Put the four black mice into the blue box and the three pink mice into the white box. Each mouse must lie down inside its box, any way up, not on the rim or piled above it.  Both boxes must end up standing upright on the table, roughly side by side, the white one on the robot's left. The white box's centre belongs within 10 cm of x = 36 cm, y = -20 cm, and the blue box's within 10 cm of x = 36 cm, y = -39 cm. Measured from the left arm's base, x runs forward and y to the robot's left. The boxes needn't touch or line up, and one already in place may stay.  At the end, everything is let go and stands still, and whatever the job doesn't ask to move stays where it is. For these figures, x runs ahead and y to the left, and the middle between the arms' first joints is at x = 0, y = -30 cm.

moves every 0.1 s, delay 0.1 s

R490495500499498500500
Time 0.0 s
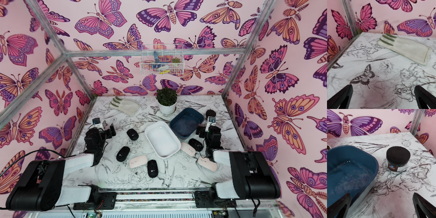C551 R568680361513540591599501486093 L405672359478532592598503522092

R480490500497496500500
R459489501495492501500
R445486503494490501500
R432492502492488501500
R428499499488488501500
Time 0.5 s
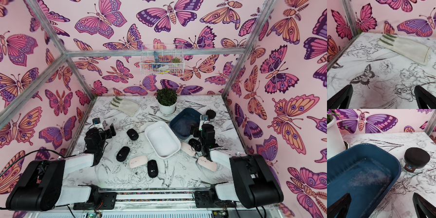C551 R554678361502544590600500498093 L405672359478532592598503522092

R426502497487488500500
R427505497486488499500
R427509496485488497500
R427510496484488496500
R426508497485488496500
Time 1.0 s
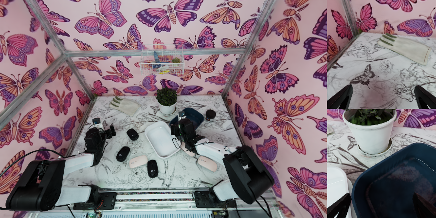C551 R520676361481556581598501522093 L405672359478532592598503522092

R426507496485488495500
R427508495486487494500
R426509494486486494500
R425510493485485493500
R424510492485485493500
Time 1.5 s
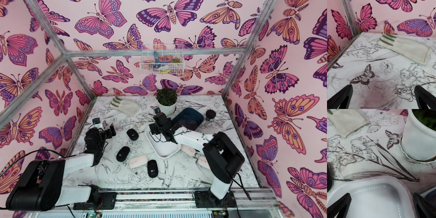C551 R487676362469567567591500542093 L405672359478532592598503522092

R424511490485484492500
R425514488485484491500
R434518487485485489500
R442521486486485489500
R461522485488488489500
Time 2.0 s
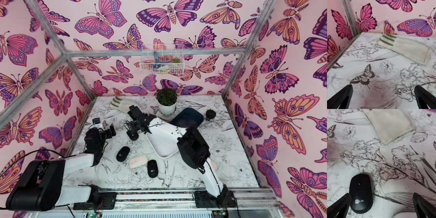C551 R452676363460576551581502559093 L405672359478532592598503522092

R475521486490490489500
R491518486492493491500
R499514489494496493500
R504512490495497494500
R502508493497498496500
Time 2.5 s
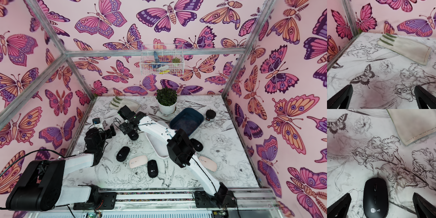C551 R443680361462583542575501566093 L405672359478532592598503522092

R500507495498498497500
R499508495498498498500
R499507495
R498507496
R499507496
R499507496
R499507496
R499507496
R499506496
R499507497
R499506497
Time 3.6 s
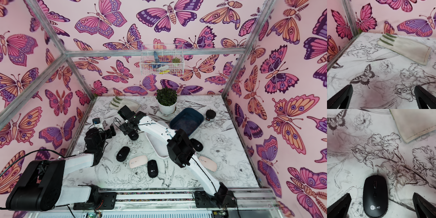C551 R444680360463584540575501566093 L405672359478532592598503522092

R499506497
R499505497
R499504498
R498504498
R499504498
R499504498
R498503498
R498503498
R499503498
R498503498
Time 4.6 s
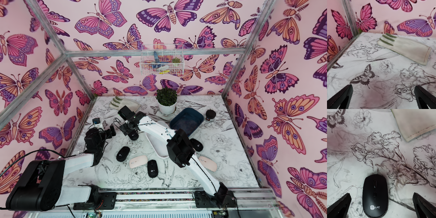C551 R444681360464584540575501566093 L405672359478532592598503522092

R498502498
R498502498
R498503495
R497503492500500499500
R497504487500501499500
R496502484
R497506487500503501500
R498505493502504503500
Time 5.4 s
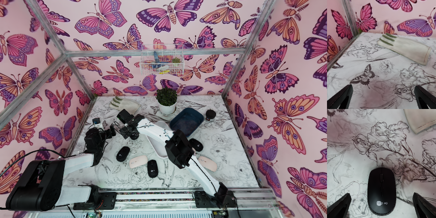C551 R443686356466587537573500568093 L405672359478532592598503522092

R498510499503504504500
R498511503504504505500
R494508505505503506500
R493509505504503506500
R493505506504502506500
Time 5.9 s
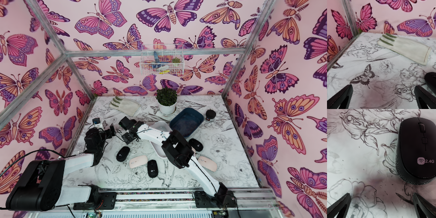C551 R445698353468588536574499567093 L405672359478532592598503522092

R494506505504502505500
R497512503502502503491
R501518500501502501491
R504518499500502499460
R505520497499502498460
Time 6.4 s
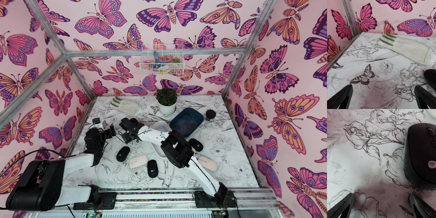C551 R441699356462583541575501566076 L405672359478532592598503522092

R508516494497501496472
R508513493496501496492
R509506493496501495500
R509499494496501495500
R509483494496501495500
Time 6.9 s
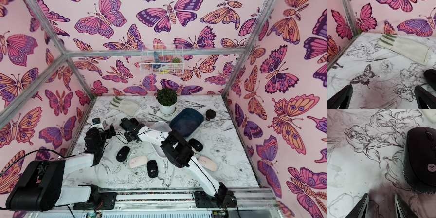C551 R441699356461582542575501566040 L405672359478532592598503522092

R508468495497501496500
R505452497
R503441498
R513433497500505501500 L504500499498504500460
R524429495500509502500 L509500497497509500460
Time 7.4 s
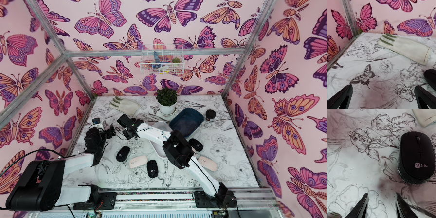C551 R442690355465585539575500566040 L405673359478532592598503522083

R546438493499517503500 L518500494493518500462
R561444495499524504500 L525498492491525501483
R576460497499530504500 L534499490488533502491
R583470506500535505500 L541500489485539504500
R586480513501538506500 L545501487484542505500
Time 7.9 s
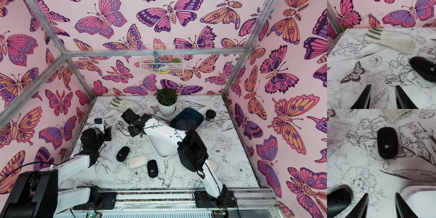C551 R460674350472586542586503551040 L411673356500541591600504499036

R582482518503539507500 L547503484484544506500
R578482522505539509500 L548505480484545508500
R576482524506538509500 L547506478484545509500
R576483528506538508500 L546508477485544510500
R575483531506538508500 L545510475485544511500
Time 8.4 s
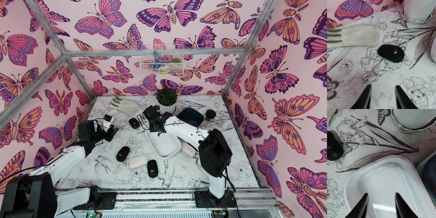C551 R492673356490587549599507508040 L425671353537557573586509450036

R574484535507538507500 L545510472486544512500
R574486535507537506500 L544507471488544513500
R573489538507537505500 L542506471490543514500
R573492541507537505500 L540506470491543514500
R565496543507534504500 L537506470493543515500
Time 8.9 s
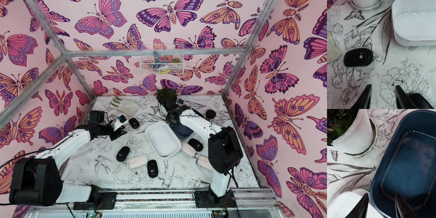C551 R520671370507585552592514464040 L441672348555573540548512413036

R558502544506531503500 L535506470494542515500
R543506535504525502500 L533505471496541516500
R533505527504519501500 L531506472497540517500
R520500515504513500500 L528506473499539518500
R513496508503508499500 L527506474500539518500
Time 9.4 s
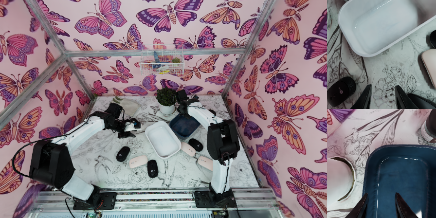C551 R538674384520584551576520438040 L457673341553584510495515401036

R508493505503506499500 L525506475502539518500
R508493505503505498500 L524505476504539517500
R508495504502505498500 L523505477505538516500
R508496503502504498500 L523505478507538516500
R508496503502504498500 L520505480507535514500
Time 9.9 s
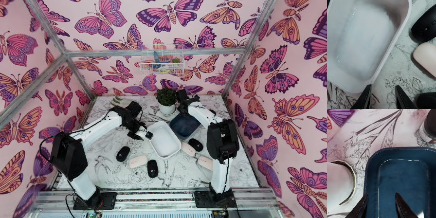C551 R538674385521583551574521436040 L471673335538592497446520418036

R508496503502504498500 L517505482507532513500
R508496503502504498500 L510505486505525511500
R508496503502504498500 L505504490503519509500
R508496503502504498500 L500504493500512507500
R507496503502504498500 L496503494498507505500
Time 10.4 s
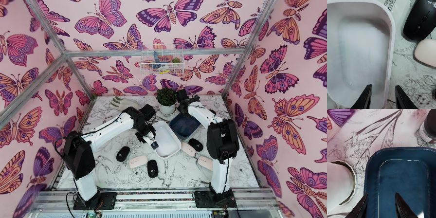C551 R539674385521583551574521436040 L479674332527596497419521444036

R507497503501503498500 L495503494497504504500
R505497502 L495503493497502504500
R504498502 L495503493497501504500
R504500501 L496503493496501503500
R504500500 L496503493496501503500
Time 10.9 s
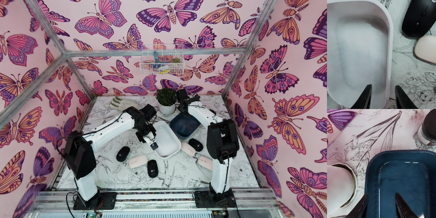C551 R539673386523582552573521435040 L479674332525597497417520448036

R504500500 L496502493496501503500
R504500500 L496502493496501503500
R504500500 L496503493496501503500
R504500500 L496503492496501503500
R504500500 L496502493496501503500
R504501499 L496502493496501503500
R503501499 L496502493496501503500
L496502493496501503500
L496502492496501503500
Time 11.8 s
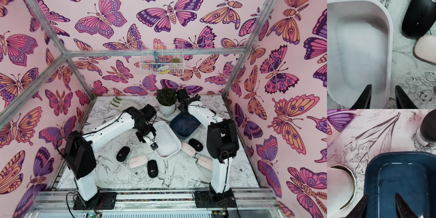C551 R540673386524582552572521434040 L479674332525597497417520448036

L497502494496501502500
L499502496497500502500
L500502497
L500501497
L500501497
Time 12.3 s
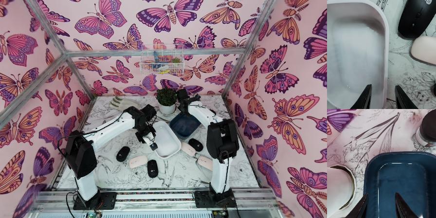C551 R540673386524582552572521434040 L478675331524597495416518448036

L500501497
L500501497
L500501497
L500501497
L498501500498496501540
L496501503498491501540
L492501510498481501537
L489500515498472501517
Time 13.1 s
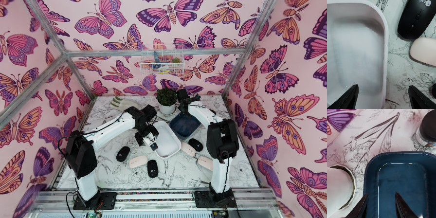C551 R540673386524582552572520434040 L478675330523597494418516445079

L485501521498464500508
L483501525498458500500
L482501526498455500500
L482500525498454500500
L482500525498453499500
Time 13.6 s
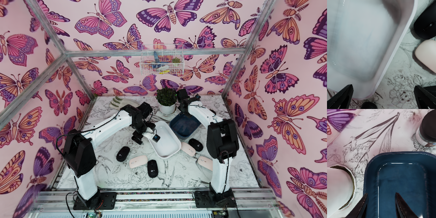C551 R540673386524582552572520434040 L473675337522598500447512416091

L482500526499453499500
R493500494500496499500 L482501526499453499500
R486500487499492498500 L482501526499452498500
R470500474497482496500 L482501527499452498500
R456494464498474494500 L481501529500452498500
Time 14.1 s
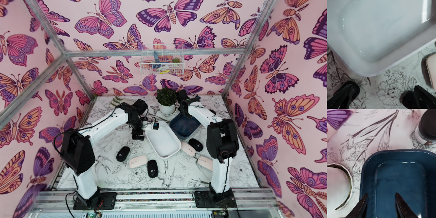C551 R540676383524583549574517435040 L468675345518598509499509400091

R440485456500465494500 L482501530500452498500
R434479454502460494500 L483500532501452497500
R433481453502459494500 L484499533502452497500
R433486453502458493500 L483498533503452497500
R434490451502458492500 L482498533503452497500
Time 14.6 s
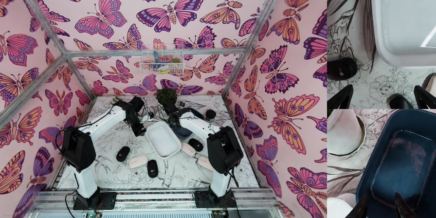C551 R519676365512584553595505470040 L462676353511598514551506414091

R434492449502457492500 L482498533503452497500
R435491449503457492500 L481499534504451497500
R435490449504457493500 L480500532504451497500
R440490453505461494500 L479502530503451497500
R445490457506464495500 L479502530503451498500
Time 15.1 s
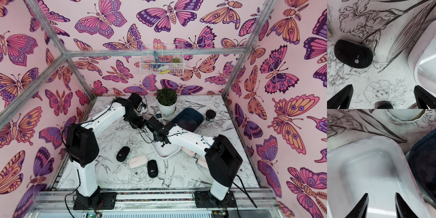C551 R494677344496584554597491522040 L457676363504598519589505454091

R458489467505472497500 L478502530504451498500
R469490476505478499500 L477503528503451499500
R482491487504486500500 L477503524503455499500
R489491493503491502500 L477503523503458500500
R493492495502494502500 L479502516503466500500
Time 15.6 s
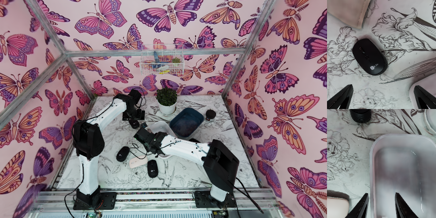C551 R482677333485583554586484549040 L451678374496598521600503507091

R494492495502495503500 L482501513502472501500
R494492495502496503500 L486500508502481501500
R494492495501496503500 L489500507502488502500
R494491495501496503500 L490501504502492502500
R494491495501496503500 L491501504502495502500
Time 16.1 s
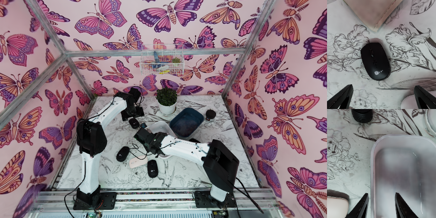C551 R481677333485583554585483550040 L449678377492598520595502531091

R494491495501496503500 L491501505502496502500
R494491495501497504500 L491501505501496503500
R494491495501497504500 L491501504501496503500
R494491496501497504500 L491501505502497503500
R494491496501497503500 L492501505502497502500
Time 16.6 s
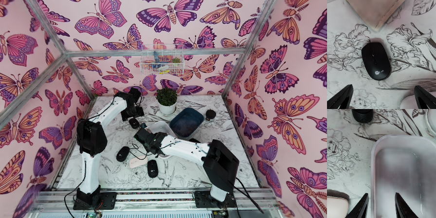C551 R481677333485583554585483550040 L448678377491598519595502533091

R495492495501497503500 L492500505502497502500
R495491495501497503500 L492501505502497502500
R495491496501497504500 L492500505502497502500
R495492496501497504500 L492500505502497502500
R495492496501497504500 L492500505502497502500
R495492496501498503500 L492501505502497502500
R495491496501498503500 L492501505502497502500
R495491496501498503500 L493501504502497502500
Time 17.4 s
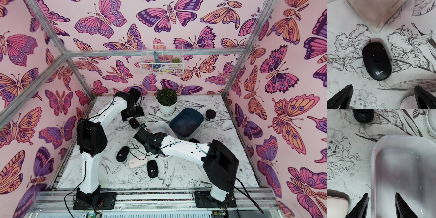C551 R481677333484583554585483551040 L448678377491598519594502533091

R495491496501498503500 L494501504502498502500
R495491496501498503500 L494501504502498502500
R496491496501498503500 L494501504
R496491497501498503500 L495501504
R497493498501498503500 L495501504
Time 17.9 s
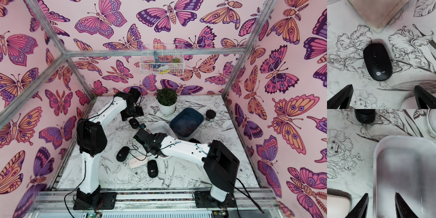C551 R481676333483582554584483551040 L448678377490598520594503533091

R498496499 L495501504
R498498499 L495501504
R499499498 L495501504
R499499498 L496501503
R499499498 L496501503
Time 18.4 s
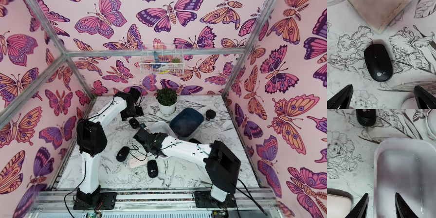C551 R480676333482582555584484552040 L447678378489597520594503534091

R498498499 L498502501
R498498499
R499498498
R498498498
R498498498 L498502500499495500500
R498498499 L496501501499490500500
R498498499 L494501503500481500500
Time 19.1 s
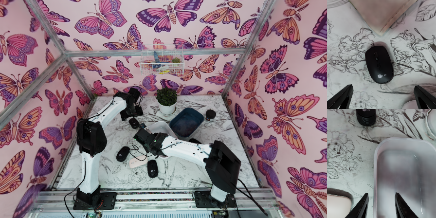C551 R480676333482582555584484552040 L446678378488597521593503537091

R498498498 L491500504500475500500
R498498498 L492509502499476500500
R498498499 L492518500499480500500
R499498498 L494532498498487501500
R498498499 L496541498498491501500
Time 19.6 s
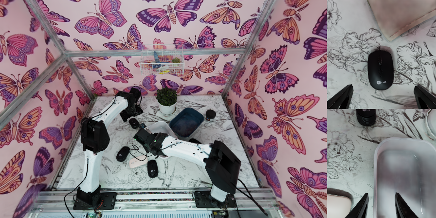C551 R480676333482582555584484552040 L444682380484597518581503558091

R498506497499500502500 L498545500499495501500
R497514495 L499543502
R497526495 L500532505
R496534496 L501524507503499499500
R495536498 L501518507503500499491
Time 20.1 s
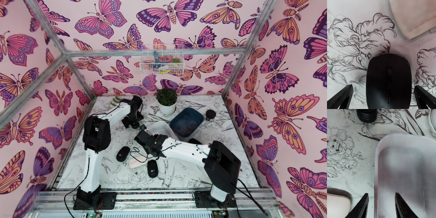C551 R481679331482582555584483552040 L443697378481597514578506562091

R494537500 L500517504502500500491
R495534500 L499515501500500500460
R495530500 L498515498499500501460
R495522500500501502461 L499513496497500501473
R495516500500501501461 L499509494497500500479
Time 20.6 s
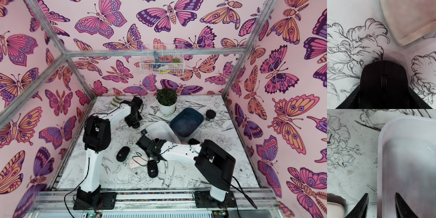C551 R481689331482582555584484552029 L443699381482597519578502563060

R496510500499501501484 L499501495497500500479
R497507500 L499494494497500500479
R498501499 L499479495497500500490
R498494500 L499464496
R498479500 L492449494
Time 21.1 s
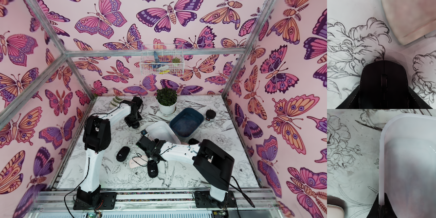C551 R480690331482581555584484552004 L443697380482597517578503563060

R498464500 L485441490
R497449501 L468439478
R498439501 L456433472
R492442501501497502497 L445439467
R488450500500494500497 L440453462500503499490
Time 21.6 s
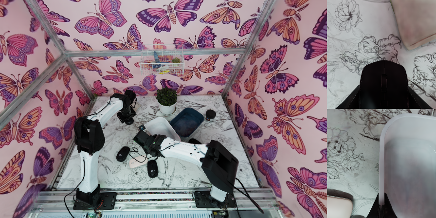C551 R479676332481581555584485552004 L433680377481597517576504565060

R474466500499486499497 L439473460498504499490
R462477501499480498497 L442485463499506499490
R448498503499473497497 L449489469500507498490
R439518504498469496497 L456488476503507498490
R440532503498469496497 L469485487505507498490
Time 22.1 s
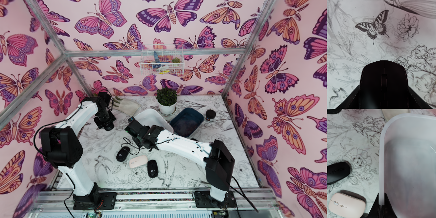C551 R466663334470580551574486565004 L405674361480597510573508567060

R440533504499470498497 L480486492506507498490
R449524504501475501497 L493487499505507498490
R456515504502480504497 L501488501505506498490
R470504503502486505497 L505488503504505498490
R478497503502491505497 L505488502504504498490
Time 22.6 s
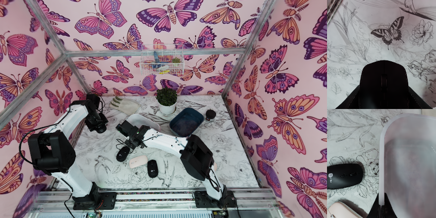C551 R451677335462585538552485584004 L397674357481597512575507565060

R483494503502494505497 L505488502504504499490
R486495504502496505497 L504488502504503499490
R487497504502497504497 L504488502504503499490
R488498504502498504497 L504488501504503499490
R489498504502498503497 L504488501504503499490
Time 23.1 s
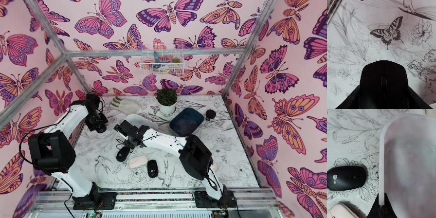C551 R449676335459584536548486587004 L397674357481597512576507565060

R489498504502498503497 L504488501504503499490
R490498503501498503497 L504488501504503498490
R490498503501498503497 L504488501504503498490
R490498503501499503497 L504489501504502499490
R490498503501499503497 L503491501503502499490
R490498503501498503497 L503493501502502499490
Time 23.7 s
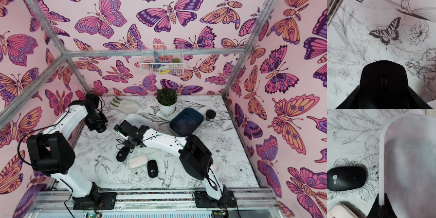C551 R449676335459584536547485587004 L397672358482597514577505564060

R490498503501498503497 L503493501502502499490
R490498503501498503497 L503493501
R490498503501498503497 L503493501
R490498503501498503497 L503493501
R490499503501499503497 L503493501
R492500503 L503493501
R496500502 L502495501
R497500501 L501497501
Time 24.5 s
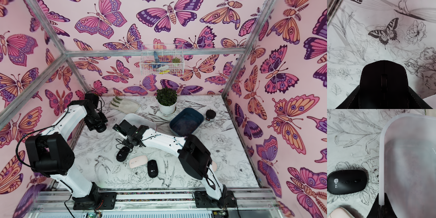C551 R447676336457583536547486587004 L398671358482597515578504563060

R498499501
R498499501
R498499501
R498499501
R498507501
R498514501
R498526501
R501538499
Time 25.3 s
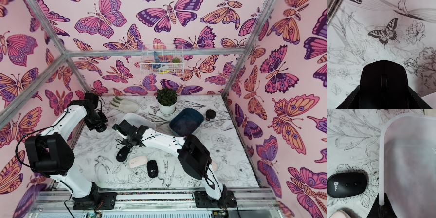C551 R446676336455581537547486587004 L398671358483597516578504563060

R503543498
R503541498
R502533499
R501526500
R501519500501500501525
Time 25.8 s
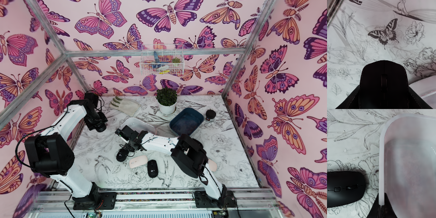C551 R446689336456582537547486587004 L398670358483597516578504563060

R503517498500500499525
R505514497499500498518
R507513496498500497500
R509507495497500496500
R510501494497500496500
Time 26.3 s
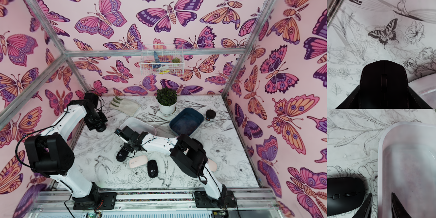C551 R444689337453579539547485587028 L398670358483597516578504563060

R510486494497500496500
R510470494497500496500
R508454495498501497500
R509444495498501498500
R521452493497501497500
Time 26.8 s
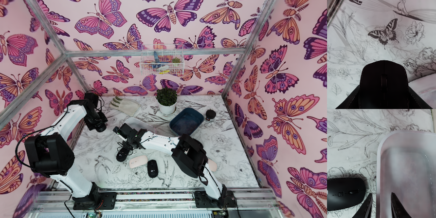C551 R443682338454580538547485587028 L398670358483597516578504563060

R533465491497502496500
R555482489495503494540
R570493488494504492540
R586500491492505491526
R591500493493506493506
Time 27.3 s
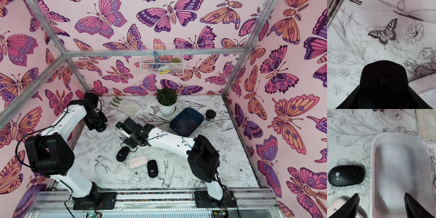C551 R455670336456581538548485586069 L398670358483597516578504563060

R592501491493506494500
R590502488493505494500
R587502487492504494500
R588505485492503494500
R589511483491503494500
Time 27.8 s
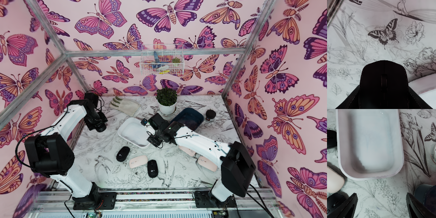C551 R489667337464585539556486582073 L398670358483597516578504563060

R589516480490503494500
R580522480490502494500
R571526479490500494500
R553526478490498496500
R540523478491497497500
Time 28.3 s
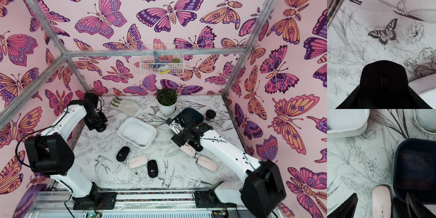C551 R521670336472589537562487577073 L398670358483597516578504563060

R522516480493497498500
R511511481494497499500
R505509482494498500500
R505509482494499500500
R505509483494499500500
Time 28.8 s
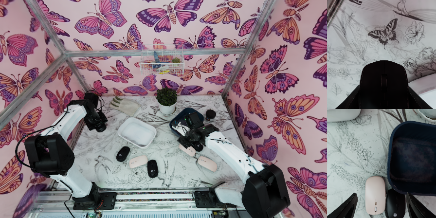C551 R528673335473590535561487578073 L398670358483597516578504563060

R506509483494500500500
R506509483494500500500
R506509483494500500500
R506509483494500500500
R506508484494500500500
R506508484494500500500
R506508484494501500500
R506508484494501500500
R506508484494501500500
R506508484494501500500
R506508484494501500500
R506508484494501500500
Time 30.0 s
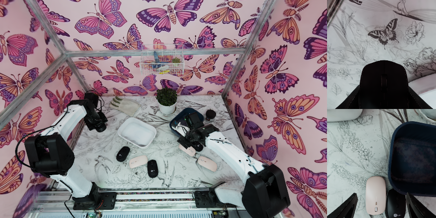C551 R527673335473590535560488579073 L398670358483597516578504563060

R506507486494501500500
R504506490496501500500
R502504494
R501503496
R501501497
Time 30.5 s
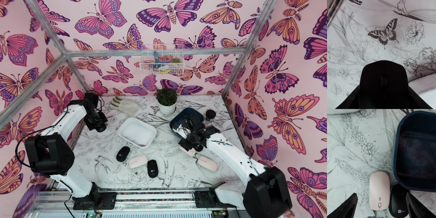C551 R529675332473591531560490580073 L398670358483597516578504563060

R501501498
R501501498
R500501498
R501501498
R503513499
R505524500
R504539501
R501546505
R498547508
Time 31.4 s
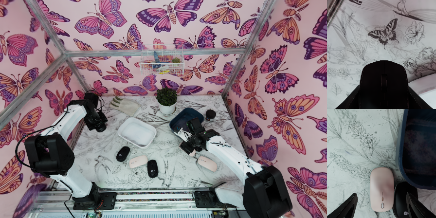C551 R531683329474592529561493579073 L398670358483597516578504563060

R496545511503500501500
R495533513505500501500
R495525514506500502500
R495515513505500502462
R496509511504500501462
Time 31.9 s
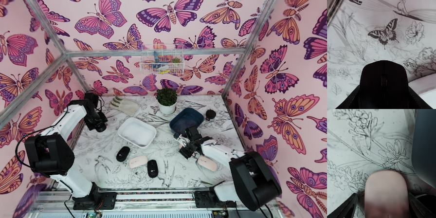C551 R531698329474592528561493579065 L398670358483597516578504563060

R499507506502500500479
R500506502500500499480
R501498501500500499480
R501491501
R501476502
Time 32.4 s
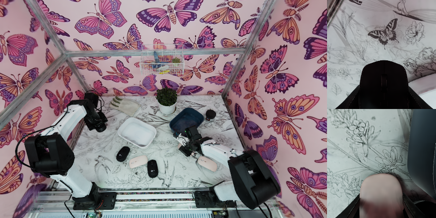C551 R530698331472591531561492579056 L398670358483597516578504563060

R500462503
R499448506
R500444504
R494453502499499498490
R487461501497499497490
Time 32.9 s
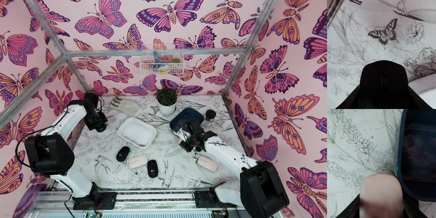C551 R529682333472590533561491578056 L398670358483597516578504563060

R471474506497498497490
R457483511498498496490
R446495518498498496490
R441500524500499496490
R438500529502500497490
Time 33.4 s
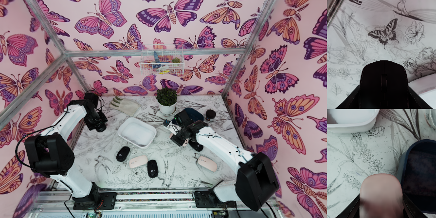C551 R514673336471591529555491583056 L398670358483597516578504563060

R436499531503500498490
R435498532504500498490
R435498531504500498490
R435500529503500498490
R435502527503499497490
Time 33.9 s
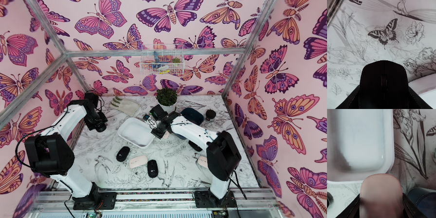C551 R487673348470591530551489586056 L398670358483597516578504563060

R441504525502499497490
R448506521502499496490
R463507515501500496490
R474508510500501496490
R488508504500501496490
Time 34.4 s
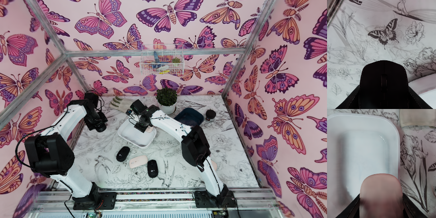C551 R463673357469590531547486587056 L398670358483597516578504563060

R495508502500502496490
R499507500500502496490
R497506501501501497490
R496506502
R495507502
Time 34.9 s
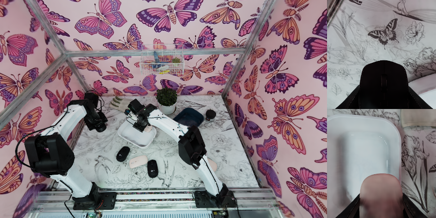C551 R463673357471591530547486587056 L398670358483597516578504563060

R495507502
R495507502
R495507502
R495506502
R495507502
R495507502
R495507502
R495507502
R495506502
R495505502
R496503502
R498500503
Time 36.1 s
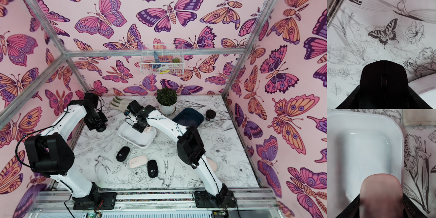C551 R462675357473591530547485587056 L398670358483597516578504563060

R498499503
R498499503
R498499503
R498499503
R498499503
R498500502
R499501501
hold
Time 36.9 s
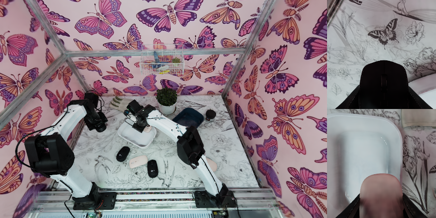C551 R462674358473591531547484587056 L398670358483597516578504563060

R499501501
R500511499500501500490
R501521497500502500490
R501535496
R501541496
R500534503503501503490
R500529509504501505490
R498521511505501505490
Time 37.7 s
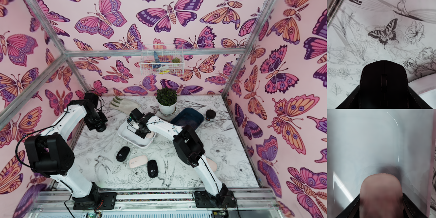C551 R464691355477593528547486587056 L398670358483597516578504563060

R497517510504501505490
R496515508503500504490
R499518506502500503490
R501518504501500501514
R503517502500500500509
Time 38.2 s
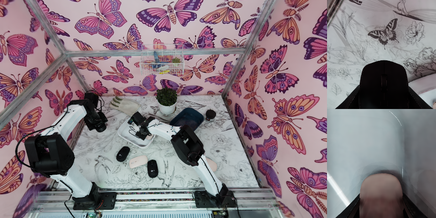C551 R462697356473591532548484586056 L398670358483597516578504563060

R503510502500500500507
R505509500
R506502499
R506495499
R506480498
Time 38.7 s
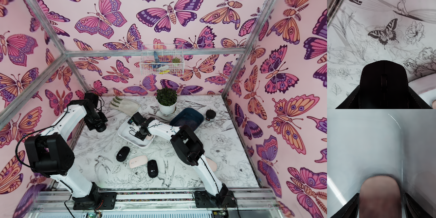C551 R462697357472590533548484586064 L398670358483597516578504563060

R506465499
R505450500499500500472
R506442499499500500472
R515449497499504501486
R525459496498509501500
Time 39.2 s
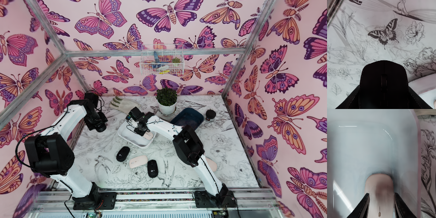C551 R461686358472590532548484586037 L398670358483597516578504563060

R544472495497519503500
R557480498497527504500
R569487501497535506500
R569485506500540509500
R569485507503543512500
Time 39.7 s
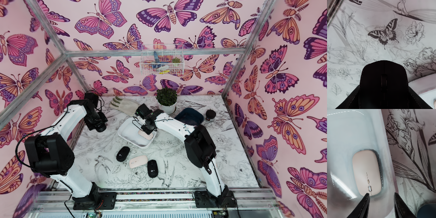C551 R478680356480592534569489572037 L398670358483597516578504563060

R569485508505545512500
R568485508506545512500
R568486509507546512500
R570488508508546511500
R571489506509546511500
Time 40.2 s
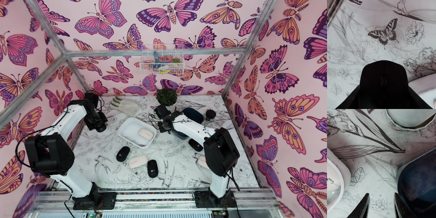C551 R505678357492590543597497525037 L398670358483597516578504563060

R572490505510545510500
R572490505510545509500
R573491505511545507500
R573492504511546506500
R568494501511543505500
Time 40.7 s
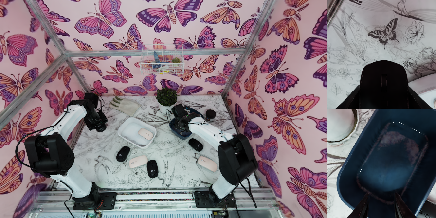C551 R531677359510586550595506470037 L398670358483597516578504563060

R564494500511539504500
R550494498510531502500
R540493498508524501500
R525493498506515500500
R516494497505509499500
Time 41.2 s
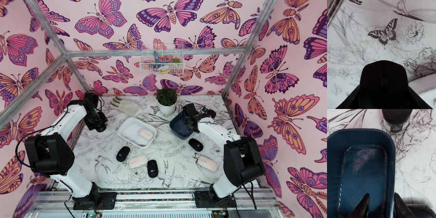C551 R550677360527583549575514436037 L398670358483597516578504563060

R511494496504506499500
R509495496503504498500
R509495496502503498500
R509495496502503498500
R508495496502502498500
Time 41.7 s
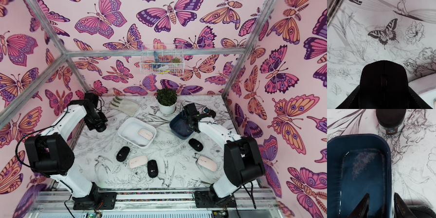C551 R551677361528582549572515432037 L398670358483597516578504563060

R508495496502502498500
R508495496502502498500
R508495496502502498500
R508495496502502498500
R507495496502502498500
R506497498
R504499499
R503501499
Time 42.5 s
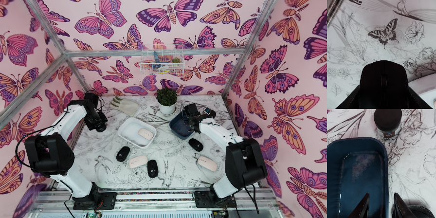C551 R553675360530581550571516432037 L398670358483597516578504563060

R503501499
R502501499
R502500499
hold
hold
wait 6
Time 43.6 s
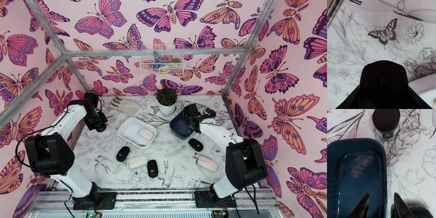C551 R553675360531581550571515431037 L398670358483597516578504563060

hold
R498508500
R496516499500501500500
R496526499
R495533500
R496536502
R495537504
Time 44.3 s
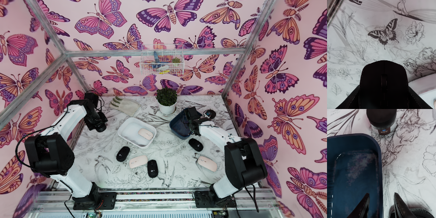C551 R554681358532581550570516430037 L398670358483597516578504563060

R495531505
R495525506
R495519505500499501464
R496515504500499500464
R496510502499499500485
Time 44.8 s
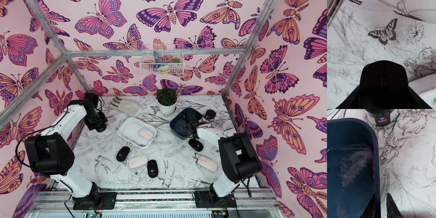C551 R554689359532580551569517430010 L398670358483597516578504563060

R497510498497499500500
R497502498496499499500
R497495498496499499500
R497481498496499499497
R497467498497499499497
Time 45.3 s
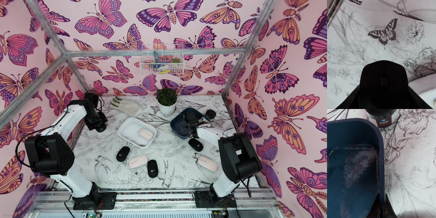C551 R554689359532580551569517430005 L398670358483597516578504563060

R493458496498495500497
R488452495500492501497
R478460489500486501497
R469471483499479500497
R461485477498473500497
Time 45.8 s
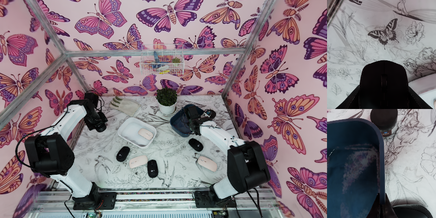C551 R552675357530580552573516433005 L398670358483597516578504563060

R459495474498470500497
R458503472497469500497
R456503475498468501497
R456502481500469502497
R458501484502471503497
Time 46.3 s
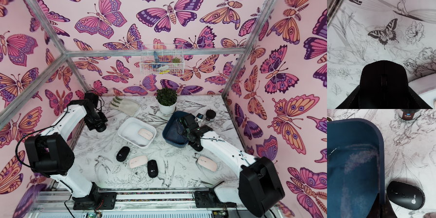C551 R540674344513582556591513460005 L398670358483597516578504563060

R464500489502477504497
R470499493502481504497
R477496500502487504497
R482495503502491504497
R484495504502493504497
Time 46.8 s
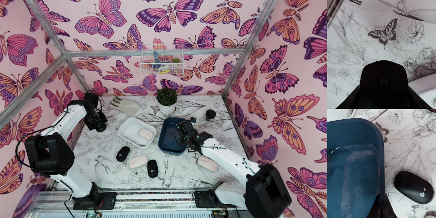C551 R533676339501582557597512480005 L398670358483597516578504563060

R485495504503494504497
R486495504503495504497
R486495503502495503497
R487494503502495503497
R487494503502495503497
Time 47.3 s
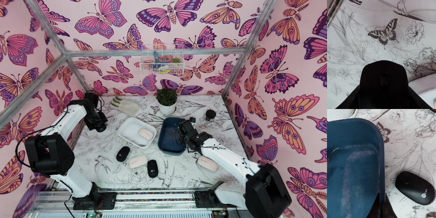C551 R532676339500582557597513482005 L398670358483597516578504563060

R487494504502496503497
R487494504502496504497
R487494504502496504497
R488494504502496504497
R488494504502496504497
R488494504502496504497
R488494504502496504497
R488494504502496504497
R489494504502496503497
R491495503502497502497
R493495503502498502497
R495496503
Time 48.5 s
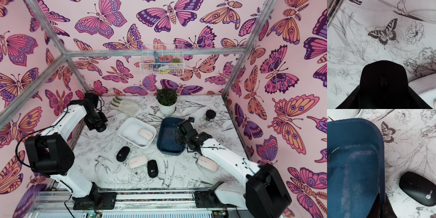C551 R530676339497582557598515485005 L398670358483597516578504563060

R496496503
R497496502
R497496502
R497496502
R497496502
R497504502
R497512502
R497523502
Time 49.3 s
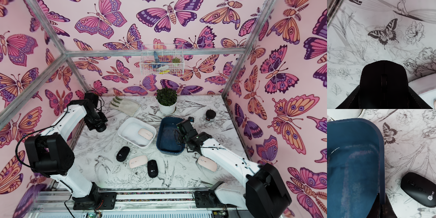C551 R529676340495581558598516485005 L398670358483597516578504563060

R498534500
R498537501
R497535502
R496528503 L509500498501501500490
R496522504 L518500496501503499490
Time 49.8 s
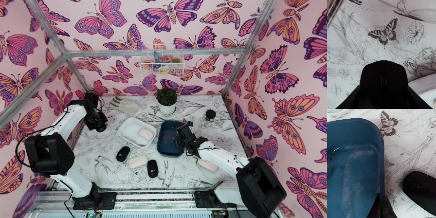C551 R530687339496582558598516485005 L398670358483597516578504563060

R497516503501500500525 L538501491501507498490
R499514500499500499525 L553499486502510497490
R500510498498500498517 L567495482504513496490
R503510495497500497500 L573491481506513496490
R504504494496500497500 L575491481506513495490
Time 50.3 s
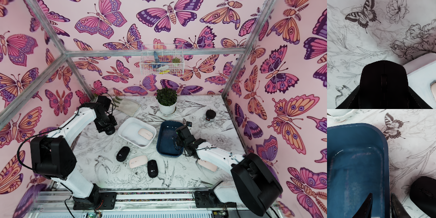C551 R528688341493579561597519486028 L416673354487598517586503550060

R505497493496500497500 L576493482505512494490
R505483493496500497500 L575496482504512494490
R505468494496500497500 L574497481503511494490
R508469494495495497500 L574497481502512494490
R513481490493491495500 L574498482502511494490
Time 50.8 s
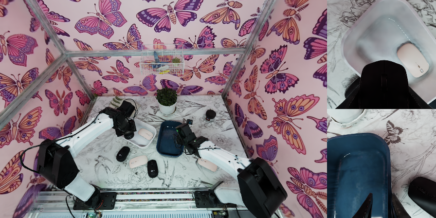C551 R527680342492578563597520487028 L449671346496597523596497529060

R521500485489480491500 L575499485502512494490
R527509483487472489500 L577500486501512494490
R528509483487463488540 L577499486501512493490
R526508482488456488540 L578499486501512493490
R523508481489451488540 L577499484500513493490
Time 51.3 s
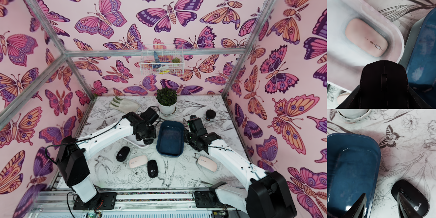C551 R537675341485582555599513508057 L480672338506597524599492507060

R521507480489448488525 L578500484500513494490
R517507480490450489516 L571500485499512495490
R515510479490453490500 L563501485499511496490
R510512478490461493500 L544501486498508497490
R506511479491469495500 L530502488498506499490
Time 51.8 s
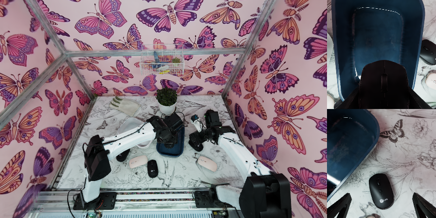C551 R548674339474588539583500555092 L511672333519595524598484488060

R501510482492479498500 L514501492497503500490
R498509485492487500500 L506501495
R498508487492493501500 L500501497
R498507489492496502500 L499501497
R498507490493498502500 L500501497
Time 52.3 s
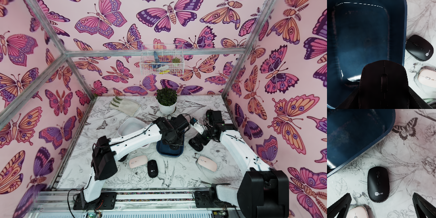C551 R550675337472590532570496571092 L516672331520595522597483484060

R498507490493499502500 L500501498
R498508490493499502500 L500501498
R498508490493499502500 L500501498
R498508490493499502500 L500501498
R498508490493499502500 L500501498
R498508490493499502500
R499507491493499502500
R499505493494500502500
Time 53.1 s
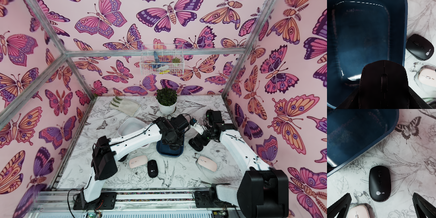C551 R550676336471591530569498573092 L516673330520596521597483484061

R500502496497500501500
hold
hold
hold
R500499500501500503500 L502510506501499500490
R501499501503500504500 L504520511501498500490
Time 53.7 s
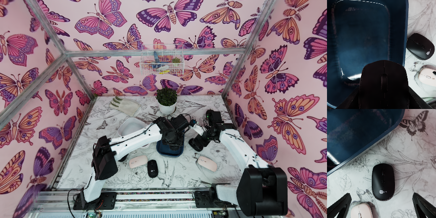C551 R549677334470592526568502573092 L516673330520596520597483485061

R501499501506500507500 L505534511
R500499502509499509500 L504544510
R499510501509498508500 L504547505
R497519503509498507500 L508545503
R496532503507498505500 L509536504502498498490
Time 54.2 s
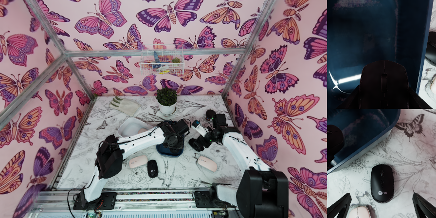C551 R551679334463588531569504572092 L517686331518597519598485485061

R497540504506498503500 L507529504503499497490
R498542507505499502500 L505522504503499497490
R499541508505499501500 L503520503503499498490
R500532509506500500491 L503515503502499498514
R500525509506500500491 L501512503502500499508
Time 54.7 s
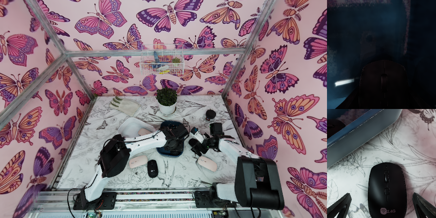C551 R550695333459586531568506573090 L518696331519596520598483487061

R501514509506500500460 L500507501502500500506
R500509507504500500460 L497507499
R500506501502500500473 L496499499
R500504498500500500480 L496492499
R500498497500500500480 L496477498
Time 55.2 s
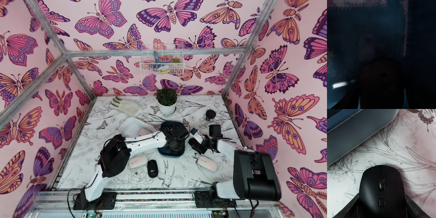C551 R550699336459584535568502574061 L519696332521596521597482487068

R500491497500500500480 L497462499
R500476497 L498448499
R500461498 L496441498
R501448501 L485450493501504502500
R500446498 L475462489500509503500
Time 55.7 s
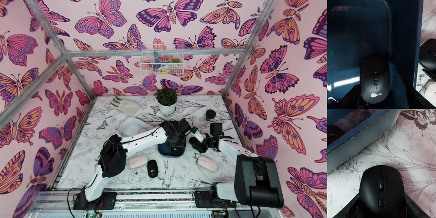C551 R550692336459584536567501574061 L521683333521595521597481487068

R494455497498505500490 L457475481501518506521
R489463497497510499490 L447482476501527507521
R479474504498520497490 L436487474503534507512
R473481512500529496490 L434487476504540505500
R469488522502539494490 L435488475506543503500
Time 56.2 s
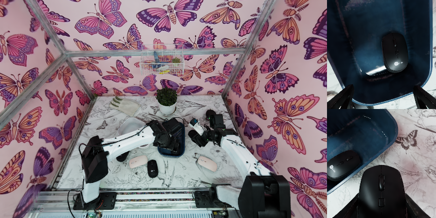C551 R544675338463584539572499570061 L503677324517598515593489464089

R471490534505548492490 L438488476507546502500
R471491543508553491490 L440491476508547501500
R474493546510556491490 L440493475509548501500
R479493542511554491490 L444496476508545500500
R484492536510551491490 L449497477508542500500
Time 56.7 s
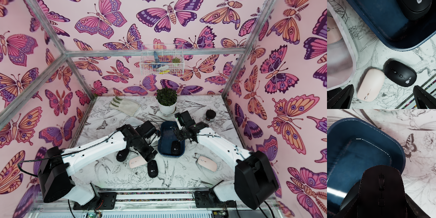C551 R525675346492588547593490534061 L476675314518598510565496424089

R493492526509542492490 L462498482507535500500
R500493516507534493490 L470500483505529500500
R509495506506524494490 L483502487502520500500
R511495502505516495490 L490502490501513500500
R511496500505510495490 L495502492500508500500
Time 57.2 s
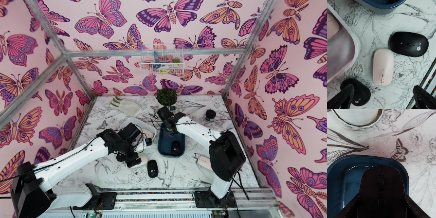C551 R517675355517586549599483496061 L463674309521597510536502407089

R507495502505506496490 L496502493500505499500
R505495503505504496490 L496502493499503499500
R504495503505504496490 L496502493
R504495503505503496490 L496501493
R503495504505503496490 L496501493
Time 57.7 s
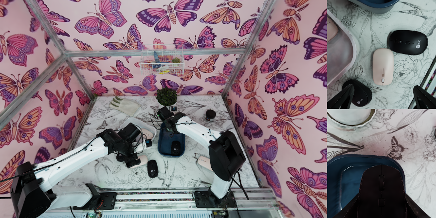C551 R519675355519585548598482492061 L463674309521597510533502406089

R503495504504503496490 L496501494
R503495504504503496490 L496501494
R503496504505503497490 L496501494
R503497504505503497490 L496501493
R503497504505503497490 L496501494
R503497503505503497490 L496501494
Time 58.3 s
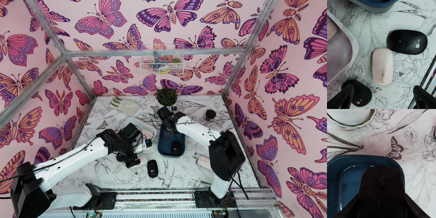C551 R519674355520585548598482492061 L463674309521597509532502405089

R503497504505503497490 L497501495
R503497504505503497490 L497501495
R503497504505503497490 L497500496
R503497504505503497490 L497500496
R503497504505503496490 L497500496
R502497503504502497490 L497500496
R502499503503501498490 L497500496
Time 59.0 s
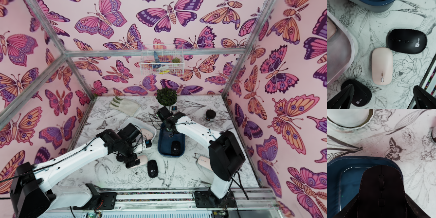C551 R519674355521584549598481490061 L462674309521597509532502405089

R502499502502501498490 L498500496
R502499502 L499500498
R502500502
R501500502
R501500502
R501500500 L500513501
R501500498 L500525504
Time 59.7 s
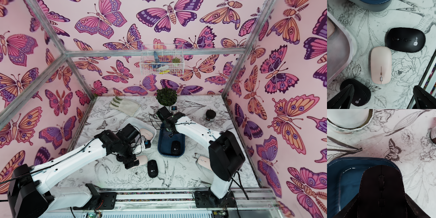C551 R519674355522584550598480490061 L462674308522597509531501405089

R501500494502502499490 L500540505
R501500490501503499490 L504548508
R502509489501503498490 L507549509502500498500
R503516491501503498490 L509546510504500497500
R505529493502502498490 L511535513505500496489
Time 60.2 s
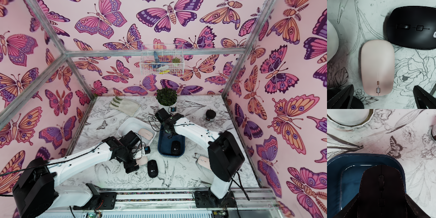C551 R518676353523584550597480489061 L459691305519598504531498405089

R504536498503502499490 L511527513505500496489
R505539502503501500490 L511516513505500496460
R506538507503501500490 L509510511504500497460
R505532508504501501490 L507505507502500498472
R502526508504500500490 L505503505501500499480
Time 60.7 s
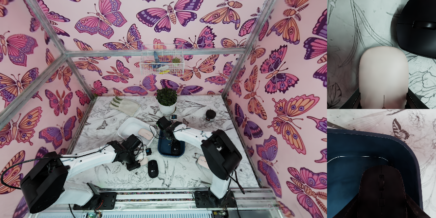C551 R520690350524584548597479488061 L460698307521597508532501405055

R502519507503500500490 L505496505501500499480
R502516506 L505489505501500499480
R504514503501500499514 L505473505
R506514499499500498509 L505458505
R507512497498500497507 L506445506502500498490
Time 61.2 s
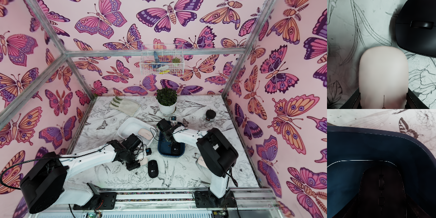C551 R519695352522582552597482487066 L460696307521598507532500405055

R507506497498500497500 L503442503
R506497498 L496445507500496501490
R506490498 L491448512498493502490
R506475498 L483460529499486502490
R504460499 L478471542499480502490
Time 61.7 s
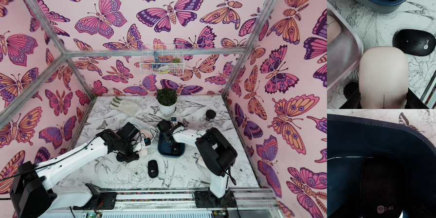C551 R520696351524583550597480487070 L461674313524596512535503406055

R503447500 L473487555498474503490
R504441499 L472496563498471504490
R501453490499499500500 L473501569500470504490
R498468480497498500500 L474503572502469503490
R488483464493495501523 L476506568503470503490
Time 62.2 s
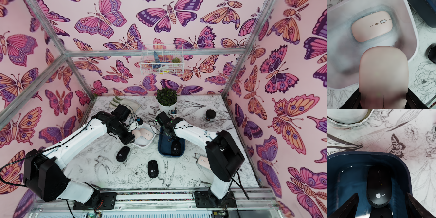C551 R518679353522582552597482487070 L451669336516597517564502423055

R476490453491493504523 L478509565504472503490
R465492444490491507512 L484507553504478502490
R461493439489491509500 L488505544505482502490
R460494436488491509500 L494501530504488501490
R460496434487491508500 L498499521504492501490
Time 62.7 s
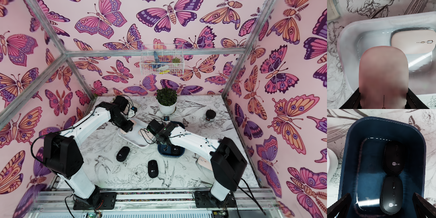C551 R506676335512588546599486502092 L443673354508598520583504444055

R461497435486491508500 L500498515504495501490
R460495436486492508500 L500499513504497501490
R464495442487493507500 L500499513504497501490
R467497446488493506500 L500499512504497501490
R477501458489495503500 L500499512503497501490
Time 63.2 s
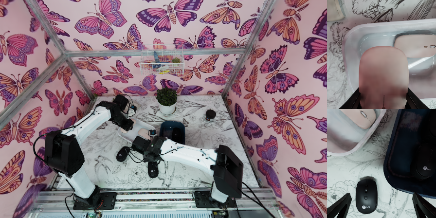C551 R488675311496594534598497519092 L443673356508598520584504447055

R485505468490497501500 L500499512503497501490
R494505481493499499500 L500499512503498501490
R499503489495500499500 L500499512503498501490
R501502494497500499500 L500499512503498501490
R501501495 L500499512503498501490
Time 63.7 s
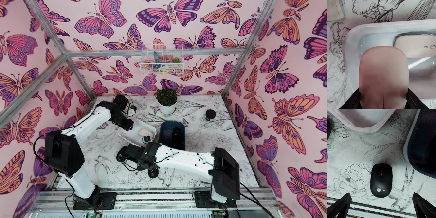C551 R482675302492596527597502523092 L443673356508598520585504447055

R501501496 L500499512503498501490
R502501496 L500499510503498501490
R501501496 L500500507503498501490
R501501496 L500500505
R501501496 L500500503
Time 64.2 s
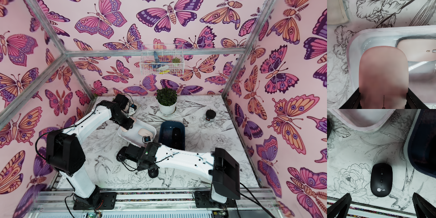C551 R482675302492596527597502523092 L443673358507597522585506448055

R501501496
R501501496
R501501497
R501501498
R501501498
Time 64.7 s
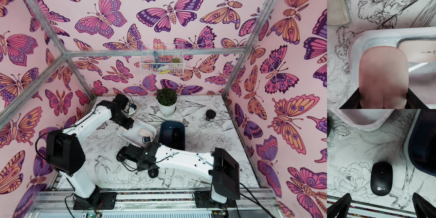C551 R482675301492596526597502523092 L443673359507597523585507448055

hold
hold
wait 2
R500512496500504499500 L499511499499498500490
R500523493500508499500 L497521500499495500490
R501540493500508499500 L497536499499495500490
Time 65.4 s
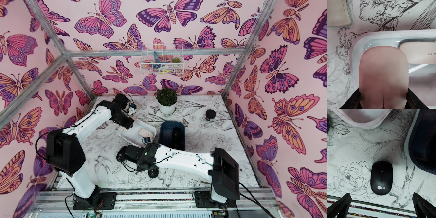C551 R482676300493597525598501521092 L443674359506597524586507450055

R503551497500507499500 L497546499499496500490
R502553501501505500500 L497548503
R498548504502503503500 L496545507
R495538505503502504492 L497535509
R494531505503501504492 L498527508503500499490
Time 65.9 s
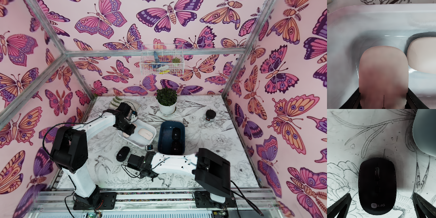C551 R484695297499597523599498516090 L442691357505598521588506453055

R494520506503501504460 L499520507
R497513505502501503460 L499518505
R502507504502501501472 L499514502501500500514
R504505503501500499479 L498512500500500500510
R504498503501500499479 L498505499500500500507
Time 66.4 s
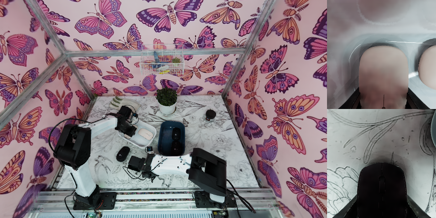C551 R482699298495597524599501515061 L442697360505597524588507453060

R504491503501500499479 L497503497
R504476503 L497496495
R502461503 L496489495
R501447503 L496474495
R503439503 L497458497
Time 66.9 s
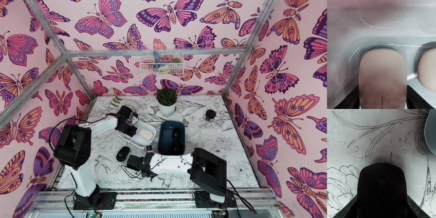C551 R481695298497597524599500515061 L442697360505597524588507453063

R510437509502502502490 L497444498
R516439515501503501490 L496436496
R524453531500505501490 L495448483
R530465544500507503490 L493463472497499500500
R534478556500508504490 L491479451495498500528
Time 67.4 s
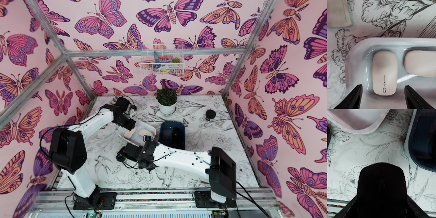C551 R482674304493597525599505511061 L442679362506596528588507454063

R533483559500507506490 L490488439494496500528
R528486561501505508490 L489494426494495499516
R524486563502505509490 L492495423496494498500
R520489565504504511490 L493497428497494498500
R517494567504504511490 L493498435497494498500
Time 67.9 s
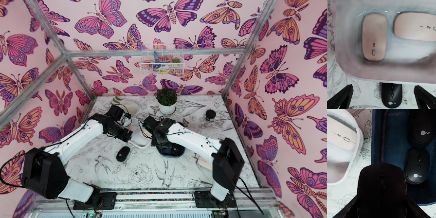C551 R496671329493597524599509494061 L439675339507597524591504458091

R516504562503503509490 L494499451497495499500
R513510557503503508490 L494502461497496499500
R508508545504501507490 L496502475497497500500
R504503536505500507490 L496503483497498501500
R499498524505498506490 L497502489497499501500
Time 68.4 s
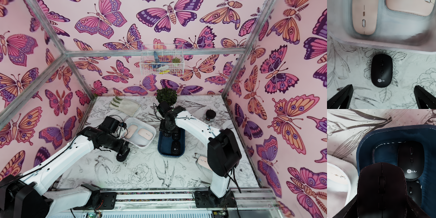C551 R505675349488596524597516484061 L438674324508597525593502463091

R496495517505498505490 L497502490
R496494512504498503490 L497502490
R497495510504498503490 L497502491
R498495509504498502490 L497502491
R499496509503498502490 L497502491
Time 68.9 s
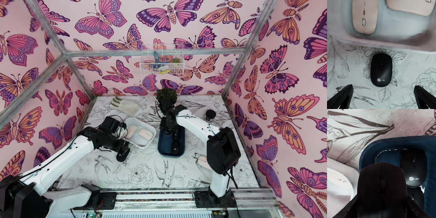C551 R504675352485595526597520484061 L438674324508597525593502463091

R499496508503499502490 L497502491
R499496508503499502490 L497502491
R499496508503499502490 L497502492
R499496508503499502490 L498501494
R499496509503499502490 L499500496
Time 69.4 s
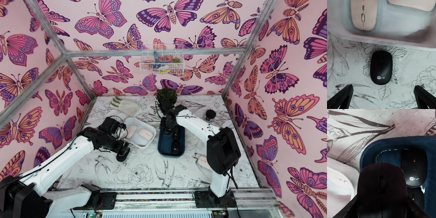C551 R504675352485595526597520485061 L437674322507597523593502463091

R500496509503499502490 L500500498
R500496509503499501490
R500497508503499501490
R500496509503499501490
R500497508503499501490
R500497508503499501490
R500497508503499501490
R500497508503499501490
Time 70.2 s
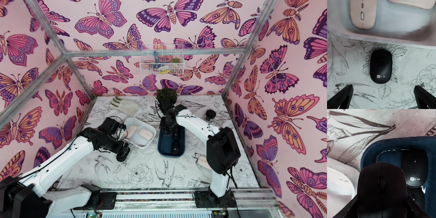C551 R504674352484595526597520485061 L437675322507597522593502463091

R501497508503499501490
R501497508503499501490
R501497508503499501490
R500497508503499501490
R501497508503499501490
R500497507503499501490
R502507506503497501490
R504516505503495501490
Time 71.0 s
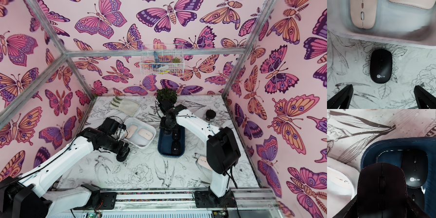C551 R504674352484595526597520485061 L437675322507597522593502463091

R504531504502495501490
R504540504502496501490
R497541508503497502490 L498511501500502500500
R492541512503498502490 L496523502500504500500
R492534512504498503490 L497537504501505500500
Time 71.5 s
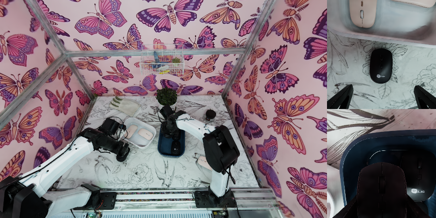C551 R505687352484596524598519489061 L437676321506598521593502463091

R494527510504499503490 L500544508502504499500
R497522505503499502490 L503545512504503498500
R498519505503499502490 L504543515505502497500
R499515503502499501514 L505532517506502497491
R500512502501499501508 L506524518506502497491
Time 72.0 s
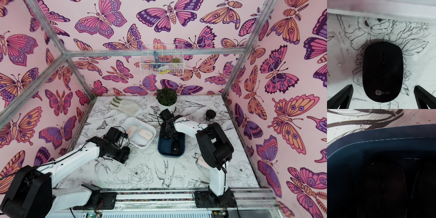C551 R503696354482595526597521490062 L434694318505598517592503460090

R501507501501499500506 L507514517506502497460
R501506501 L505508514505501497460
R500499500 L504502511504501497473
R500492499 L502501508502501498479
R500477498 L502494507502501499479
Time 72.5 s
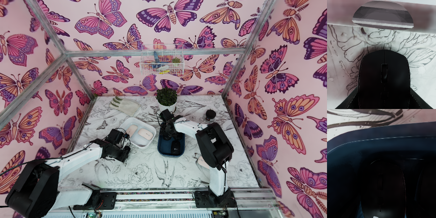C551 R504696354483595527597521490065 L436699320507598521591502459061

R501463497 L501487507501501499479
R501449498 L501472506
R501438498 L502457507
R509446492501496501500 L502445508503501498490
R517460484500492500500 L501443505
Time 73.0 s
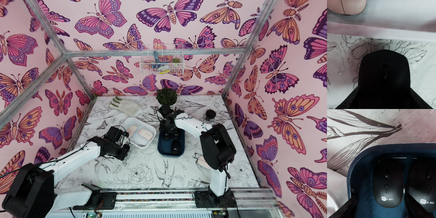C551 R503684356482594528597521490068 L436691321507597522591502459061

R533478468499484497522 L509446500499500501490
R543488460499477495522 L517448498498498502490
R554493451499470494512 L536460500498495503490
R556493451501465494500 L549473502498491505490
R556494449502461495500 L561489505498487507490
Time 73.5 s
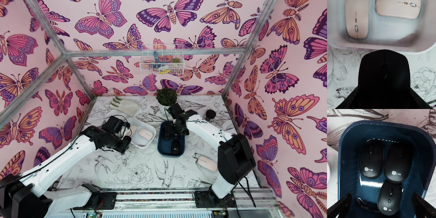C551 R517676344481596523598517510090 L445670324508596526591504458061

R555496447503459495500 L566495508500484508490
R553498446503458495500 L568496512502481508490
R552499445503457495500 L569496515504480507490
R552502445503456495500 L569500515504479508490
R552504443503455496500 L567504514504480509490
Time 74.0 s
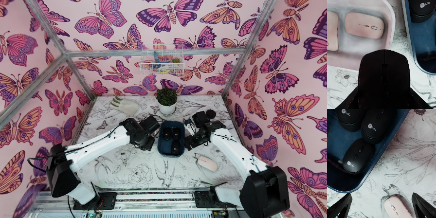C551 R541674325480596518586509549090 L477668326496597525594512468061

R546507445503457497500 L559509511503482509490
R539509448502459498500 L551512509502483510490
R525509458501464499500 L532511506501486509490
R515508466501469500500 L519510504501489509490
R503506477500477502500 L499508500499492509490
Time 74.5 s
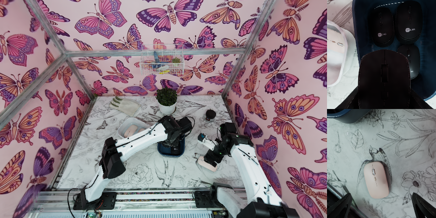C551 R562676310481597514562501578090 L506672331488595528597517484061

R497504483500485503500 L492504500500495508490
R493503488500491503500 L489504500500497507490
R493503490499495504500 L491504502500498506490
R493503491499497504500 L495504503501499504490
R493503491498498504500 L496504503501499504490
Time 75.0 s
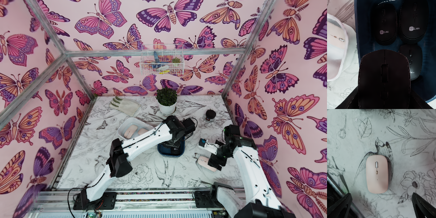C551 R564676307480597512550499587090 L505672330482595526597521488061

R494503491498499504500 L497505504501499503490
R494504491498499504500 L497505504501499503490
R494504491498499504500 L497505504501499503490
R494503491498499503500 L497505504501499503490
R494504491498499504500 L497505503501500503490
R494504491498499504500 L497505504501500503490
R494504491498499503500 L497505504501500503490
R494504491498499503500 L497505504501500503490
R494504491498499504500 L497505504501500503490
R494504491498500504500 L497505504501500503490
R494504491498499504500 L497505503500500503490
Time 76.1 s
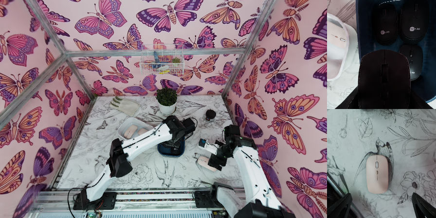C551 R564676307480597512549499587090 L505672330482595526597522489061

R494504491498500503500 L498505502
R494504491498500503500 L499505501
R494504491498500504500 L499503501
R494503491498500503500
R494503491498499503500
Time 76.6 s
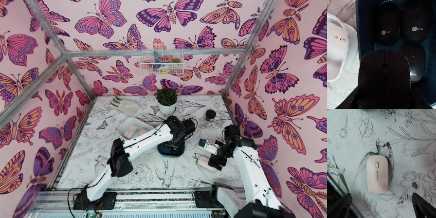C551 R564676307479597512549499587090 L505673330480594526597523489061

R494503491498500503500
R494503491498500503500
R494503491498500504500
R495503491498500503500 L498510501
R494503491498500503500 L495520501
R494503492498500503500 L495534501
R494503491498500503500 L499534503502499497490
R496514492498500503500 L503525505504499493490
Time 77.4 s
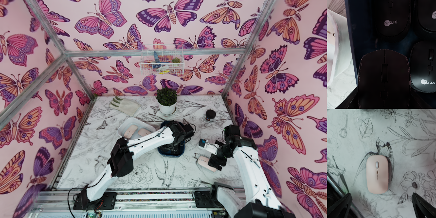C551 R564676307479597512549499587090 L501685328472593522594531487061

R497525492498501503500 L503519506506499490490
R497539492499500503500 L504512507506499490490
R497546495500500503500 L505508507505499491490
R498546499502500503500 L508506507504499492490
R498542504503500502500 L507509505502499493490
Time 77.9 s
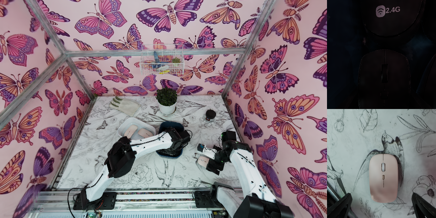C551 R563688303478597508549504587090 L499696328474593525595530488061

R498533506505500502489 L506510504501499494514
R498525507505499502489 L506510503501499494508
R498515505504499502460 L506508502500499495506
R497509503503499502460 L507508500499499494500
R496504500502500502472 L507501500499499494500
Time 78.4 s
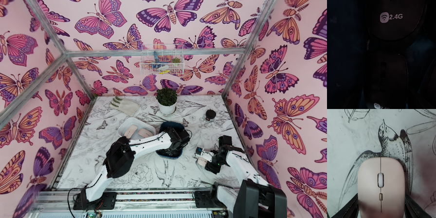C551 R564699305479597509549503587059 L499695329475593528595530488066

R496503498501500503481 L507494499499499494500
R497496499501500503481 L506479499499498494500
R497489499501500503481 L506464499499498494500
R497474500 L507448500499498494500
R497460501 L503440498499498495500
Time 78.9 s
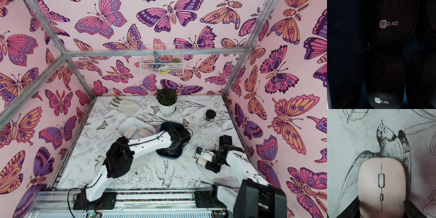C551 R564698305479597509549502587055 L501691330477593528595528488067

R488450502 L488441495498499497500
R477448499498499504490 L473447492497499498500
R457455499495500505490 L452457491497499498512
R443462502492501505490 L438463492498499495512
R432474507491504505490 L427474493499500492507
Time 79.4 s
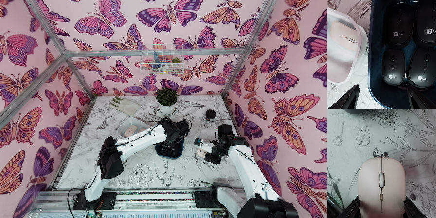C551 R557678312478597514544497590055 L494674330478593528596526489076

R431483513491508504490 L429482497501501488500
R430493517492510503490 L432490500503502487500
R430496523494511503490 L436493502504504486500
R428497528496511503490 L438495503504505486500
R427497531498510503490 L438495503505505486500
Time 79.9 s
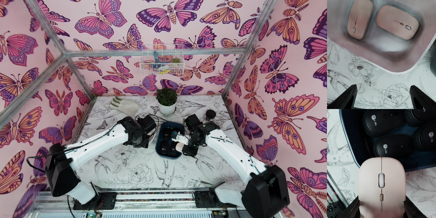C551 R527674317476597502541509591055 L459669327481595526597521493079

R426496531499508504490 L438495503505506486500
R425496530499507504490 L438496502505507487500
R425496530498506504490 L444497502505508488500
R425497529498506504490 L451498502505510489500
R427498526497505503490 L468498502505511490500
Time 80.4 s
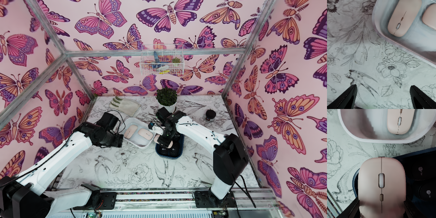C551 R495674330473596500544512589055 L427667327491596527599510498079

R429499522495504503490 L481498503505511492500
R436500518494503502490 L497498504506511493500
R444502514494503501490 L506498505506509494500
R460502506493502500490 L508497505506506495500
R473502500493502499490 L508496505506504495500
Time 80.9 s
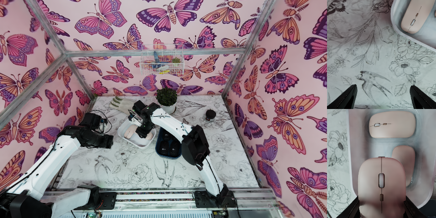C551 R466674343469595501546514588055 L417668326496596527599506492079

R489501494493501499490 L507496505505503495500
R498501491494501499490 L507496505505502495500
R502501490495501499490 L507496505505502495500
R500500492496500500490 L506496505505502495500
R499499494497500501490 L506496505505501495500
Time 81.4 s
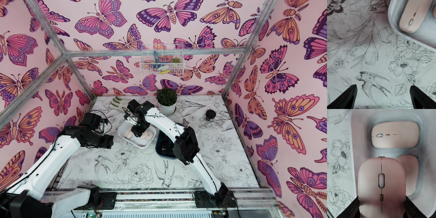C551 R461675344470595498547516587055 L418668326497596527599506490079

R498499495 L506496505506501495500
R497499495 L506496505506501496500
R497499495 L506496505505501496500
R497499495 L506496505505501496500
R497499495 L506496505505501495500
R497499495 L506496505505501495500
R497499495 L506496505505501495500
R497499495 L506496505505501496500
R497499495 L506496505505501496500
R498499496 L506496505505501496500
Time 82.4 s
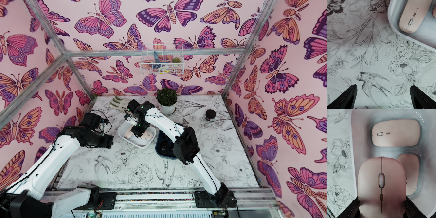C551 R461675343470595497547517587055 L418668326497596527599506490079

R498499496 L506496505505501496500
R498499496 L506496505505501495500
R498499496 L506496504505501496500
R498499496 L505497504505501496500
R498499497 L504497503505501497500
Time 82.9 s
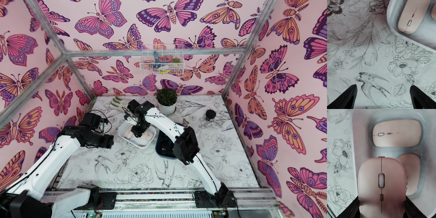C551 R461675343470595497547518586055 L418668327498596528599505490079

R499499497 L504498503504501497500
R499499497 L504498503504501497500
R499499497 L504498503504501497500
R499500497 L504498503504501497500
R499499497 L504498503504501497500
R501509496 L504498503504501497500
R503518494499499500490 L504498503503501497500
R503528495 L504498502503501497500
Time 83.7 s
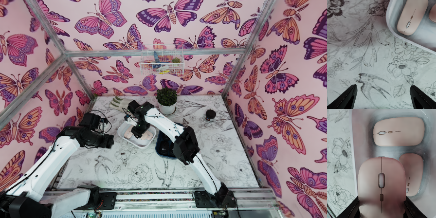C551 R462679342472596494547519586055 L418667327499595530599504490079

R498524500503498504490 L502499502
R492518501506499507490 L501499502
R489515500507499509490 L501499501
R489510501507499508490
R490508504506499507490
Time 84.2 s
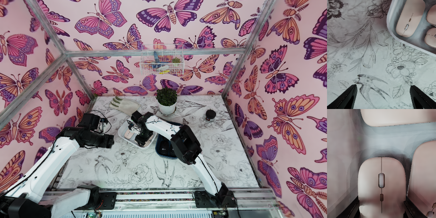C551 R464696338475596491547521586055 L419667327501595531599503489079

R491505507505500506490
R494509505504500504490
R495510504503500503514
R496511503502500502510
R497509503501499501508
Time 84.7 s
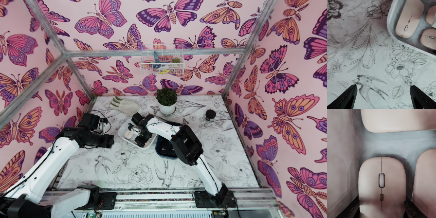C551 R462697338470595495546520587060 L419667327501595532599502489079

R501508502
R502501501
R502494501
R502479502
R501465503
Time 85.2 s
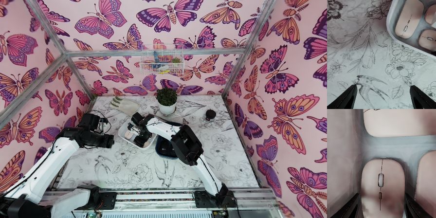C551 R462696339469595495546520587065 L419667327502595532599502489079

R502454502
R505451499
R517452495500500497500
R527454492500500496500
R548464489502501496516
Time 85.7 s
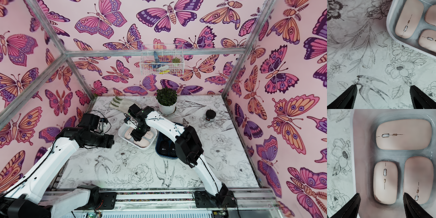C551 R461679340467594496545519587065 L419667327502595532599502489079

R561464490506501498516
R575471492509501499509
R577476500513500502500
R576485503515499502500
R574491502515498502500
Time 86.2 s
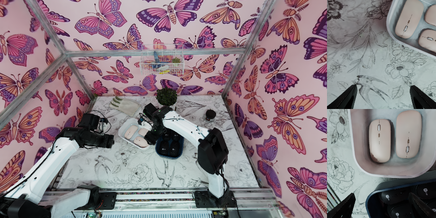C551 R487671332472596498549516586080 L419667327502595532599502489079

R566492503515498502500
R560493502515497501500
R545493504513497501500
R534494504511496500500
R519496505508496500500
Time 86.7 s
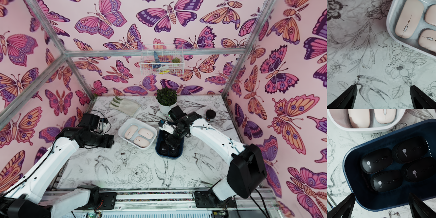C551 R512669330470595509550507587080 L419667327502595532599502489079

R510497505506497500500
R505497504505498500500
R504497504504499500500
R505497503503499500500
R505497503503499500500
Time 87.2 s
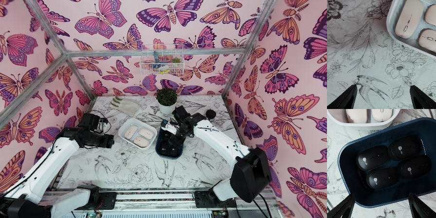C551 R514669330470595511547505588080 L419667327502595532599502489079

R505497503503499500500
R505497503503500500500
R504497503503500500500
R504497503503500500500
R504497503503500500500
R504497502503500500500
R504497503503500500500
R504497502
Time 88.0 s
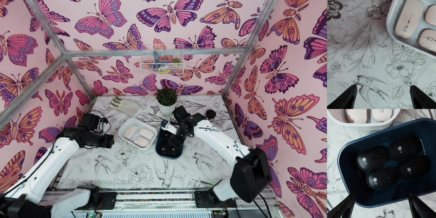C551 R514669330469594512547504588080 L419667327502595532599502489079

R504497502
R504497502
R505498502
R505498502
R504498502
R503499502
R502499502
R502499502
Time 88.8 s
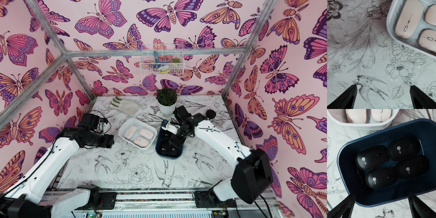C551 R515669330469594513547504588080 L419667327502595532599502489079

R502499501
R503499502
R503499502
R502499502
R502499501
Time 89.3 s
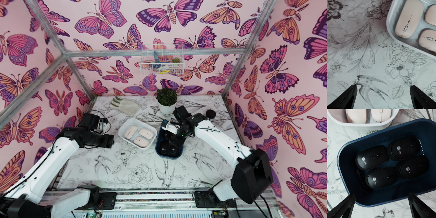C551 R515669330469594513547504588080 L419667327502595532599502489079

R502499501
R502499502
R502499502
R502499501
R502499501
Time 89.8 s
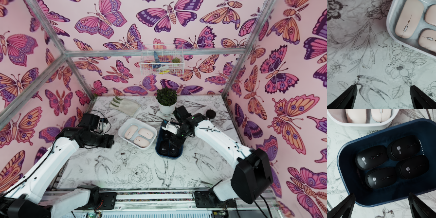C551 R515669330469594513547504588080 L419667327502595532599502489079

R502499501
R502499501
R502499501
done
